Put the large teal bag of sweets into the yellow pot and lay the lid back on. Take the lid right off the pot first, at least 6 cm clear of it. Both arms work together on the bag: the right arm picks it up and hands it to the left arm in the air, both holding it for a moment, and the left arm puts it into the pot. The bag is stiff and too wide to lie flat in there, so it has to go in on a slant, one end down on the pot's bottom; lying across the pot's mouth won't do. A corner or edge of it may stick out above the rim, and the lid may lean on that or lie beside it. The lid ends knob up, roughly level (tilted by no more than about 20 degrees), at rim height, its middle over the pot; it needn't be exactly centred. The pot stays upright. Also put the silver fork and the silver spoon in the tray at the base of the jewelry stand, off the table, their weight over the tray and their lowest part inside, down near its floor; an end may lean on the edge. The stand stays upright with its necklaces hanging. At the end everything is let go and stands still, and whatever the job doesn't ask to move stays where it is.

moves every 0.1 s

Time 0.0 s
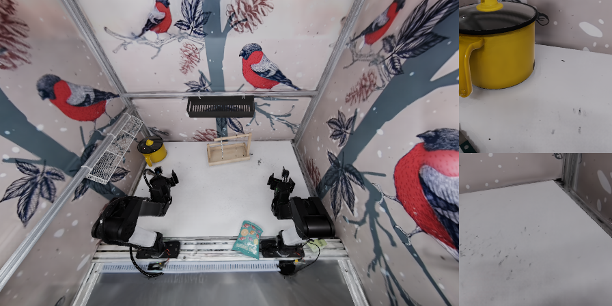C550 R575698369530523593595500469091 L400693371467521592594501533090

R495509505491495496460 L494505504495495499467
R491519509481490491460 L489510509490491498467
R486515520473482486478 L482503524487484497484
R482507528469476482500 L476496536486479496500
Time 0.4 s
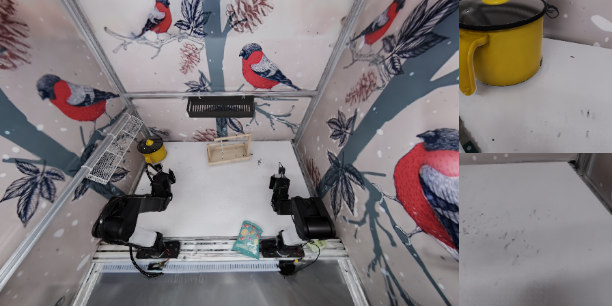C550 R572701374523536591597489479051 L398693377461528588592502540058

R480503521465471481500 L471492546483474495500
R477509507460467481500 L467493548480470494500
R476520482456464484500 L464495548478468494500
R475526464454463487500 L463496544476468494500
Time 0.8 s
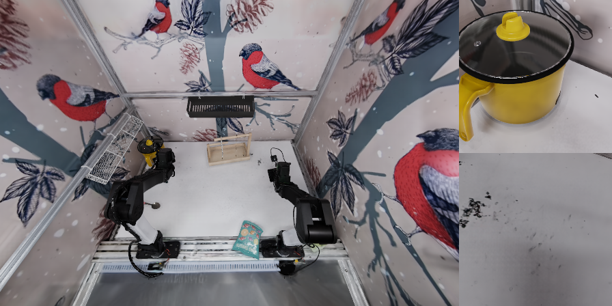C550 R567698381507560580595471514051 L390683400443539573579500562058

R473529444453462493500 L465497539478470495500
R471527431453461497500 L468496535480473496500
R470523417453462503500 L475499523483478497500
R469520408454463508500 L480501515487483498500
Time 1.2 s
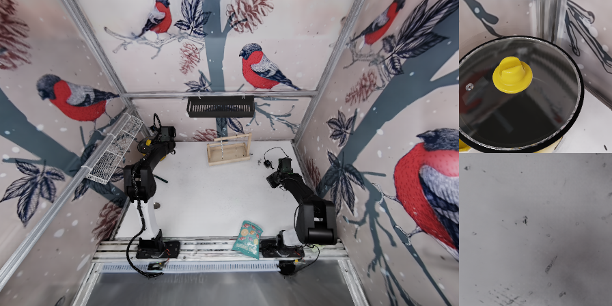C550 R561704366488587547581482556051 L382676419432549555563501577058

R467515400454465514500 L487508497488488500500
R466510395454467518500 L491510489490492501500
R465501395455471523500 L493511486492494502500
R465493395456474526500 L494506491495496502500
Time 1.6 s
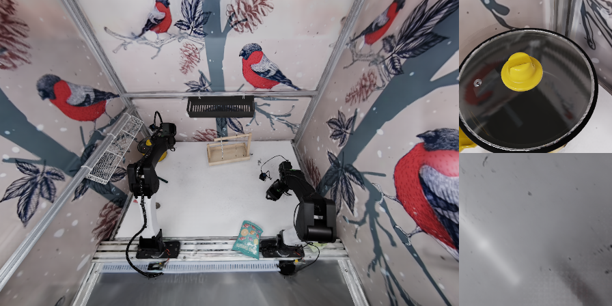C550 R553708340468595503561518577051 L381677419430554547559506581058

R467484403458480528500 L494504494497496502500
R468477410460484529500 L494503496497496502500
R473478426467489525500 L495502497498497502500
R477479439472493521500 L496501498
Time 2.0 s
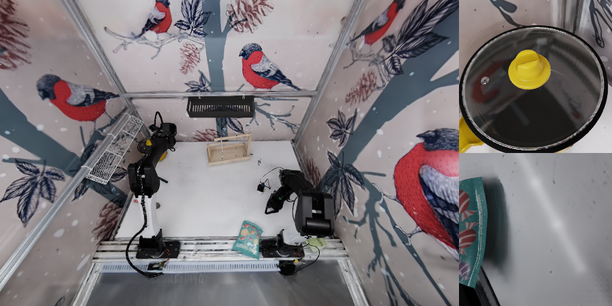C550 R547706319452582468542553574051 L380678418428554544557509582058

R483481458480496515500 L498500498
R488483472485498510500
R491486480489500507500
R493488482490500506500
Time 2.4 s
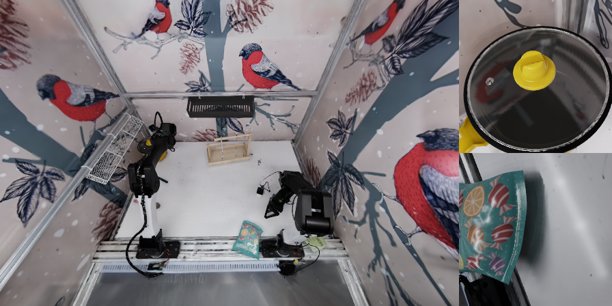C550 R545704315448576462536560571051 L379678418427553543556510582058

R493488483491500505500
R494489483490500505500
R495490485491501504500
R496492487492501503500
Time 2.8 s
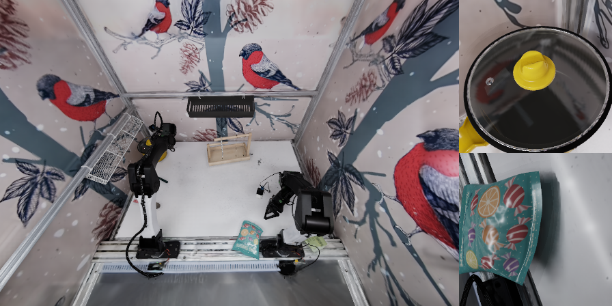C550 R544703312445573458534565568051 L379678418427553543556510582058

R498494491495500502500
R499496494497500501500
R500498498
hold
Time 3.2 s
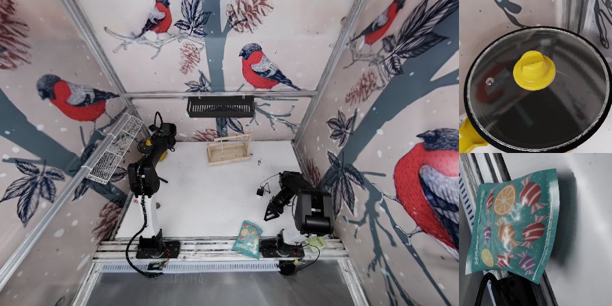C550 R543701310444570456533568565051 L379678418427553543556510582058

hold
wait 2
R498505501496501501500 L492497508506499503500
R495509502491502502500 L484493516511497507500
R491519502482503504500 L470499523515495511500
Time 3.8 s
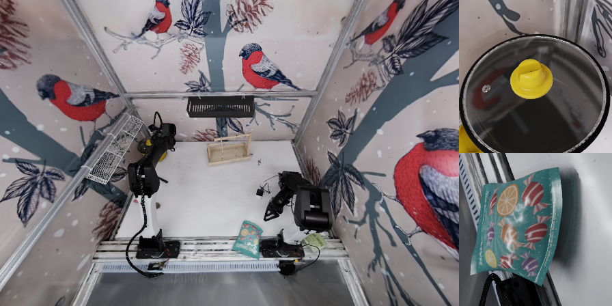C550 R543703310442565451533574559051 L377677420426549545555506583058

R489525502476504505500 L459504526516492514500
R485529501475504505500 L455515526514492514500
R482529500478503504500 L455519525512492514500
R480522497488503502500 L465517521509495510500
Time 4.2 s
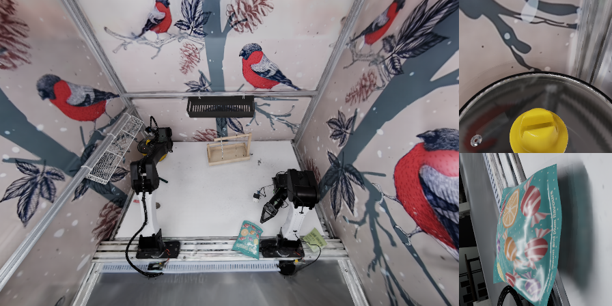C550 R538711307437544435529590533051 L363685427417535543547503588058

R479516493495502501500 L474511518507497507500
R480511489 L482504515506499505500
R480509487 L486498514506500504500
R483508487501501499500 L490498509503500503500
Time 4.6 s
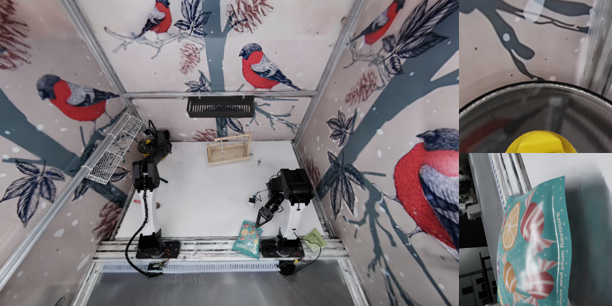C550 R532714302437539433528592528051 L357689430414530542545501589058

R484507488 L494497507
R490505495504501499500 L497497505
R494504501504501499500 L499497504
R497503505504501499500 L499497504
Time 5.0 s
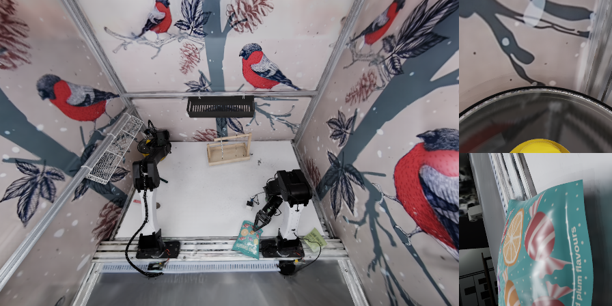C550 R530715299437539433528592527051 L356689430414529543545501590058

R498502504504500499500 L499497503
R498502503504500499500 L499498503
R499502503503500499500 L499498502
R499501502 L499498501
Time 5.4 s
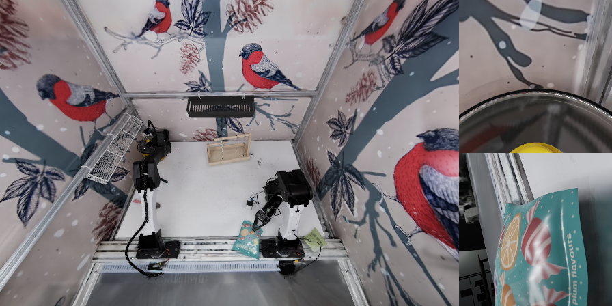C550 R529715299437540434529591529051 L356689431414528543545501589058

hold
hold
hold
hold
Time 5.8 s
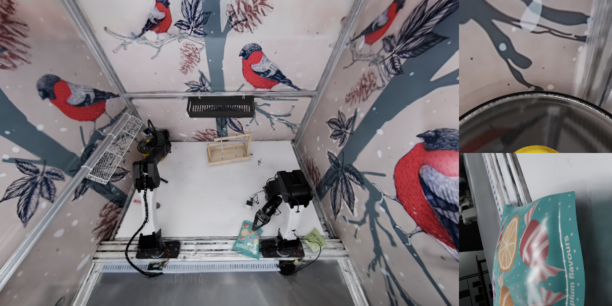C550 R529716300437541435529591529051 L356689431414528543545501589058

hold
R500500500500499500460 L501500500501501499460
R500500500500499500460 L501500500501501499460
R500500500500500500469 L501501500500501499461
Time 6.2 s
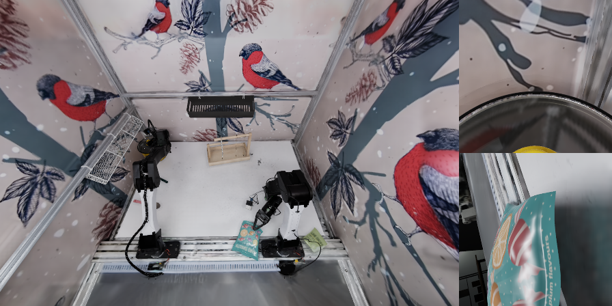C550 R529716300437541434529591530013 L356689431414528543545501589029

R501499500500500500486 L500501500500500499472
R501499500500500500491 L500501500500500499471
R501499500500500500491 L500501500500500500471
R501499500500500500491 L500500500
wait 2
L501493498498500499490
L501485497497500499490
L501466499499501499490
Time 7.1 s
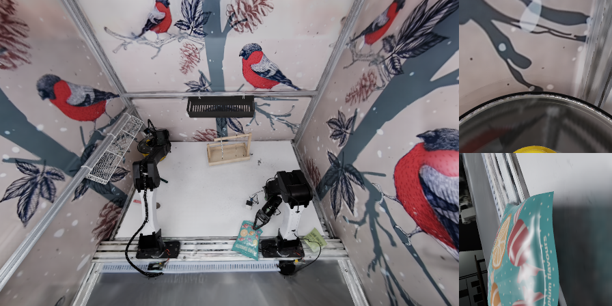C550 R529716300437542435529591530011 L356688431414529543545502589029

L501447501501501500490
L509437499505505501490
L517429496510508502490
L537441481509516502490
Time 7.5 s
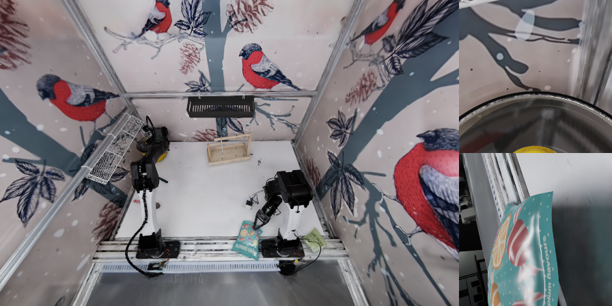C550 R529716300437542435529591530010 L358684430417533545550505587029

L554447470510521502490
L572449465513528503490
L582446469517532502490
L582454472520535502490
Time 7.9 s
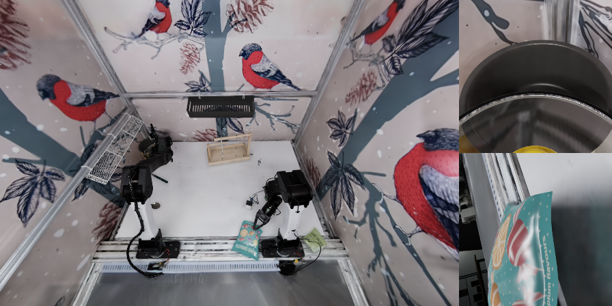C550 R529716300437542434529591530010 L378685414433538564571508570029

L579464474521535501490
L569483477520535501490
L564498481520535500490
L558509484519534500490
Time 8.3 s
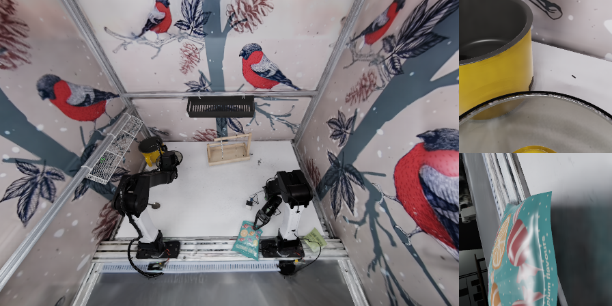C550 R529716299437542434529591530010 L398697401459539583590504543029

L555513485519533500490
L549512491519529499490
L544518495517526499490
L532512501516518499490
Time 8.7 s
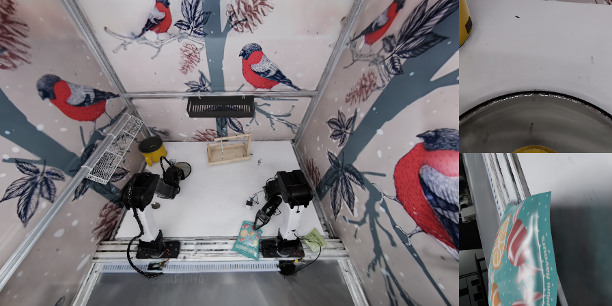C550 R529716299437542434529591530010 L410715393482539590598502519029

L522503507516512500490
L517496508513508500490
L514498505509506500490
L512499503505505500490
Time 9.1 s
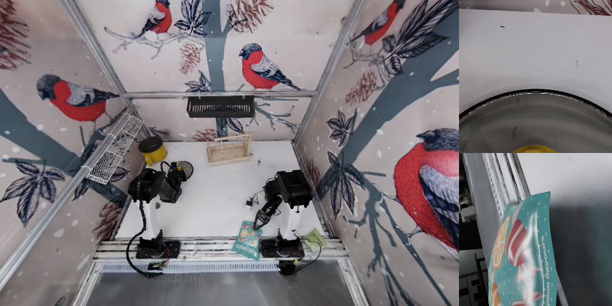C550 R529716299437542434529591530010 L412717394486530594599500514029

L511499502503505500490
L511499501502504500490
L510499501501504500490
L510499501501504500490
L510499501501504500490
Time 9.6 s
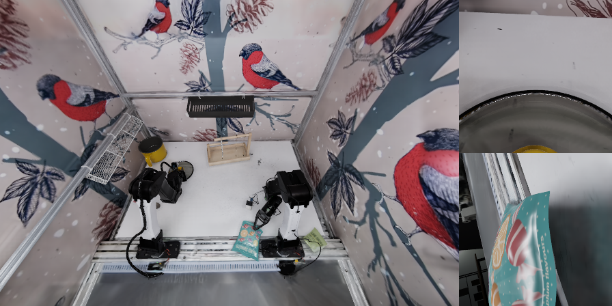C550 R529716299437542434529591530010 L412717395487529595599500513029

L509499501501504500490
L506499500
L503499500
hold
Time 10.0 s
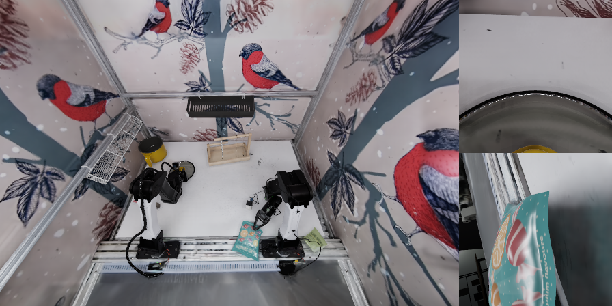C550 R529716299437542434529591530010 L414717395490529595599500510029

hold
hold
hold
R499491499498501499492 L499499500500499500521
R499482499496501498492 L499499500500499500521
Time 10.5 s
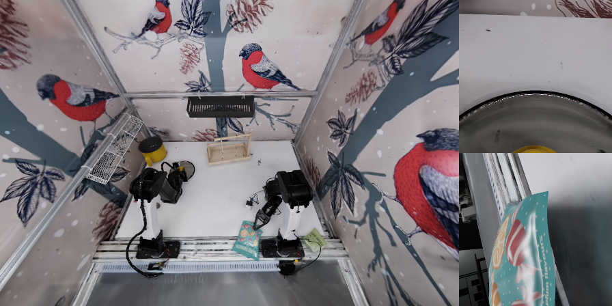C550 R529715299437542434529591530010 L415717395491529595600500510039

R497469503497504496492 L499499500500499500519
R496460507497506495492 L498499500
R491460516500512492492 L500493496499500501500
R487462523502516491492 L502487492498502502500
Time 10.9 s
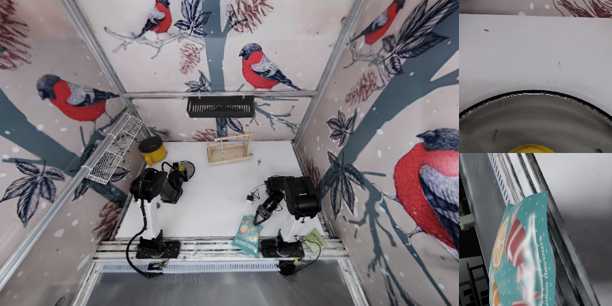C550 R529705304436549440535587534010 L415717394491529595600500509049

R479471537504523491492 L511474486497510506500
R472478549505528493492 L519462482498517509500
R467485561505531497492 L530459477500528515500
R463489571506532502492 L538466472499536520500
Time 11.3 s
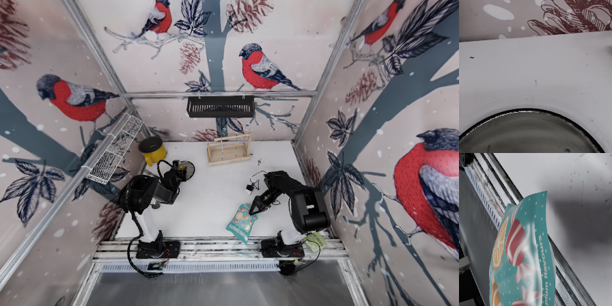C550 R523698315431559459551581530009 L421703389505527596599508493049

R460487577507531507492 L543475462500543524500
R457482580508530512492 L546477455502546526500
R454473580508527517492 L545476445506548526500
R452466580508524521492 L545475439510549525500
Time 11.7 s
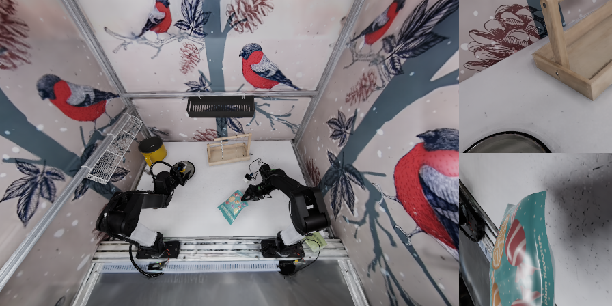C550 R513697333421558481556581517009 L434691377539525588583532454049

R451457576507520525492 L542475432513548522500
R450452572506516528492 L540476427515548520500
R454453560504511527492 L534477427517543517500
R457454552505507526492 L529477429517539513500
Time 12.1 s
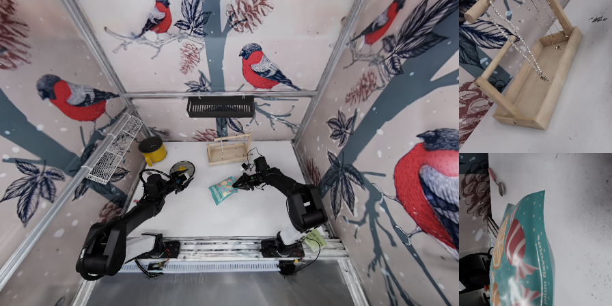C550 R501690349411545496545589506009 L445678359570519569548559435049

R465458541506504522492 L520485442513530509500
R471462533507501519492 L514491455509522507500
R480468524509499515492 L507502471502513504500
R485473518510498512492 L503507483499508502500
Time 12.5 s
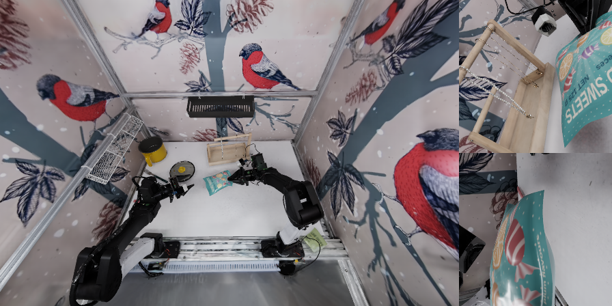C550 R495685355406535499535594501009 L449672347582515555530571436049

R488477514511498510492 L501508490497504501500
R489480512511497509492 L499508494496502501500
R490481511511497508492 L499507495496501501500
R491482510511497508492 L499506496496500500500
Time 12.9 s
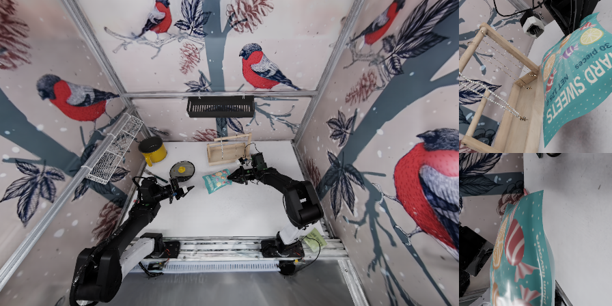C550 R494683356405532499532595501009 L450673346583517553528570434049

R492484510511497507492 L499504497
R493485510511498505492 L499502498
R495487509510499504492
R497490507508500503493
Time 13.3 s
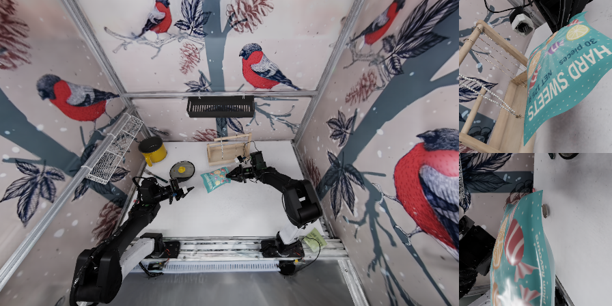C550 R493681357404529499528596506009 L449674345583518553528569433049

R499494505506500502493
R500497504504501501493
R500499502
hold
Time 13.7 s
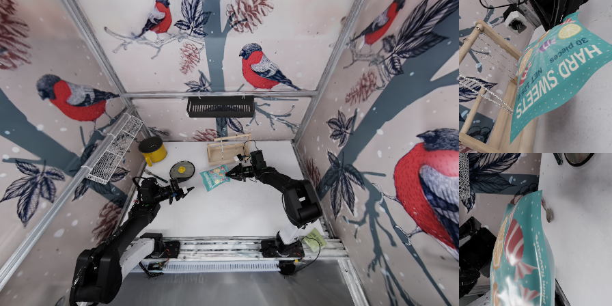C550 R492679358404527500526596511009 L449674345583518553528569433049

hold
R501503500
R501503500
R501503500
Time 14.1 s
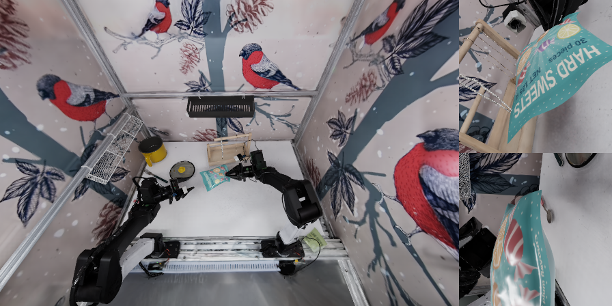C550 R492679358404526500526596511009 L449674345583518553528568433049

R501503500
R501503500
R501503500
R501503499
R501502500
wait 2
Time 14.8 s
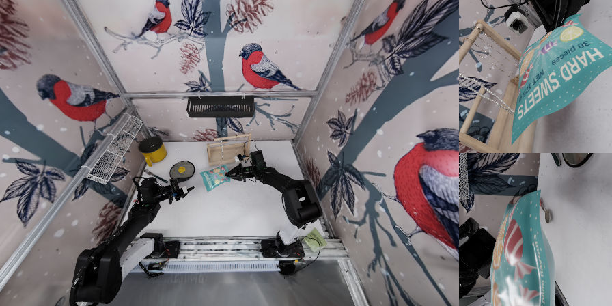C550 R492680358404527500527596510008 L449674345583517553528569433049

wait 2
L502495502510502502500
L505492504519503504500
L511495505530506508500
L515499505537507510500
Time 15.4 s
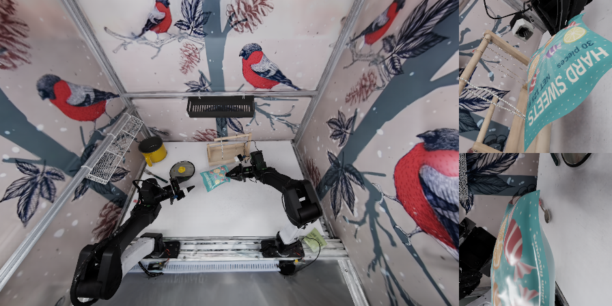C550 R492680358404527500527596510008 L451674346584513553524579443049

L520505504541509512500
L522506505544509512500
L521504508542508512500
L520502510539506510500
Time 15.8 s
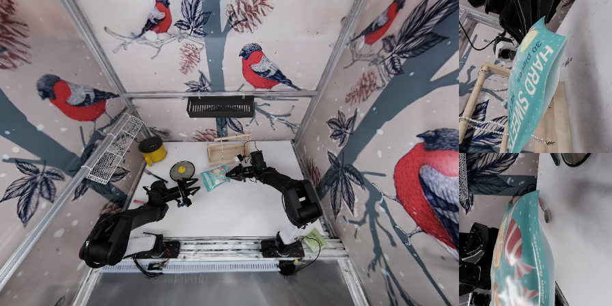C550 R492680358404527500527596510008 L457681347589507546509594468049

L523496512532504507500
L527493514525503505500
L527489515519502503500
L525488517515500502500
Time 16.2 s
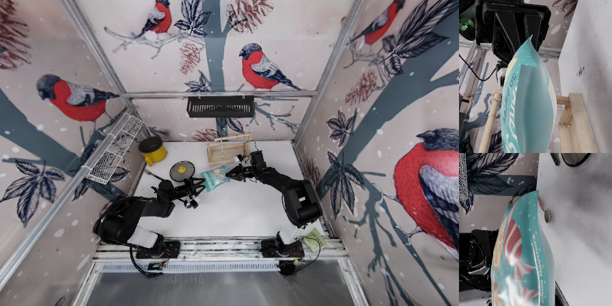C550 R492680358404527500527596510008 L466681349592503540502599487049

L515493514510498502500
L508497511506498501500
L502498509504497501500
L502499508503498501500
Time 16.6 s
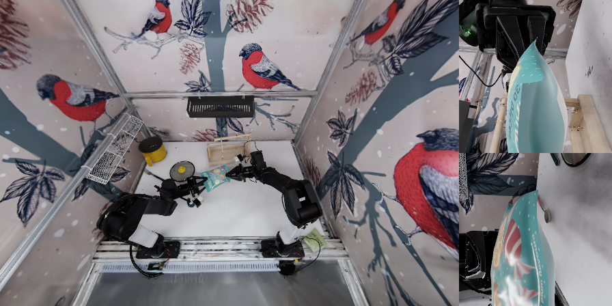C550 R492680358404527500527596510008 L468681350592502540502600492049

L502498507503498501500
L502498507502498501500
L502499506
L501501503
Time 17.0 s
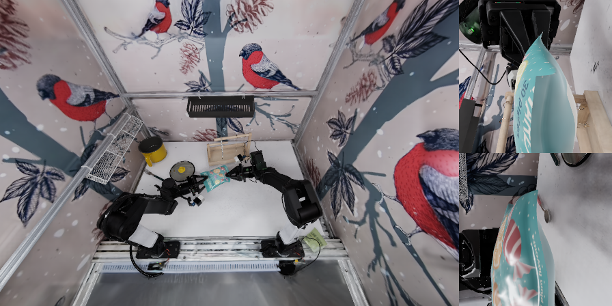C550 R492680358404527500527596510008 L469679352591501542501600495049

L501503501
L500504500
L500503500
hold
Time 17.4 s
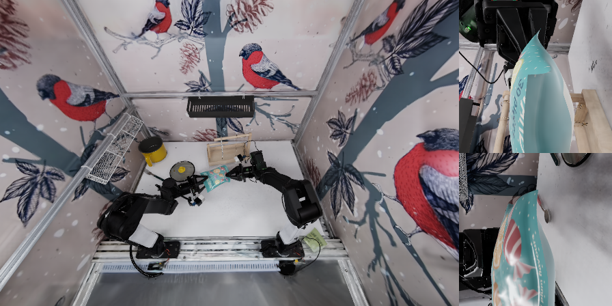C550 R492680358404527500527596510008 L469680352591502542501600494049

hold
hold
hold
hold
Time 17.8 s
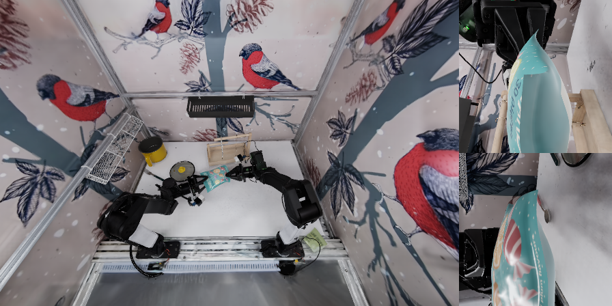C550 R492680358404527500527596510008 L469680352591502542501600494049

L500499500501501500460
L500499500501501500460
L500499500501500500470
L500499499501500499486
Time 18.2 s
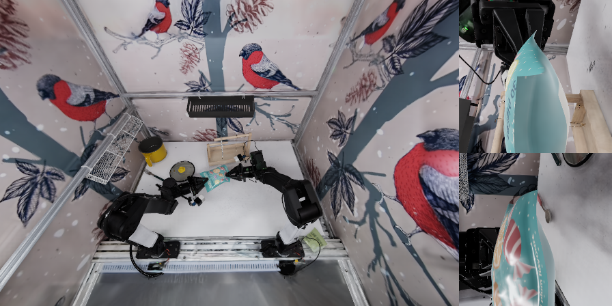C550 R492680358404527500527596510008 L469680352591502542500600493014

L500499500501500499486
L500499500501500499486
hold
hold
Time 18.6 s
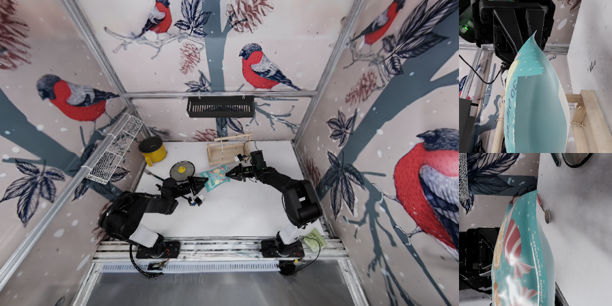C550 R492680358404527500527596510008 L469681352591502542501600494014

hold
hold
hold
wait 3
R500501499499500500539
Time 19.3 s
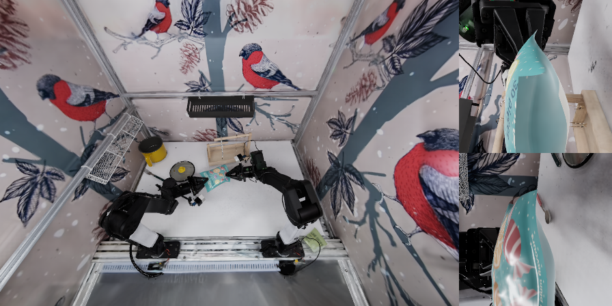C550 R492679358404527501527596511013 L469680352591501542501600494014

R500501499499500500539
R500501499499499500526
hold
hold
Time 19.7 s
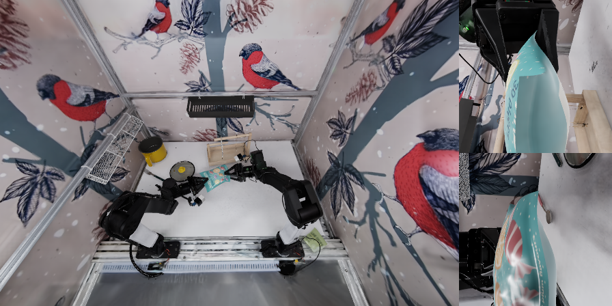C550 R492679359404527500527596511045 L469680352591501542501600494014

R500503499
R511501500498503499500
R522499502498507499500
R541492503499513499500 L490504506496494502490
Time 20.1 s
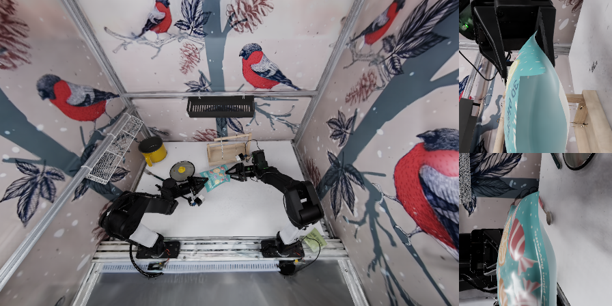C550 R496677359404527504527596510045 L469680352591501542501600494014

R557489504499518499500 L479509512492489504490
R553491503498517499500 L459508521489478505490
R542495502498514499500 L441504530489470506490
R522505499496508499500 L428502536488463507490
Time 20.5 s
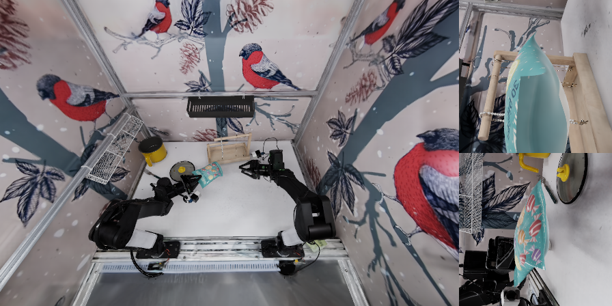C550 R513670363406526523528596508045 L456680358580508560501599486014

R509511496495503499500 L422504540486460507490
R502512496495501499500 L420505541483459507490
R501511496495501499500 L420501544482459507490
R501511497496501500500 L420493545483460507490
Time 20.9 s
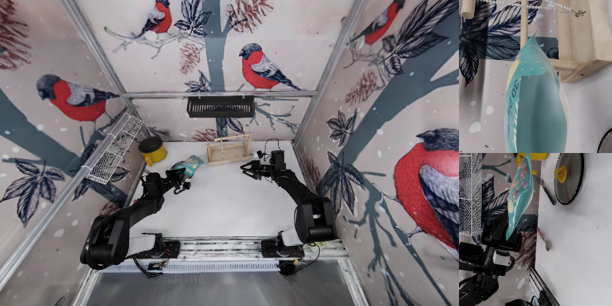C550 R514671362406526523528596506045 L431680371547522585504596472014

R501510497496501500500 L419489544483460506490
R501508498 L420487542483461505490
R500503500 L420489542483461504490
L421492543482461504490
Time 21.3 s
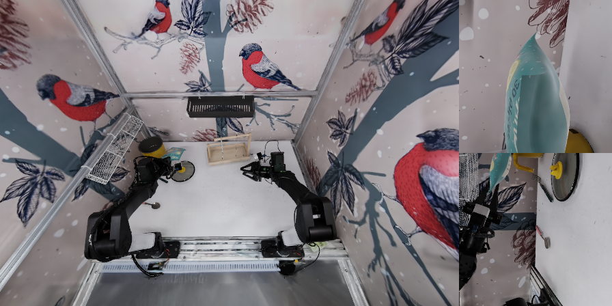C550 R514673361406527523528596503045 L407675386511536593512592463014

L422492543483461504490
L424491545484462505490
L426491546486462506490
L433495547488465506490
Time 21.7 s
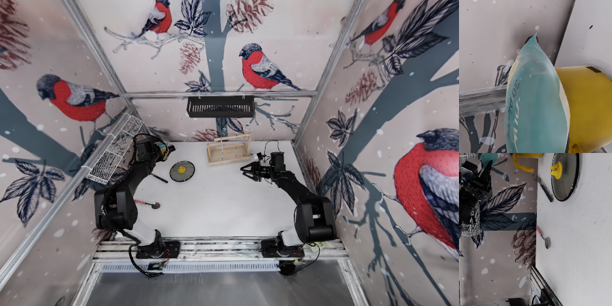C550 R514673361406527523528596503045 L386672404477548584523587457013

L440499546490467506490
L454501535492474505490
L464500524494480505490
L477497508496487503490
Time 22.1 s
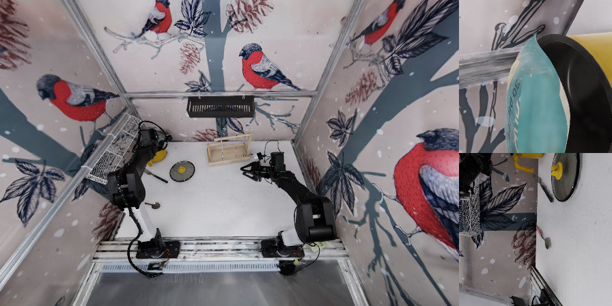C550 R514673361406527523528596503045 L373675418456553573529585456013

L485492500499492503490
L490490497500495502490
L492489498501496502490
L493489499501497502490
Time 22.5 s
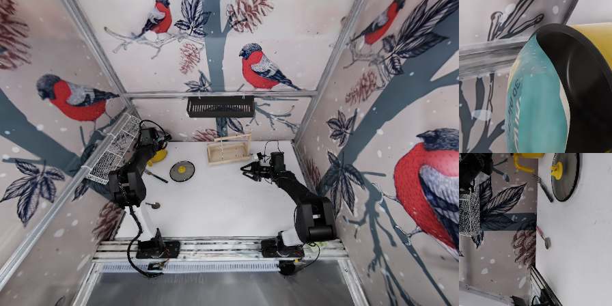C550 R514673361406527523528596503045 L372675418453554570530584455013

L493489499501497502490
L495489500
L496491500
L498495500
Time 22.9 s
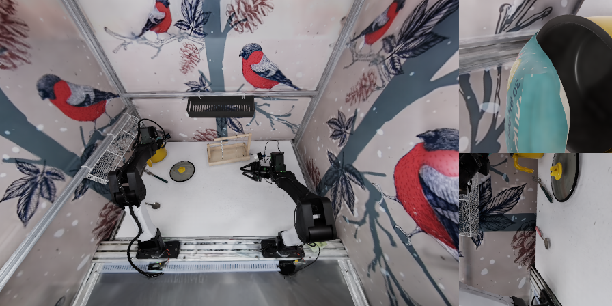C550 R514673361406527523528596503045 L370673418451552569530585457013

hold
hold
hold
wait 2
L499511500494501496490
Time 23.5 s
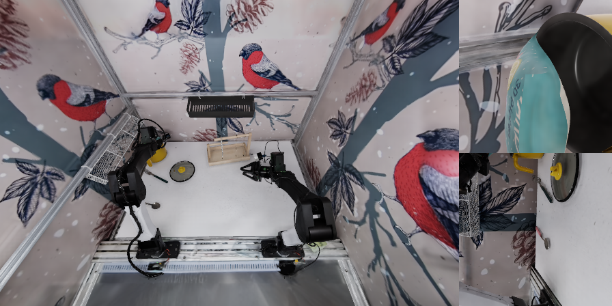C550 R514673361406527523528596503045 L370673417451553569530585456013

L496522499487501492490
L490530505484501489490
L486540509481501486490
L489548508482501487490
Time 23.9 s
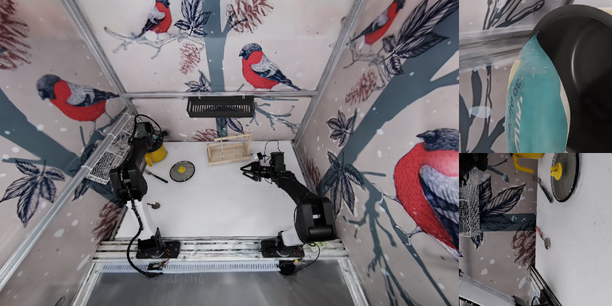C550 R514673361406527523528596503045 L364675422454562563536579450013

L494552505483501488490
L502551499485502490490
L505551498486502491490
L504556497485502491490
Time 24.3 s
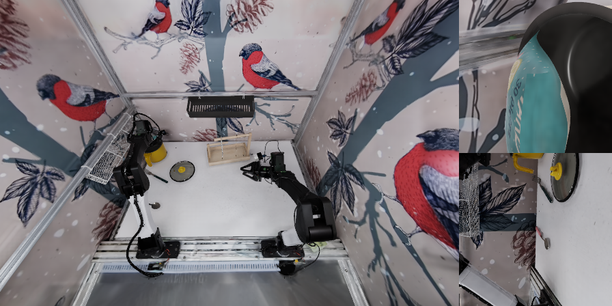C550 R514673361406527523528596503045 L361678425455566561539575447013

L503559497485502490490
L502561497484503490490
L503563497484503490490
L506563494484503490490
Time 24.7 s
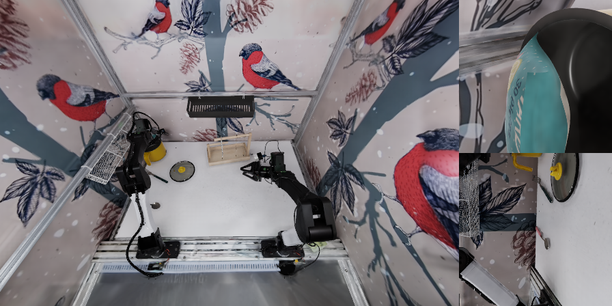C550 R514673361406527523528596503045 L359678428455566560540575448013

L507563491484503490490
L507563489484503490490
L507563489484503490490
L507563489485503490490
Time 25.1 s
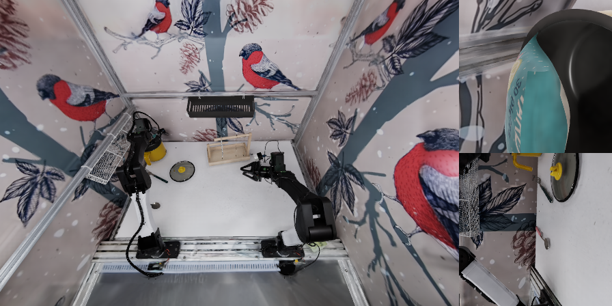C550 R514673361406527523528596503045 L359678429455566560540575447013

L507563489485503490490
L507562489485503491490
L507562489485503491490
L507562489485502491490
L507562488485502491490
L507561488484502491490
L507562488484502491490
L507561488484502491490
L506561488484502491490
L506561488484502491490
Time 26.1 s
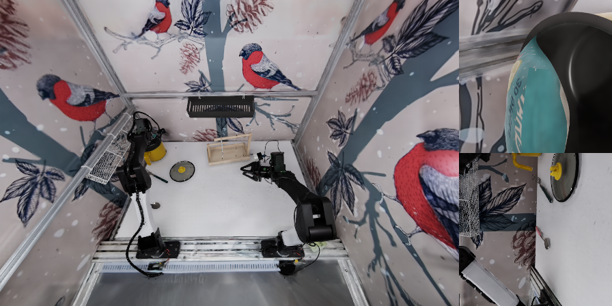C550 R514673361406527523528596503045 L359678429455566561540575448013

L506560488485502491490
L507558487485502491490
L508557486485503491490
L508556486484503491490
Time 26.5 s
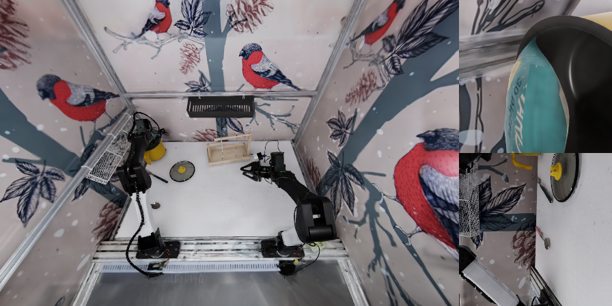C550 R514673361406527523528596503045 L358679430455565561540576448013

L509556486484503491490
L510555485484503491490
L510555485484503490490
L510554485484503490490
L510554485484503491490
L510554485484503491490
L510554485484503491490
L510554485484503491490
L510554485484503491490
L510553485484503491490
L510553485484503491490
L511553485484503491490
L511553485484503491490
L511553485484503491490
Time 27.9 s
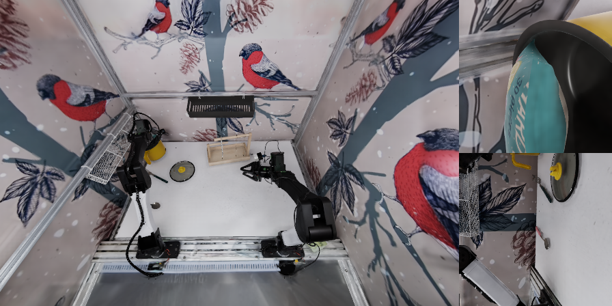C550 R514673361406527523528596503045 L358680430455565561540576448013

L511552485484503491490
L511552485484503491490
L512551485484503491490
L511538489489502494490
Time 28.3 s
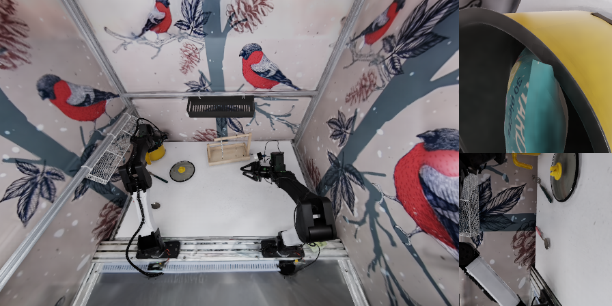C550 R514673361406527523528596503045 L359694427462576552545565439013

L504500495
L505494494
L505494495
L504493496
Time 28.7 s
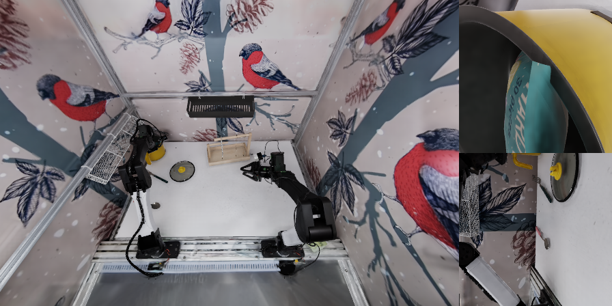C550 R514673361406527523528596503045 L359695427462576553546565439012

L504493496
L504494496498501501514
L504494497499501500514
L503495498499501500511
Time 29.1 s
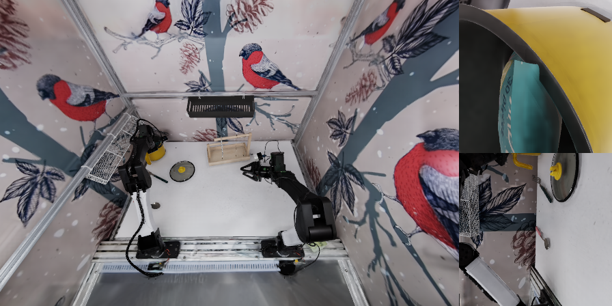C550 R514673361406527523528596503045 L360695425462578551545563437024

L501494501
L500494502
L500494503
L503487499
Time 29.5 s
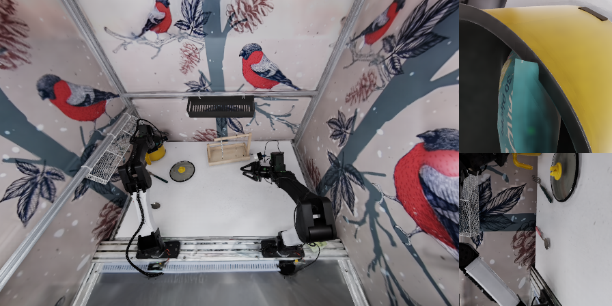C550 R514673361406527523528596503045 L360695425463578550545562436025

L505480495
L510465492506498498500
L514453491510496496500
L524455484516491489500
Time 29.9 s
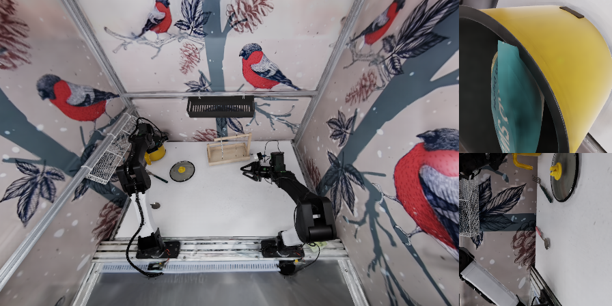C550 R514673361406527523528596503045 L365690419465581548547559435025

L530460479522486482500
L538472470528481475500
L542475472534478472500
L544483475537476469500
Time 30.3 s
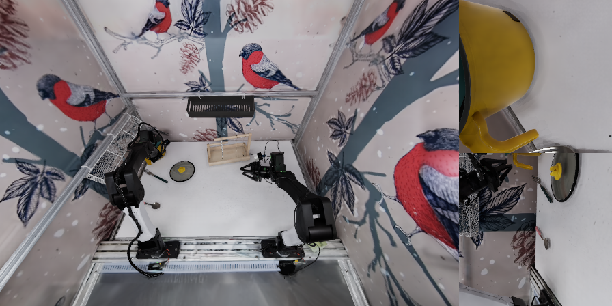C550 R514673361406527523528596503045 L381690399476584550569550448025

L544486481539475468500
L543490485540474468500
L542493486540473467500
L541495486540473467500
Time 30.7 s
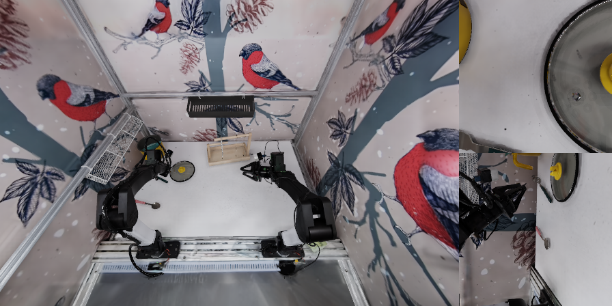C550 R514673361406527523528596503045 L398699381487578561590535475025

L540494485540474467500
L538494487537476470500
L535493488535478472500
L525486498531481477500
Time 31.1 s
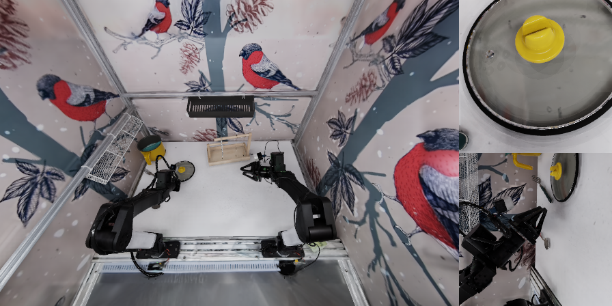C550 R514673361406527523528596503045 L415710366494570571599513495025

L516482504527483482500
L505472516524486487500
L498468521522489491500
L494467522519491494500
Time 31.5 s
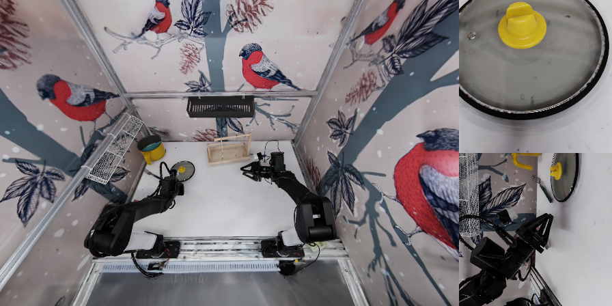C550 R514673361406527523528596503045 L419712363495565576600504503025

L494470520517492496500
L494474518515493497500
L494475517514494497500
L496478515513496498500
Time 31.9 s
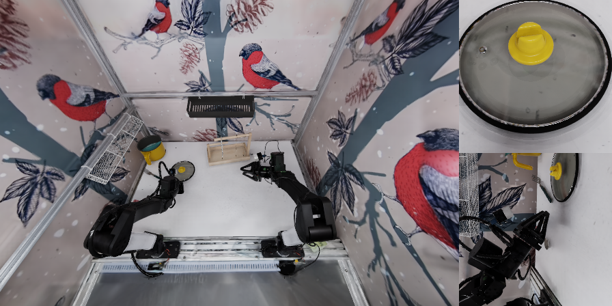C550 R514673361406527523528596503045 L418709365493560579600502508025

L497481513511497498500
L499484511509499499500
L500488508506499499500
L500492506504500499500
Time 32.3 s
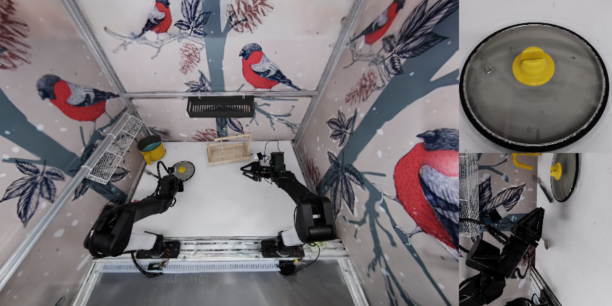C550 R514673361406527523528596503045 L418706368492555583600500510025

L500495503
L500498502
hold
hold
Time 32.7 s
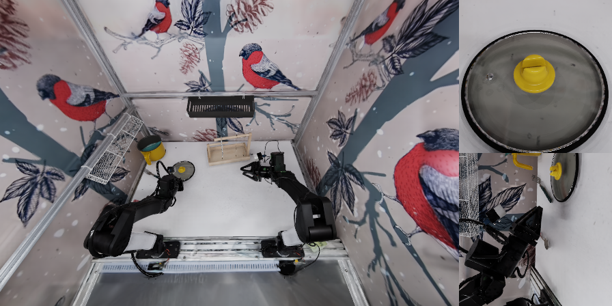C550 R514673361406527523528596503045 L417705368492553584599500510025

hold
hold
L496497506503503500527
L491494513506506500527
L471495522508505501514
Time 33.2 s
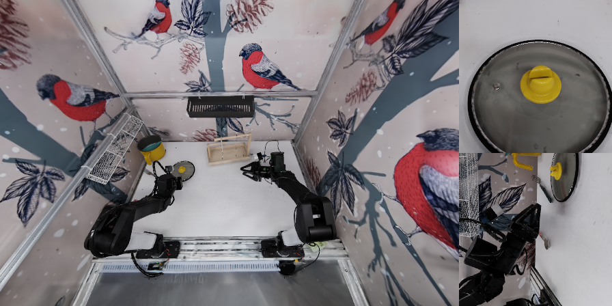C550 R514673361406527523528596503045 L414703371492550586599498510051

L457501526508505502500
L444504531509505503500
L440499537512506503500
L439493543514507504500
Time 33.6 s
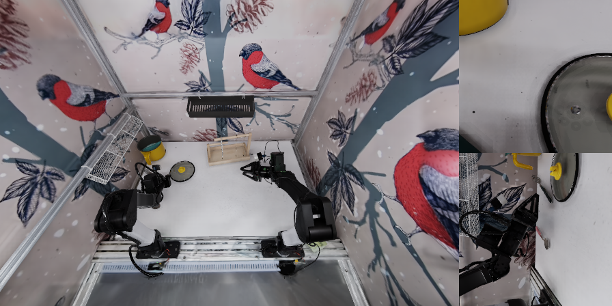C550 R514673361406527523528596503045 L391708377487547587599497516051

L439489545516508504500
L438491543515507504500
L437495541514506504500
L448499540511505503500
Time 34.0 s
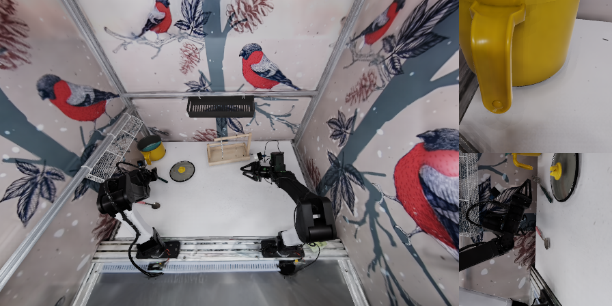C550 R514673361406527523528596503045 L365708390485535592599497517051

L459501539508505503500
L479502537505505503500
L494503534503505502500
L502506529501505501500
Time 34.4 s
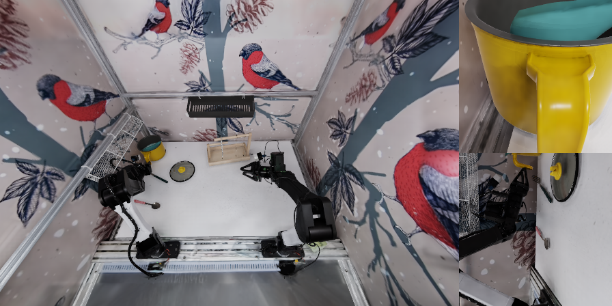C550 R514673361406527523528596503045 L355706401485527595599499516051

L506509527499504500500
L507512519498504500500
L507512512498503500500
L506513506497502499500
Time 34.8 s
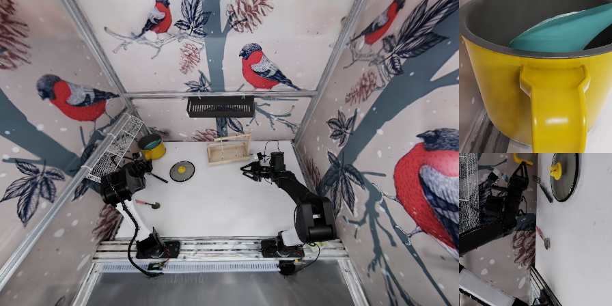C550 R514673361406527523528596503045 L355706406487526596599499513051

L505513504497501499500
L505512504497501499500
L505512504497501499500
L504511503497501499500
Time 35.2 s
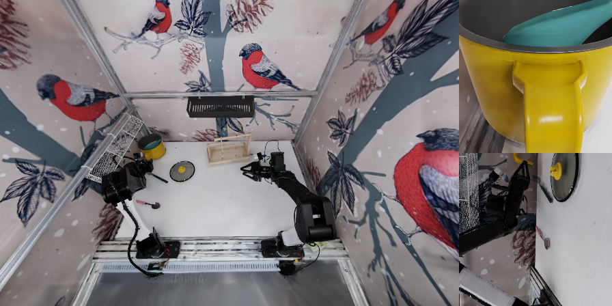C550 R514673361406527523528596503045 L356708407488527596599499513051

L503507501
L500503500
hold
hold
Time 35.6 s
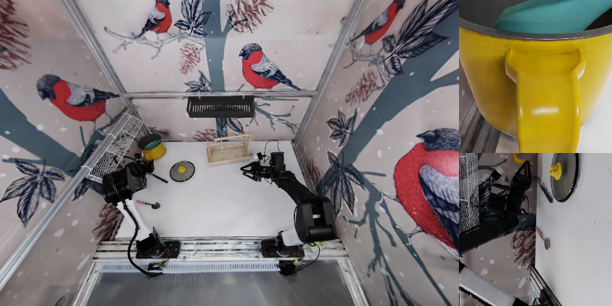C550 R514673361406527523528596503045 L356709407489529595599498512051

hold
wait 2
L503500500500500501460
L505500500500500500460
L505500500500500500467
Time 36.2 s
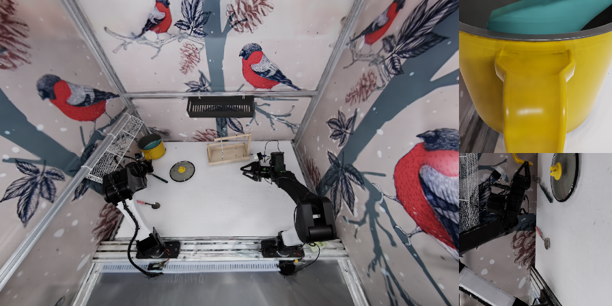C550 R514673361406527523528596503045 L357709407489529595599499512026

L503500499500500500475
L503500500500500500475
L503500500500500500475
L507500496
L511500493
L515500489
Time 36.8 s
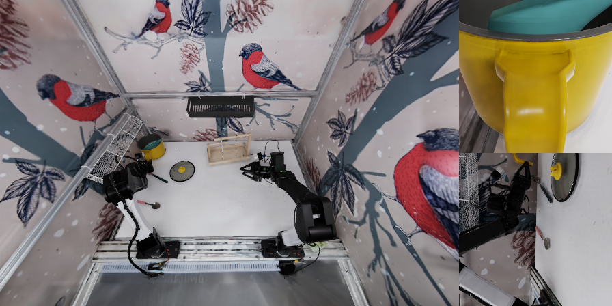C550 R514673361406527523528596503045 L357709407487528595599499513026

L517501486
L516500488
L513500492
L511500494499503499490
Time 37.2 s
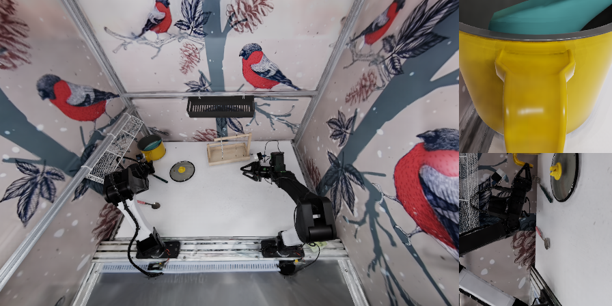C550 R514673361406527523528596503045 L359709405486527595599499515026

L510500495499503499490
L510500495499503499490
L510500495499503499490
L510500496499503499490
L508500498499503500490
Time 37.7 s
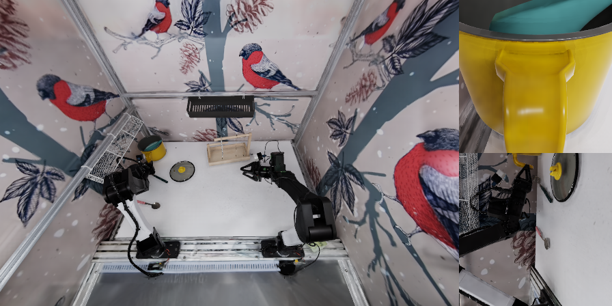C550 R514673361406527523528596503045 L360709403486528595599499515026

L506500499
L505500500
L505500500
L505500501
L504500501
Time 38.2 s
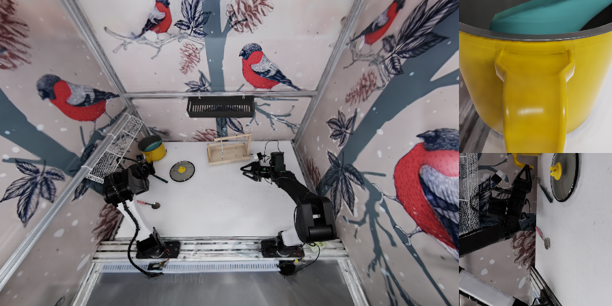C550 R514673361406527523528596503045 L360709403486528595599499515026

L504500501
L504500501
L504500501
L503500501
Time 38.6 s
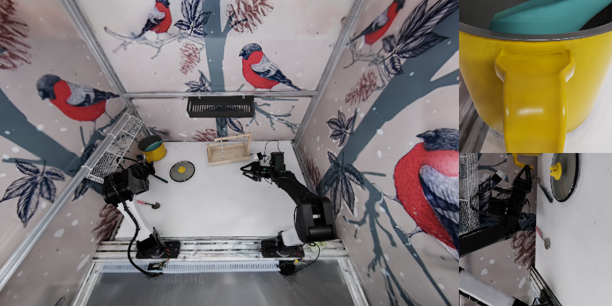C550 R514673361406527523528596503045 L361709403487529595599499514026

L503500501
hold
hold
hold
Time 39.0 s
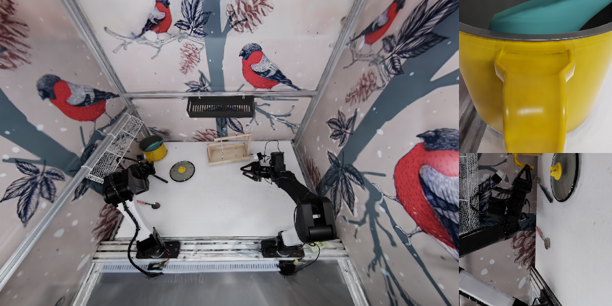C550 R514673361406527523528596503045 L361709403488529595599499513026

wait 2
L501500497
L502500494
L502500491
L501501489
L498500492
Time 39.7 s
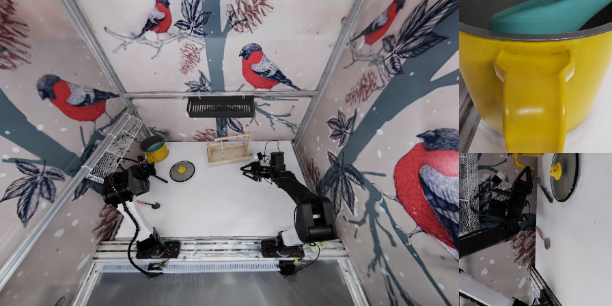C550 R514673361406527523528596503045 L363709401490529595599499511026

L495500494
L493500496
L493500496
L493500496
L493500496
L493500497
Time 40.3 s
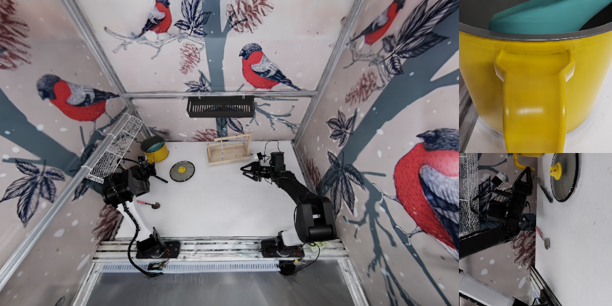C550 R514673361406527523528596503045 L364709401491528595599499510026

L493500497
L493500498
L493500498
L493500498
L494500499
L495500499
L496500499
L496500499
L496500499
L496500499
L496500499
L496500499
L496500499
L497500499
L497500499
L497500500
L497500500
L497500500
L497500500
L497500500
L497500500
L498500500
L498500500
L498500500
L498500500500499500533
L498500500500499500533
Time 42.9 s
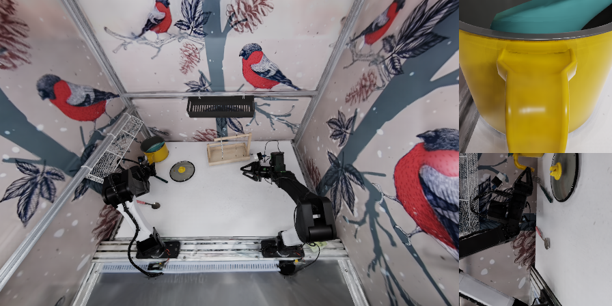C550 R514673361406527523528596503045 L363709400489529595599499512043

L498500500500499500527
L507498503
L511497505502504500500
L510497504501504500500
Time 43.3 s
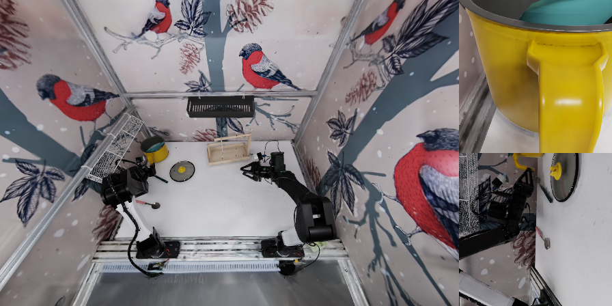C550 R514673361406527523528596503045 L360710399486530594599499515057

L511495497502504500500
L510493488502503500500
L510490477502503500500
L508481472504502501500
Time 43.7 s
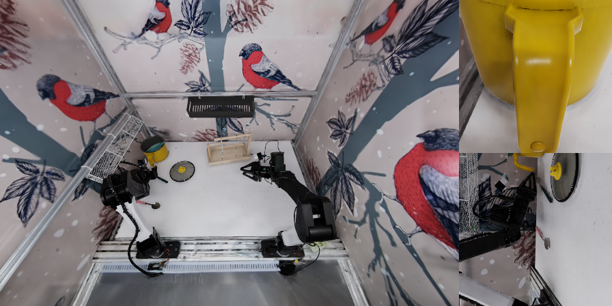C550 R514673361406527523528596503045 L365712394489533594599497513057

L505476474505502502500
L501478477505501503500
L500483487505501503500
L500488495504502503500
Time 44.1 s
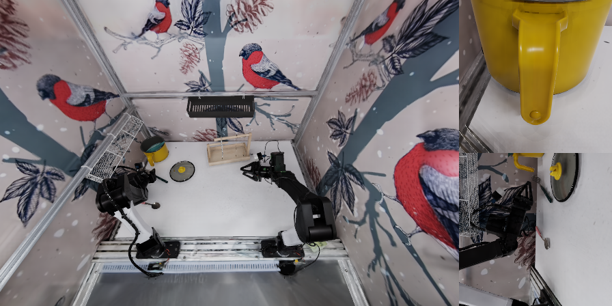C550 R514673361406527523528596503045 L366709387488532594599497514057

L500490500503502502500
L499490501503502502500
L499490501503502502500
L499490501503502502500
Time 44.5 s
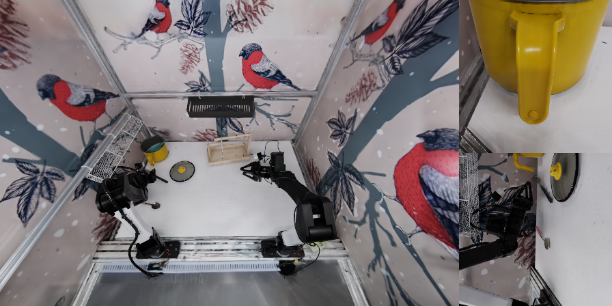C550 R514673361406527523528596503045 L366708387489531594599497513057

L499491501503501503500
L499493501502501502500
L500496501
hold
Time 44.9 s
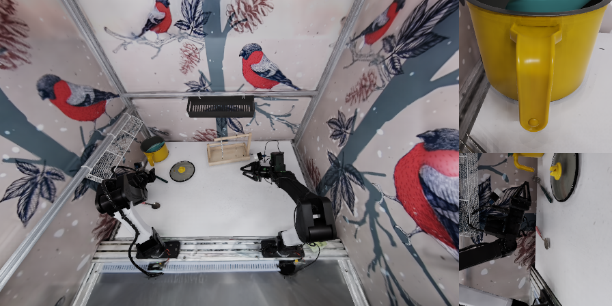C550 R514673361406527523528596503045 L366706387489529595599498512057

hold
hold
hold
L505498499501498501500
L511497498502497501500
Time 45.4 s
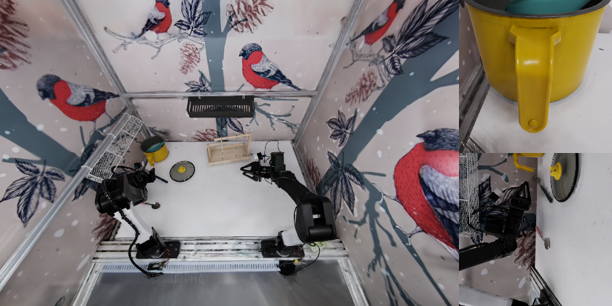C550 R514673361406527523528596503045 L366706387489528595599499512057

L529498494501496501500
L546499492501496500500
L562500490500496499500
L566500489501495498500
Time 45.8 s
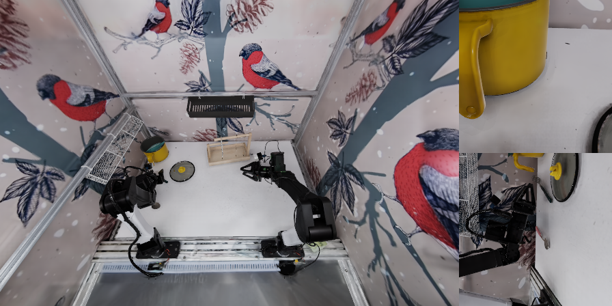C550 R514673361406527523528596503045 L384706384491529595600501509057

L566500489501494498500
L565500489501494498500
L555502496501494498500
L545505503501494498500
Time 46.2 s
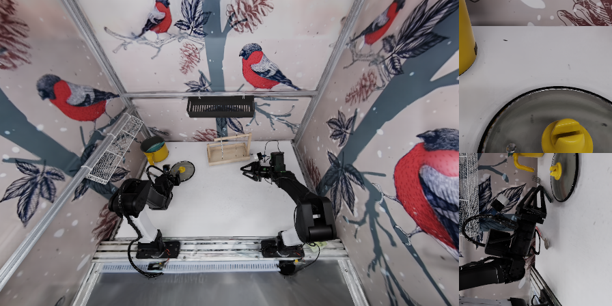C550 R514673361406527523528596503045 L410706382496528596600501504057

L523512516501493498500
L509520527500493499500
L499526530499493499500
L497526525498494499500
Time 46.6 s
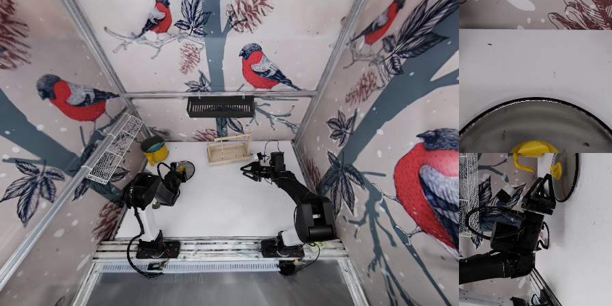C550 R514673361406527523528596503045 L415710390493527596600501507057

L496525519498496498500
L495524516498496498500
L496520510498497498500
L497516504498497498500
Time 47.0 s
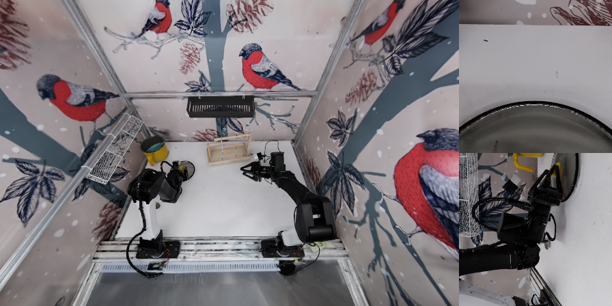C550 R514673361406527523528596503045 L415714395492527596600501508057

L497512500499497498500
L497511500499498499500
L497512500498498499500
L497513499497498499500
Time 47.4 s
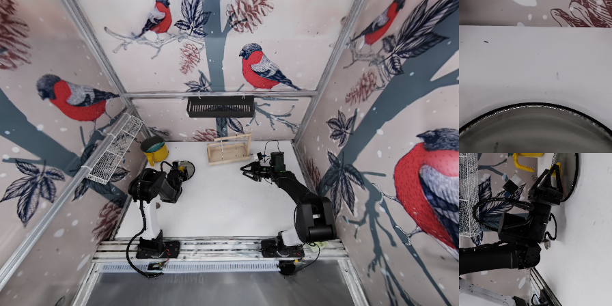C550 R514673361406527523528596503045 L415714395492527596600501508057

L497511499497498499500
L498507500
L498504500
L499503500
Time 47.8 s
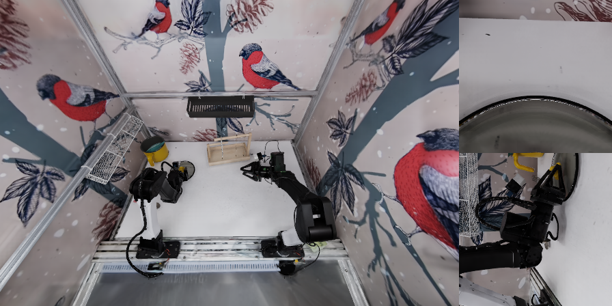C550 R514673361406527523528596503045 L414716396491528596600500510057

L499502499
L500502499
L500502499
hold
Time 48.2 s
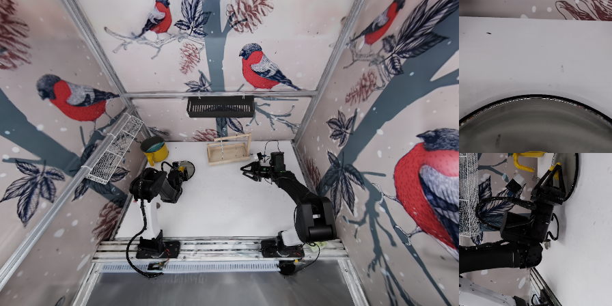C550 R514673361406527523528596503045 L414716395490528595600500510057

hold
hold
hold
hold
hold
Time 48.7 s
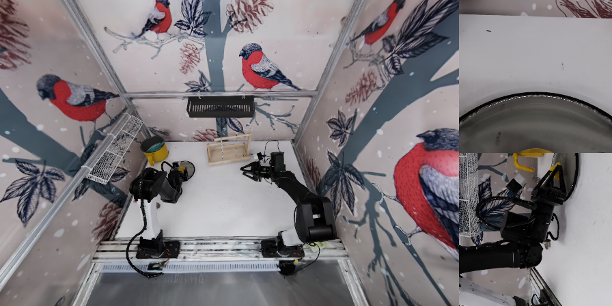C550 R514673361406527523528596503045 L414717395490529595600500510057

L500499500501500500460
L500499500501500500460
L500499500501500500462
L500499500501500500471
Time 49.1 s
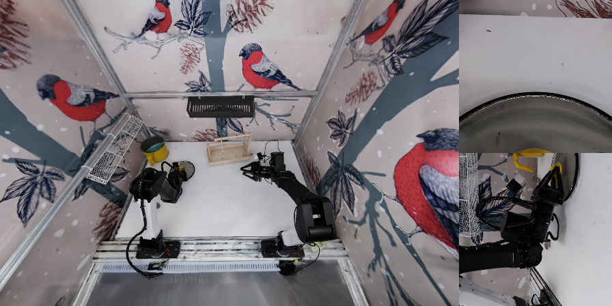C550 R514673361406527523528596503045 L414717395490529595600500510029

L500499500501500500471
L500499500501500500471
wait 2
L499496498497499500490
L499494496494499501490
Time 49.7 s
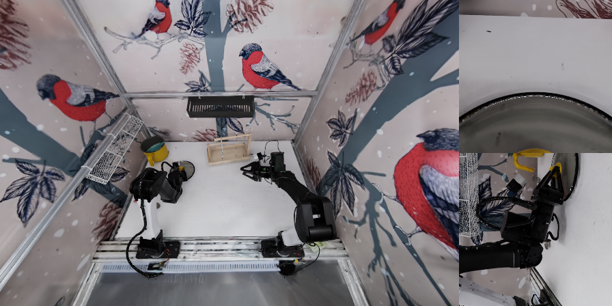C550 R514673361406527523528596503045 L414717395490529595599500510029

L493474498494496501490
L488454501494494501490
L480431508498490500490
L473411517503487500490
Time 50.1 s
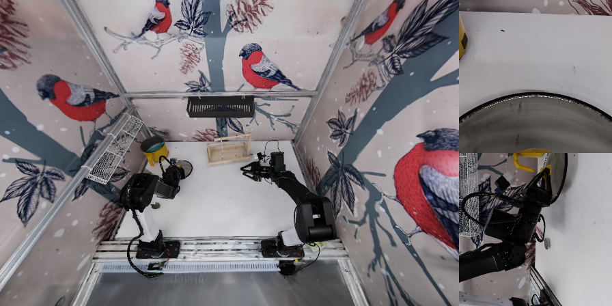C550 R514673361406527523528596503045 L411707395485537592599503515029

L464404527506482500490
L458408529506478500490
L447427531503473500490
L439443532502469500490
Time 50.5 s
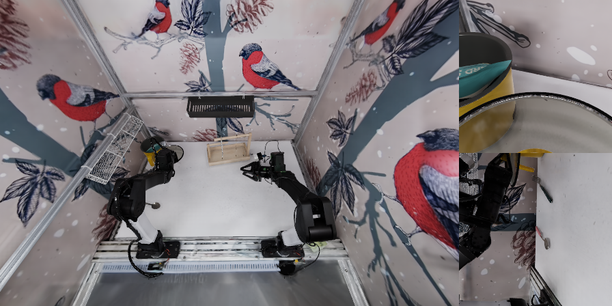C550 R514673361406527523528596503045 L398682407466531589593502536029

L432462534500465500490
L428482535498463500490
L429495535497463500490
L430495535499464500490
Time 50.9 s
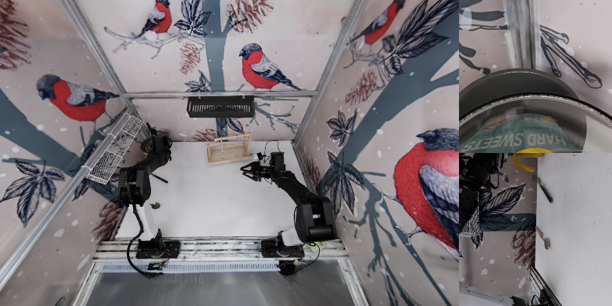C550 R514673361406527523528596503045 L376679422437533571576504565029

L439487532503468500490
L448480528506472501490
L467488514505481501490
L482498504503487500490
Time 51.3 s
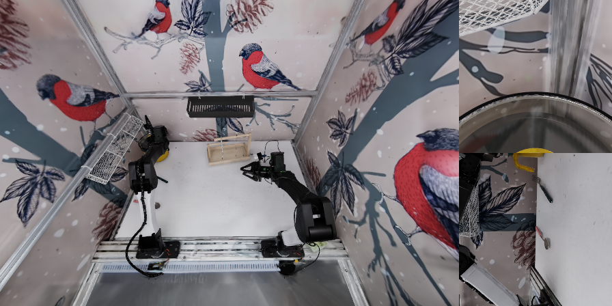C550 R514673361406527523528596503045 L360681433422531555558502581029

L492505495500492500490
L496502497502495500490
L498499498502497501490
L499502498501497501490
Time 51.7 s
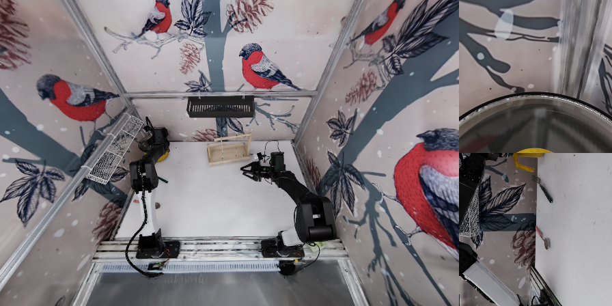C550 R514673361406527523528596503045 L359684433421532552555502583029

L499502498501497501490
L499501497
L500501497
L500500497
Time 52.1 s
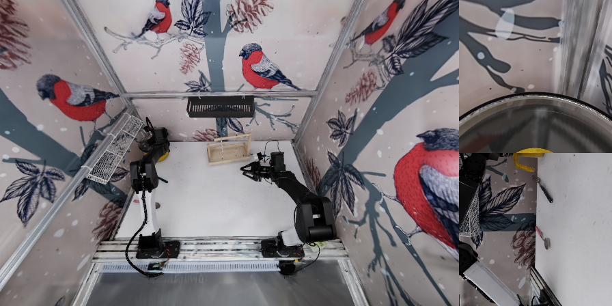C550 R514673361406527523528596503045 L359685433420532552555502584029

L500500497
L500500497
L500500497
L500500498
hold
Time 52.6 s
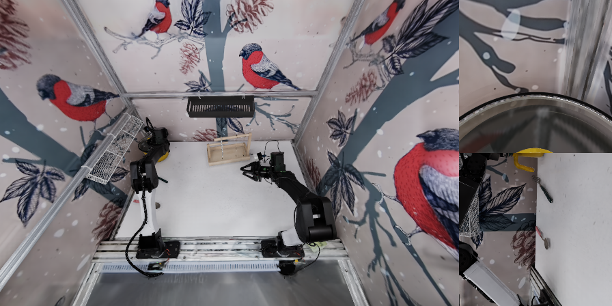C550 R514673361406527523528596503045 L359685432419531550553501585029

hold
hold
hold
hold
L500500500500501500515
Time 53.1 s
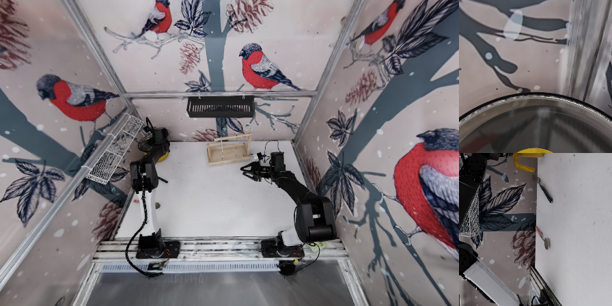C550 R514673361406527523528596503045 L358685432419531550553502585029

L500500500500501500515
L500500500500501500514
hold
hold
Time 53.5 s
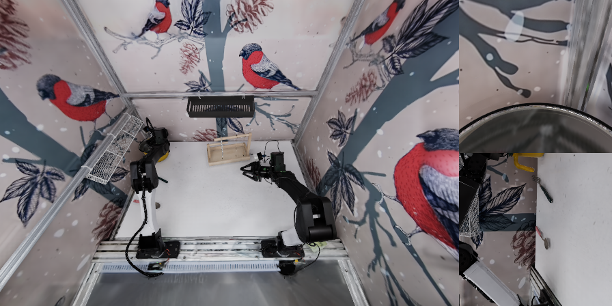C550 R514673361406527523528596503045 L358685432419530550552501585043

hold
hold
L501499501
L506491497500500499500
L511484493
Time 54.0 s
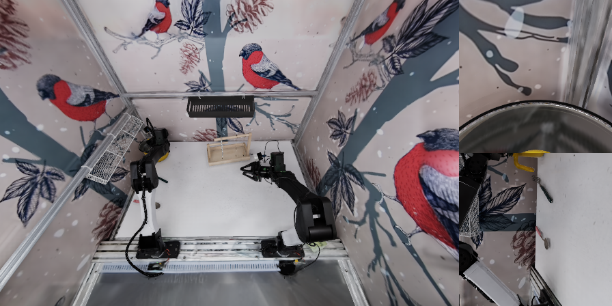C550 R514673361406527523528596503045 L358686431419531549553502585043

L519480480499499497500
L529475469500499495500
L538479450499498492500
L542486438499497490500
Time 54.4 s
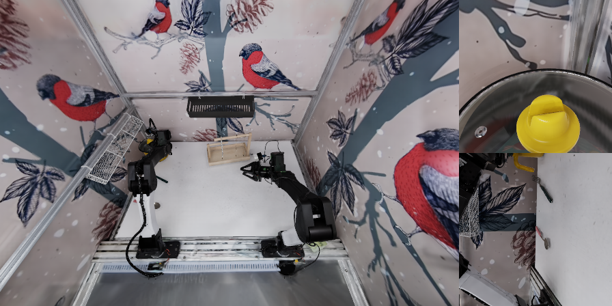C550 R514673361406527523528596503045 L368684422421538549554504584043

L542498429498496489500
L542506427498496488500
L540516427497495488500
L540522429497495488500
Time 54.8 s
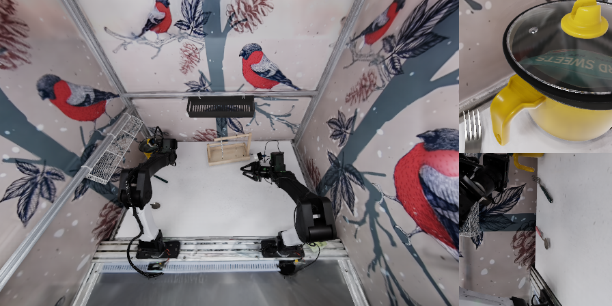C550 R514673361406527523528596503045 L383688399427549547555502584043

L538528431497495488500
L537532431497495488500
L534532436497495489500
L533531441497496490500
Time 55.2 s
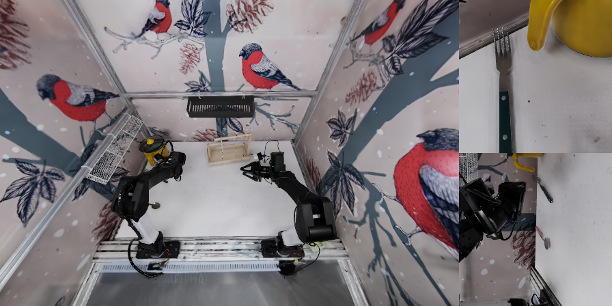C550 R514673361406527523528596503045 L396700379432559543554502584043

L525523454497496492500
L518517464498497494500
L509506479500496496500
L503500487500497498500
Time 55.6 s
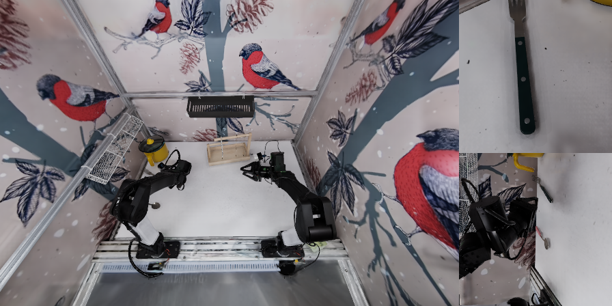C550 R514673361406527523528596503045 L402706369434564540554501584043

L500496493501497499500
L499495494
L499495494
L499495494
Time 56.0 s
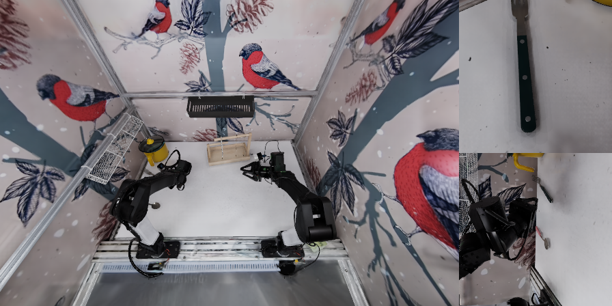C550 R514673361406527523528596503045 L402706369434564540552500585043

L500496495
L500498496
L500499498
hold
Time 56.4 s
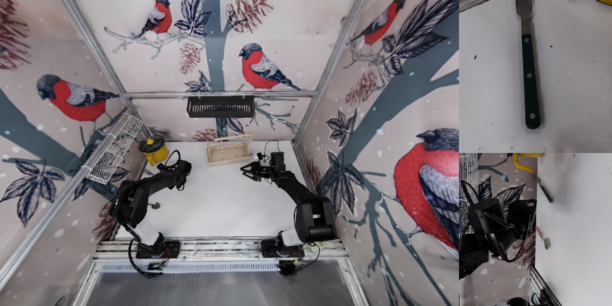C550 R514673361406527523528596503045 L402705367434564539552500586043

hold
hold
hold
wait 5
L493502510505499503489
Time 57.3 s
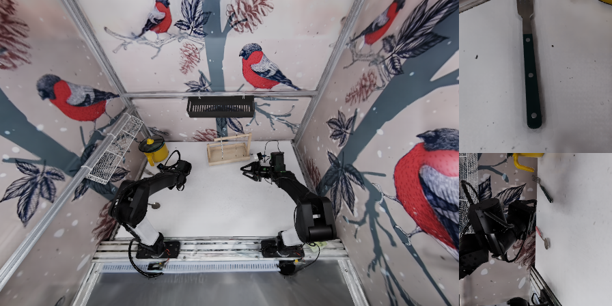C550 R514673361406527523528596503045 L402705368434564539552500586041

L486505518509497506489
L472521521509495509493
L461539519505492512500
L464546512501493511500
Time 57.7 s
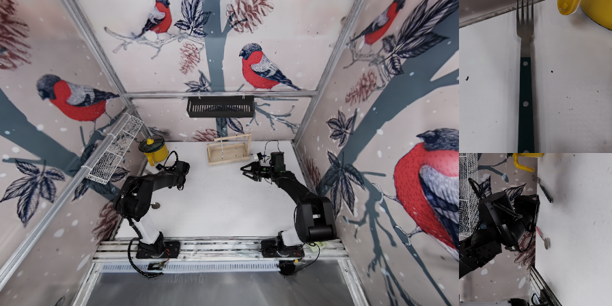C550 R514673361406527523528596503045 L394711372427556539546498589032

L475540509501496508500
L488527507502499505500
L494521506502500503500
L496519503
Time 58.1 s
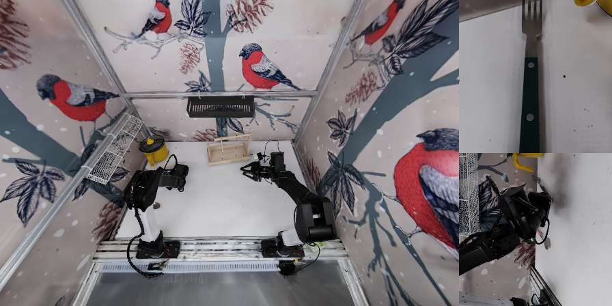C550 R514673361406527523528596503045 L390719375424552539544498590032

L496520499
L496517496497500501500
L496514496496500501500
L496512496496500501500
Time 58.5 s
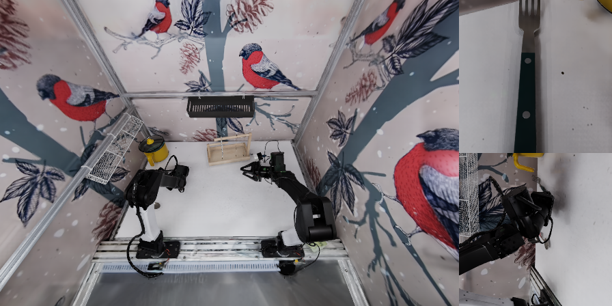C550 R514673361406527523528596503045 L390720375424551540544497590032

L496511496496500501500
L496511496496500501500
L496511496496500501500
L497510496497500501500
L498507497
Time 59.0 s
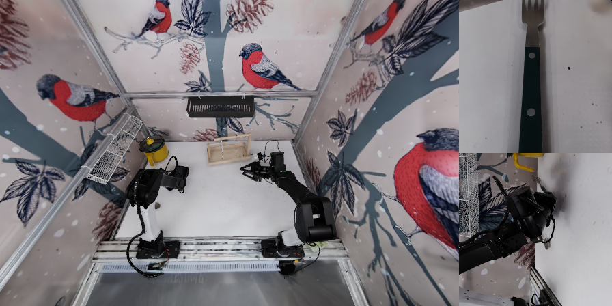C550 R514673361406527523528596503045 L390723374423551538544499590032

L499503498
L500502499
L500502499
L500502499
L500502499
L500502499
L500502499
L500502499
L500502499
L500502499
L500502499
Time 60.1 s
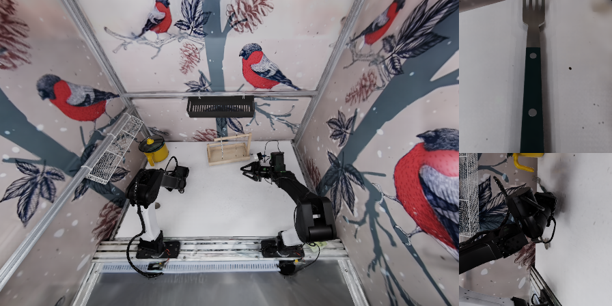C550 R514673361406527523528596503045 L389723374423551538544499590032

L500502499499500500467
L500502499499500500467
L501501500499501499486
L501501500499501499486
L502502500499501499486
L501501500
L501501500
L501493499
L501484498497501499490
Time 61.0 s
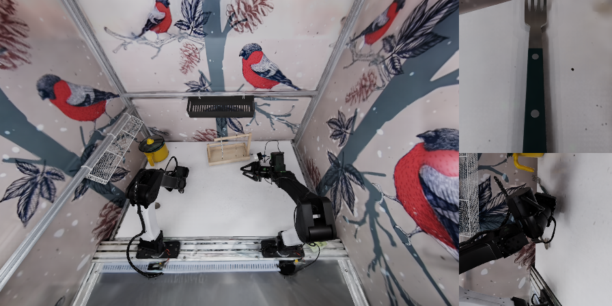C550 R514673361406527523528596503045 L389723374422550538544501590014

L504470495499504499490
L507455493502507498490
L511456474503513499490
L514461457503519501490
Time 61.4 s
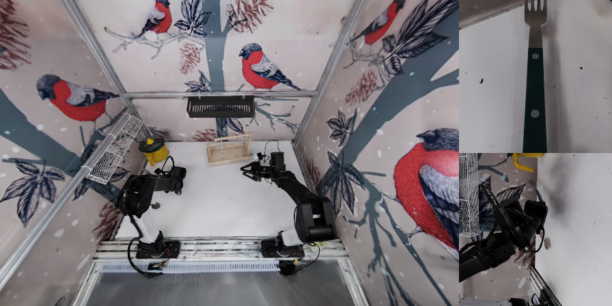C550 R514673361406527523528596503045 L390716366427555541551504586014

L521471450502527501490
L528474457503533500490
L535471481507541498490
L540469498510547498490
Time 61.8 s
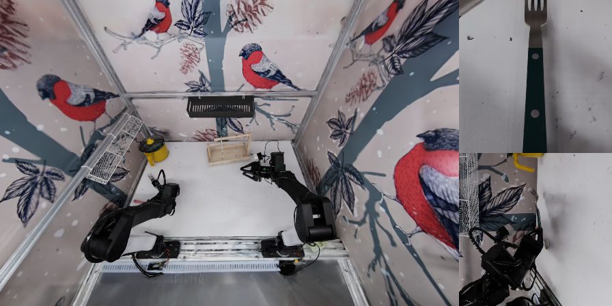C550 R514673361406527523528596503045 L397712347446559560577505564014

L543470517511552498490
L546469528511555499490
L545470537510556500490
L547469542511558500490
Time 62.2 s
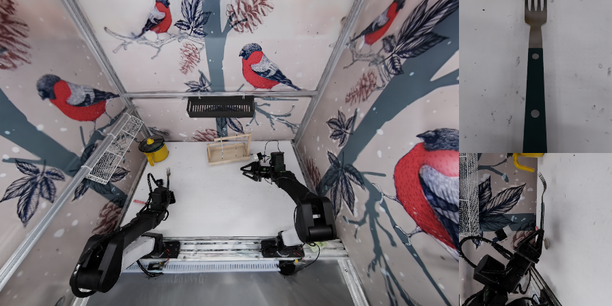C550 R514673361406527523528596503045 L406712350483561577598500521014

L548469545511559499490
L549465550513559498490
L548458555516559497490
L545457553517558497490
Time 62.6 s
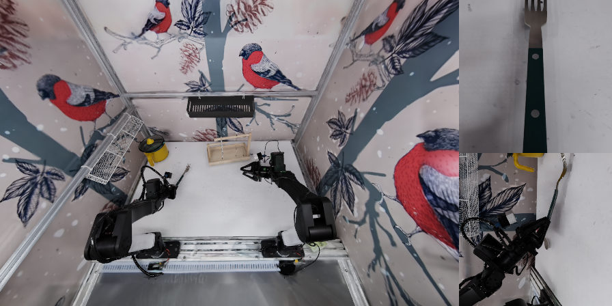C550 R514673361406527523528596503045 L416712362526564572595493471014

L540458550517553497490
L536462545515549497490
L529467535513539498490
L522472526511530498490
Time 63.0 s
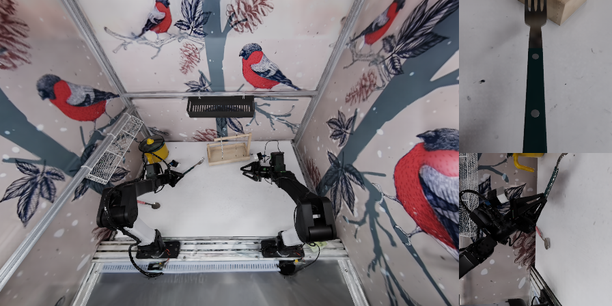C550 R514673361406527523528596503045 L423706376557558558574494434014

L515477512509519499490
L510481506508511499490
L506482504507506499490
L504482506508504499490
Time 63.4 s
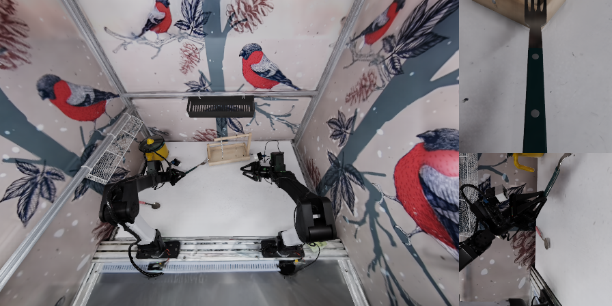C550 R514673361406527523528596503045 L426706377563557553567494426014

L503481508508503499490
L503481509508503499490
L502482509508502499490
L501484508507501500490
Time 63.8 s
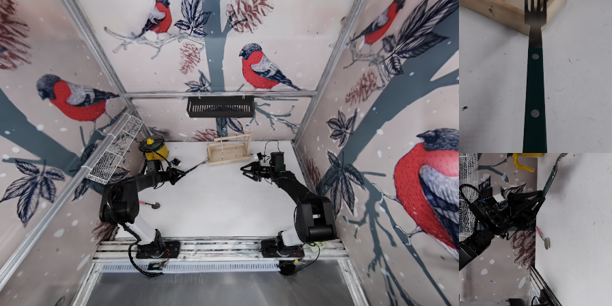C550 R514673361406527523528596503045 L426704377565555553565495425014

L501488506505501500490
L500490504504500500490
L500492503
L500495501
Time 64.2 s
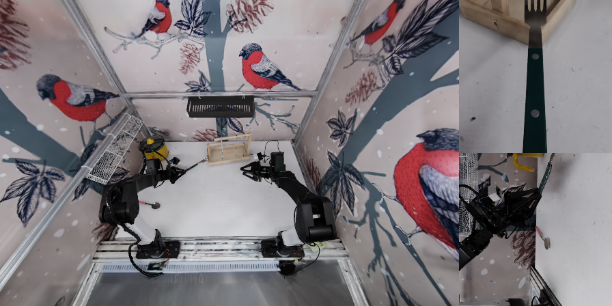C550 R514673361406527523528596503045 L426701379566552555565498424014

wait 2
L500502499
L500502499
L500502499
L500502499
L500502499
L500502499
L500502499
L500502499
L506504506498498501490
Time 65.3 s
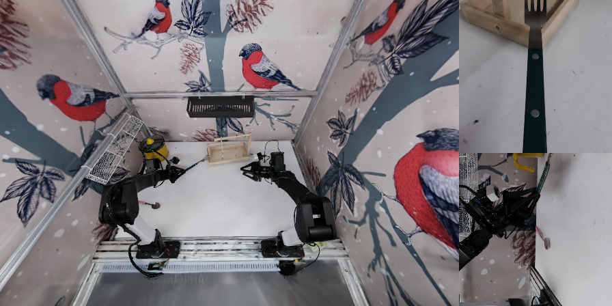C550 R514673361406527523528596503045 L426700379565552555565499424014

L512506514497497502490
L527508527496497504490
L540510539496498506490
L547514546495498506490
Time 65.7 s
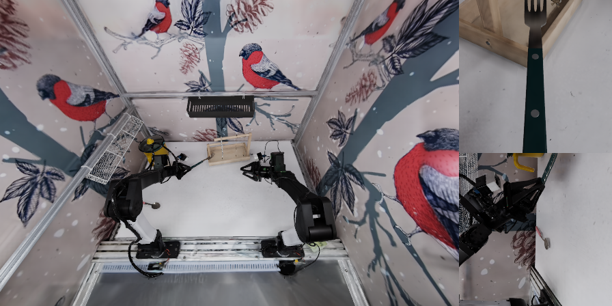C550 R514673361406527523528596503045 L437701386565555552563498423014

L547516547495497507490
L541518544495496507490
L537520541495495507490
L533523536494495506490
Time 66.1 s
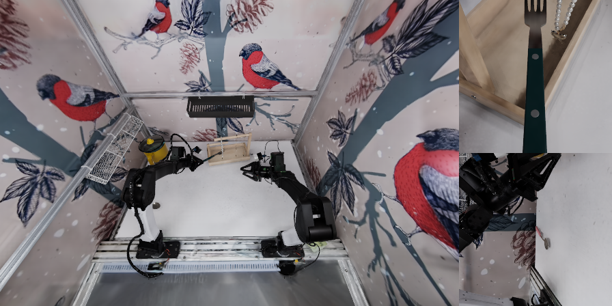C550 R514673361406527523528596503045 L454702400564558551562500422014

L531525533494496506490
L527526528494496506490
L524526525495496506490
L519525521495496505490
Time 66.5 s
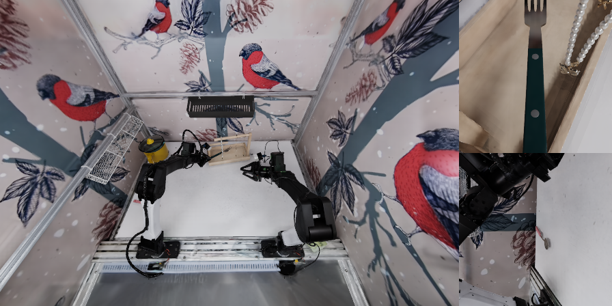C550 R514673361406527523528596503045 L464706409562561550563500422014

L516525518496497505490
L514525516496497504490
L513524515497498504490
L509521510497498504490
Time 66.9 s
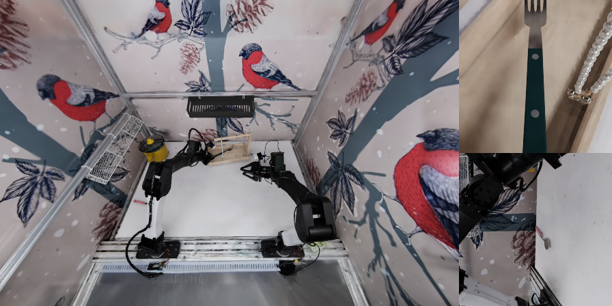C550 R514673361406527523528596503045 L469709414561562549563500422014

L504518505497498504490
L500516502497498503490
L499515503498498503490
L499514503498498503490
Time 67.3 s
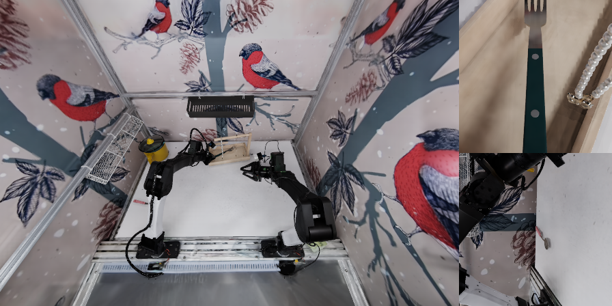C550 R514673361406527523528596503045 L470710414560563549563500422014

L499514503498498503490
L499513502498498502490
L500510500
L501505500
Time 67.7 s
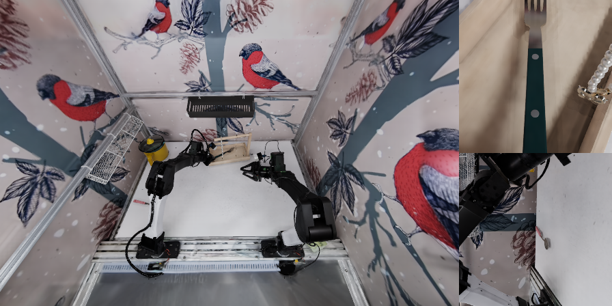C550 R514673361406527523528596503045 L469713415558566549565500424014

hold
hold
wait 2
L500499500501501500514
L500499500501501500511
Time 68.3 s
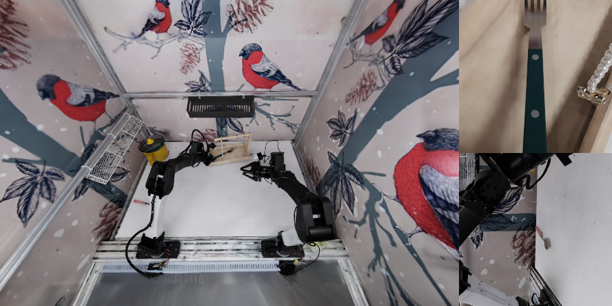C550 R514673361406527523528596503045 L470713415557566549565500424020

L500499500501501500509
hold
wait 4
L498491497
L495482494501502499500
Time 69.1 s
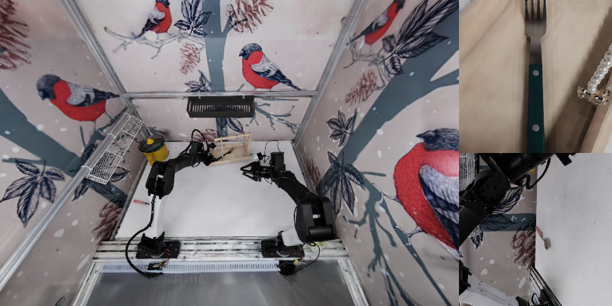C550 R514673361406527523528596503045 L470713415558566549564500423025

L482473484
L470465473502501497500
L450457464502496496500
L438452463504491496500
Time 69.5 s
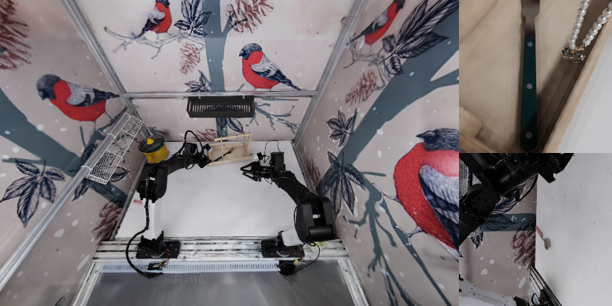C550 R514673361406527523528596503045 L460708406558566549566498425025

L434460459504479496500
L435471453503470497500
L440486449499459497500
L444494453498452498500
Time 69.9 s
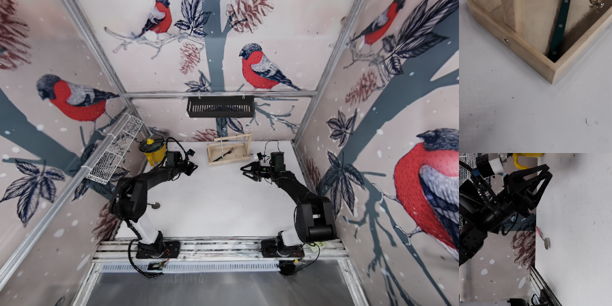C550 R514673361406527523528596503045 L440701388543565562584497446025

L444497456498446498500
L443500456498443499500
L442500453498442499500
L439501451498440499500
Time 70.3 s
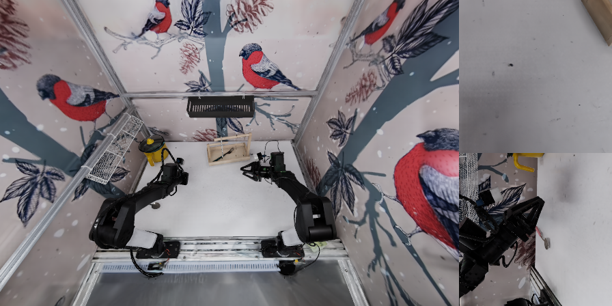C550 R514673361406527523528596503045 L428702373510567573599495491025

L437504447497440500500
L436508441496439500500
L435511437495440501500
L435511434494440502500
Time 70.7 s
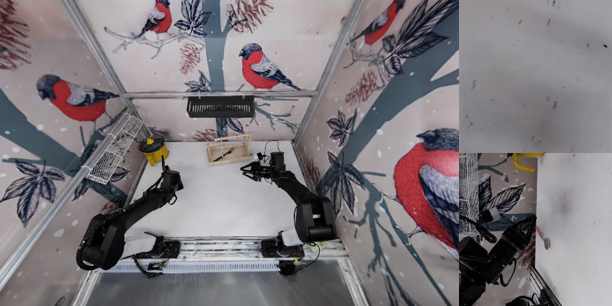C550 R514673361406527523528596503045 L414702359474570567590493543025

L436510433494441503500
L438508432494442503500
L443502438496446504500
L447498444497450505500
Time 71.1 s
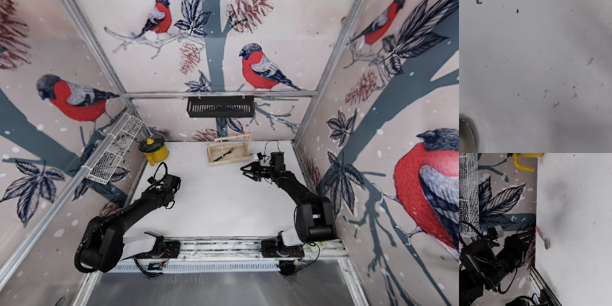C550 R514673361406527523528596503045 L400705344448574542558495582025

L455497453496460506500
L463498460496469506500
L475496470497480507500
L483495479497488507500
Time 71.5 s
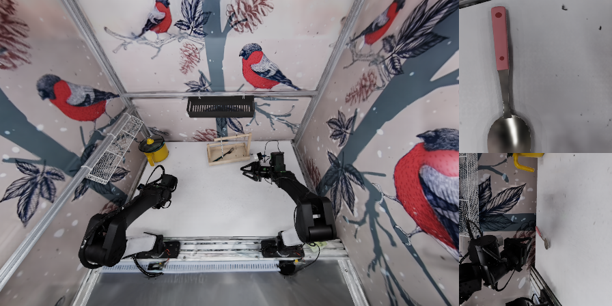C550 R514673361406527523528596503045 L392706336439575525533496594025

L487494485497493507500
L489493487497495507500
L489493488497496507500
L489493488497496507500
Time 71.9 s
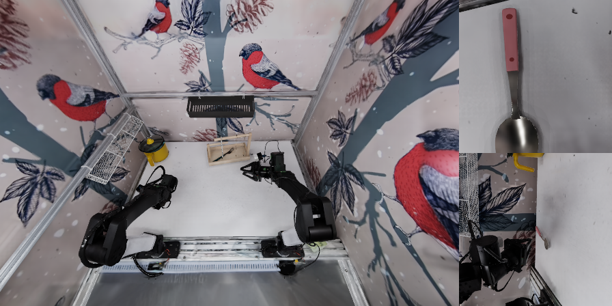C550 R514673361406527523528596503045 L391705335437574522530497595025

L491495490497497506500
L493496493498498504500
L496497496
L498498498
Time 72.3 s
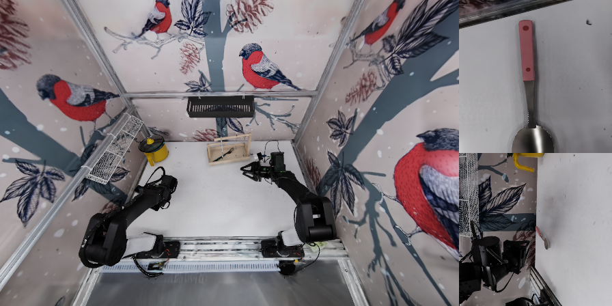C550 R514673361406527523528596503045 L389704332433572519528501596025

hold
hold
hold
hold
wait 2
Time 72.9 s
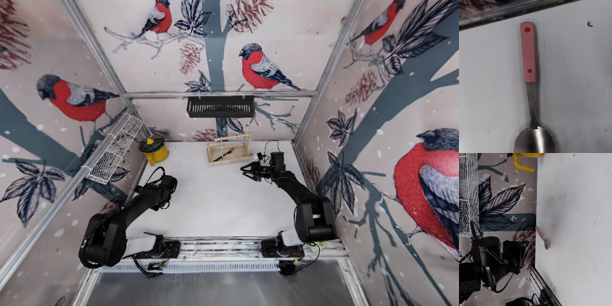C550 R514673361406527523528596503045 L389704332433571519528501596025

hold
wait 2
L493506509503501501507
L486510518506501502507
L471524515505498504500
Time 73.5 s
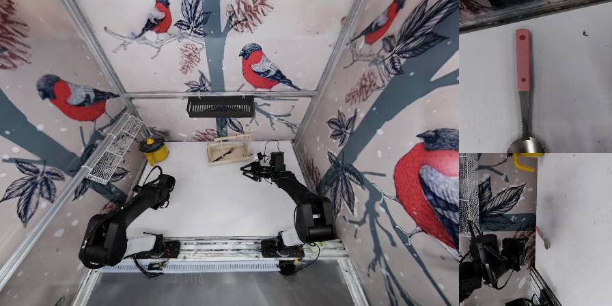C550 R514673361406527523528596503045 L386705335432571521525496597031

L460537508501495506500
L466541503498496506500
L477536504499499505500
L490526508501502504500
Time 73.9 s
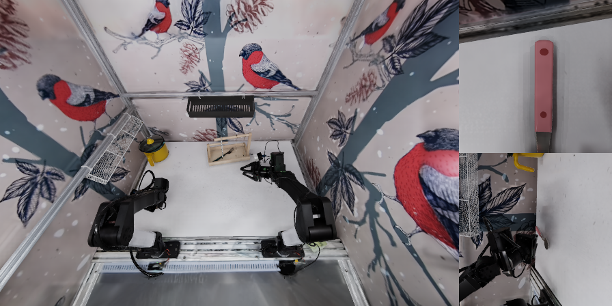C550 R514673361406527523528596503045 L376717334429569514519500598031

L495521506501503503500
L497517502500502502500
L498515498
L499512496
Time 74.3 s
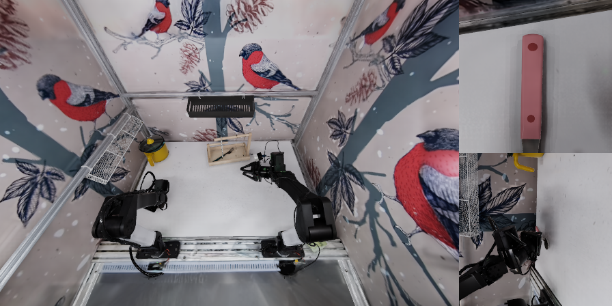C550 R514673361406527523528596503045 L375721336428568516520498598031

L499509495498501502500
L499507495497501502500
L499507494497501501500
L499507493496501501500
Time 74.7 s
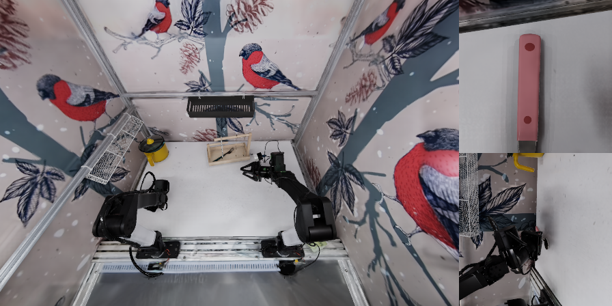C550 R514673361406527523528596503045 L375721336428567517520497598031

L500507493496501501500
L500506494496501501500
L500504496
hold
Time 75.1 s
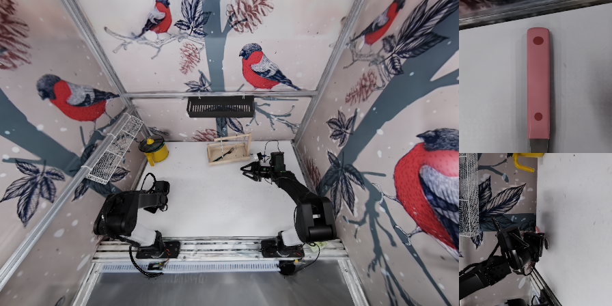C550 R514673361406527523528596503045 L375723335428567515521500598031

hold
hold
hold
L500500500500500500469
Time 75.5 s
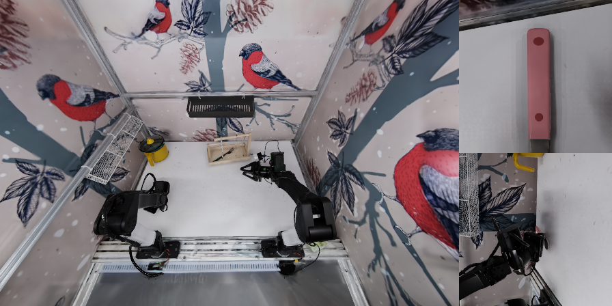C550 R514673361406527523528596503045 L375723335427567515521500598021

L500500500500500500469
L500500500500500500488
L500500500500500500491
L500500500500500500491
L500500500500500500491
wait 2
L500491498498500500491
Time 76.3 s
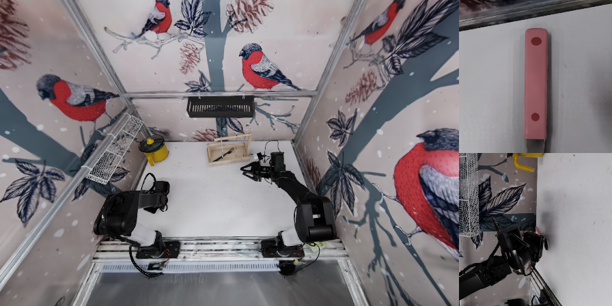C550 R514673361406527523528596503045 L375723334427567515521501598010

L501481495496501500491
L507468506499507500491
L512456519503513500491
L527462532504527499491
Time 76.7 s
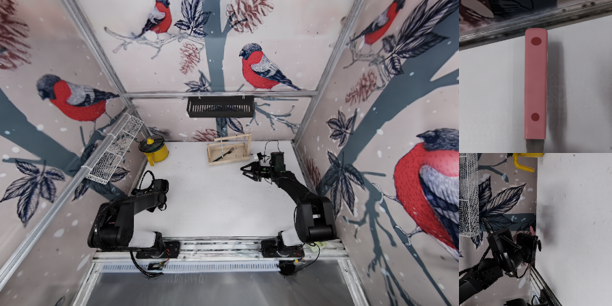C550 R514673361406527523528596503045 L376714336428566520528501596010

L539474538502537499491
L552485541500548499491
L559491544500553499491
L563489547502557499491
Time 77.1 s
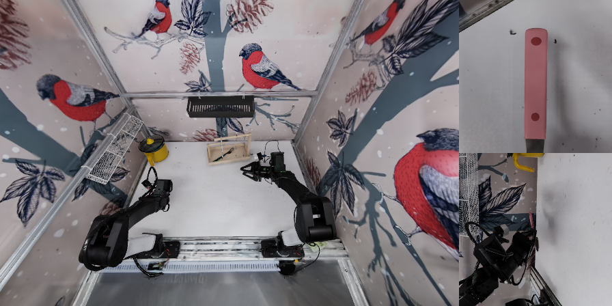C550 R514673361406527523528596503045 L390711346443567548566503575010

L566484552504559498491
L569481552506561498491
L572479552507562498491
L574478550508563498491
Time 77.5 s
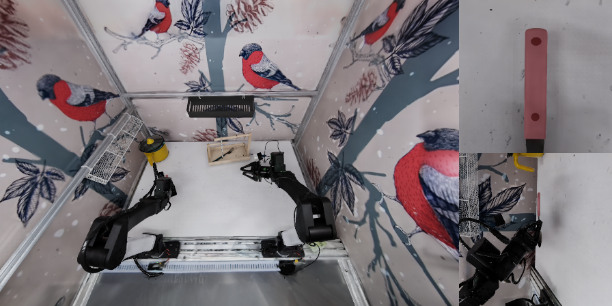C550 R514673361406527523528596503045 L406711357477570568595503530010

L575477550508563497491
L574472551509562496491
L572468551510562495491
L567467549511558495491
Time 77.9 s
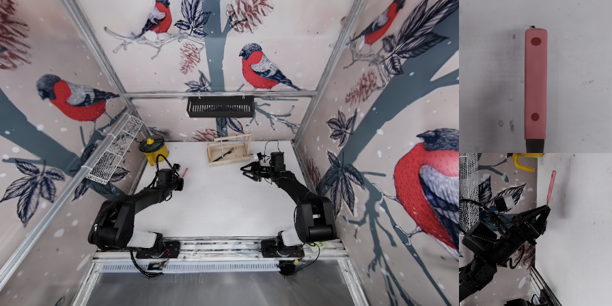C550 R514673361406527523528596503045 L423709371517571569597501476010

L563469544510554495491
L552473532509543495491
L541476523507534495491
L528481510506523495491
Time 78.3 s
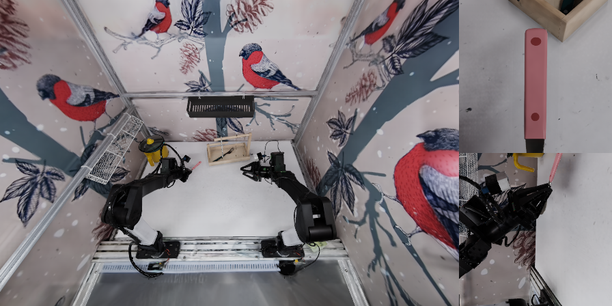C550 R514673361406527523528596503045 L435705382542568561581502442010

L520484505505515495491
L514486502504510494491
L511486503504507494491
L510485504504506494491
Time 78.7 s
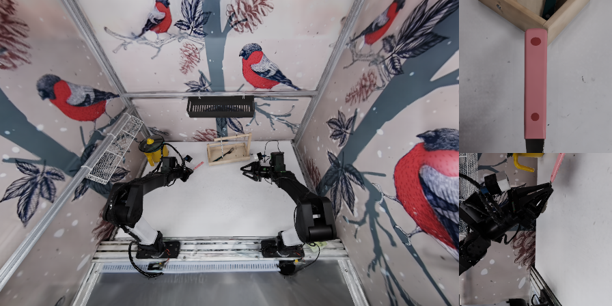C550 R514673361406527523528596503045 L437705382546567558577501437010

L509485505504505495491
L508486505504505496491
L506488505503503497491
L504493503502502498491
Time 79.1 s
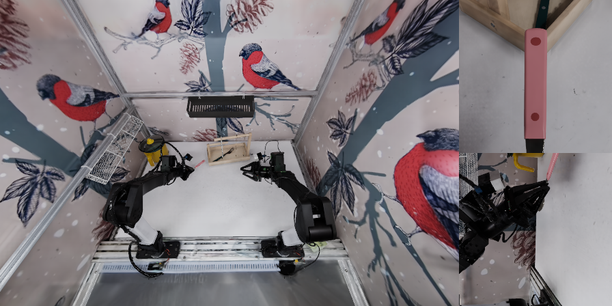C550 R514673361406527523528596503045 L439702383551564558575500434010

L502497501
hold
hold
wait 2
L504503508499498502491
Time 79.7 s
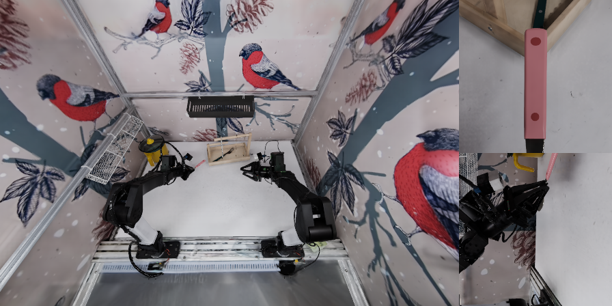C550 R514673361406527523528596503045 L440701383552563558574500433010

L508506514498497503491
L520509527496497505491
L531513534495498506491
L536515537495498507491
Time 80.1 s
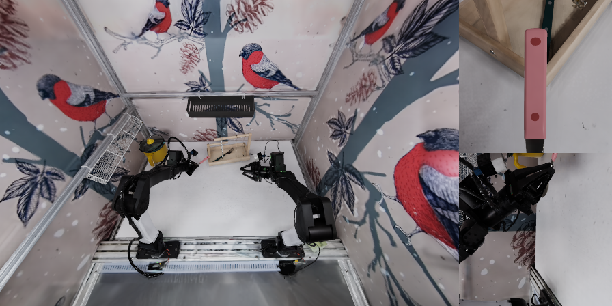C550 R514673361406527523528596503045 L447702393550565557573503432010

L533518534494497507491
L527519529493496507491
L525519528494496506491
L522519523494496506491
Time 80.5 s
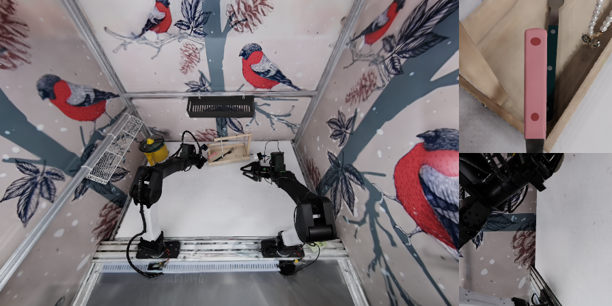C550 R514673361406527523528596503045 L458706406547568556573506431010

L520519520494496505491
L517519515494496505491
L514519512495497504491
L512518510495497504491
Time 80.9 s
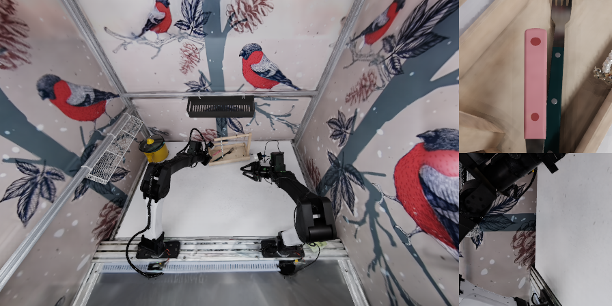C550 R514673361406527523528596503045 L464709413545570555573507432010

L512517509496497503491
L508514504496497503491
L504511499496497503491
L501509496496497502491
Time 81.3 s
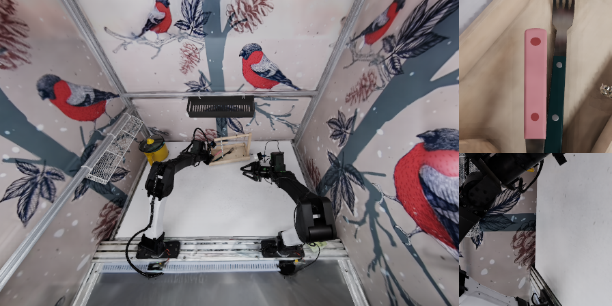C550 R514673361406527523528596503045 L467711416544571555573507432010

L500507497497497502491
L500507497497498502491
L500508497497498502491
L500507497497498501491
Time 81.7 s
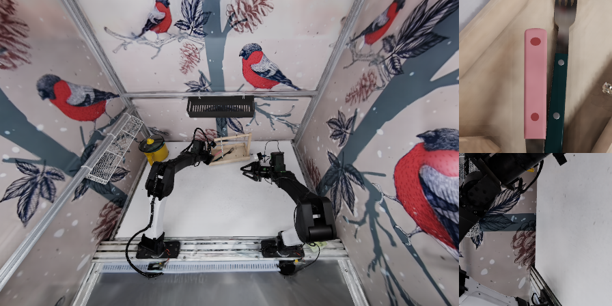C550 R514673361406527523528596503045 L467712415543572554574507433010

L501506497
L500503498
hold
hold
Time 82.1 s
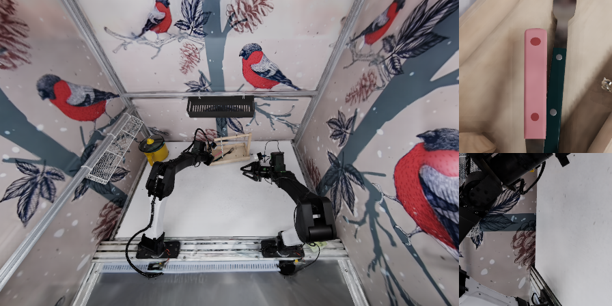C550 R514673361406527523528596503045 L467713415542573554574506433010

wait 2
L500500500501501500514
L500500500501501500514
L500500500501501500511
hold
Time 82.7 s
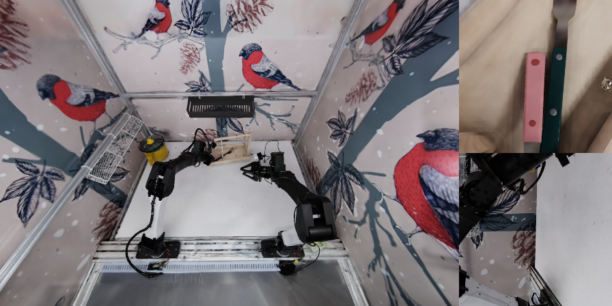C550 R514673361406527523528596503045 L467713415542573554574506433022

hold
hold
hold
hold
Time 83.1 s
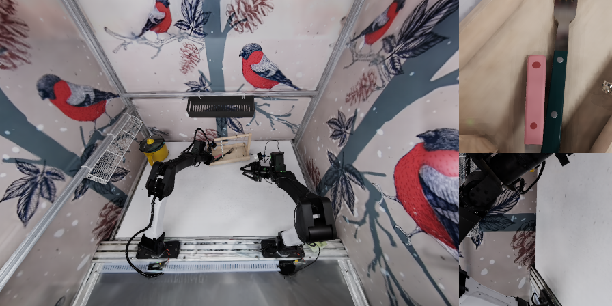C550 R514673361406527523528596503045 L467712415542573554574507433022

L498494496
L496487493
L488477484500501499500
L480466475501502497500
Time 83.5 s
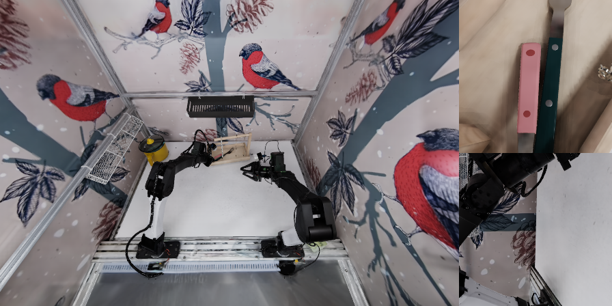C550 R514673361406527523528596503045 L466714412542574552574505433022

L468455462502501496500
L458451456502501495500
L457454457503500495500
L461458461504501495500
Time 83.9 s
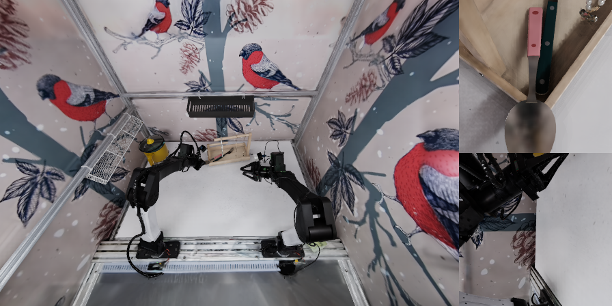C550 R514673361406527523528596503045 L452703398544573553575503434022

L473467469503501496500
L481475476502502496500
L492483485502502497500
L497489490
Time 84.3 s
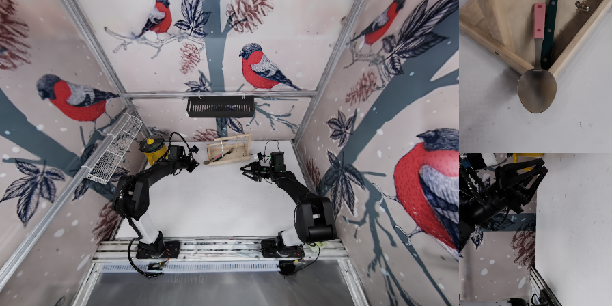C550 R514673361406527523528596503045 L446698392546570554575502434022

L500491493
L500490496
L500489496
L499489497
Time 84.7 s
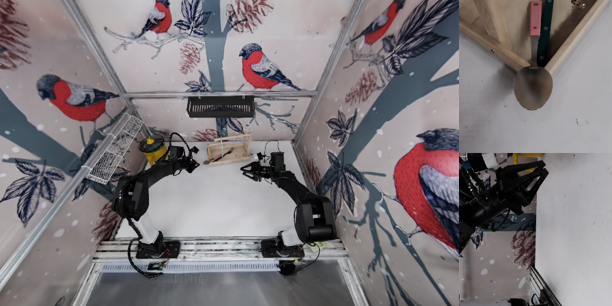C550 R514673361406527523528596503045 L446698391547570554575501433022

L499490497
L499493498
L499498498
L499502498
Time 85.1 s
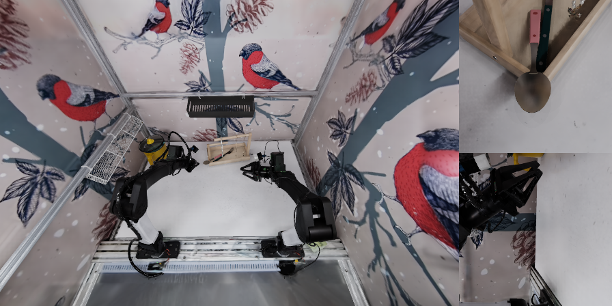C550 R514673361406527523528596503045 L446695391548569555574502433022

L499502499
hold
hold
hold
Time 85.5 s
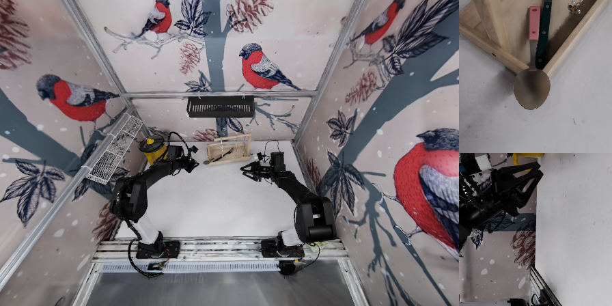C550 R514673361406527523528596503045 L446695390547569554574502433022

hold
hold
hold
hold
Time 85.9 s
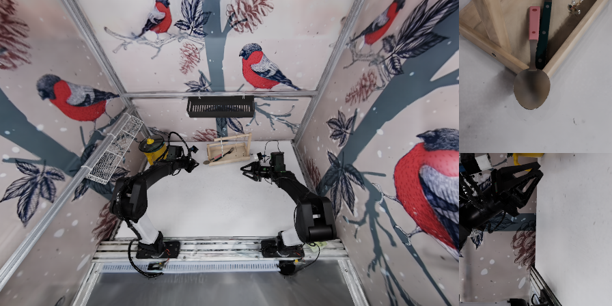C550 R514673361406527523528596503045 L446695390547569554574502433022

hold
hold
hold
hold
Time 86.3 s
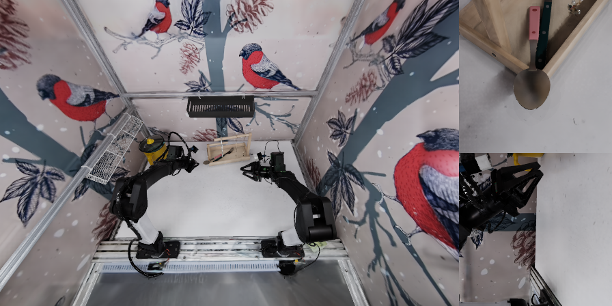C550 R514673361406527523528596503045 L446695390547569554574502433022

hold
hold
hold
hold
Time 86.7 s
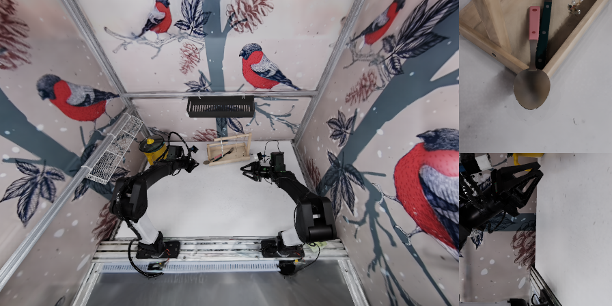C550 R514673361406527523528596503045 L446695390547569554574502433022

done
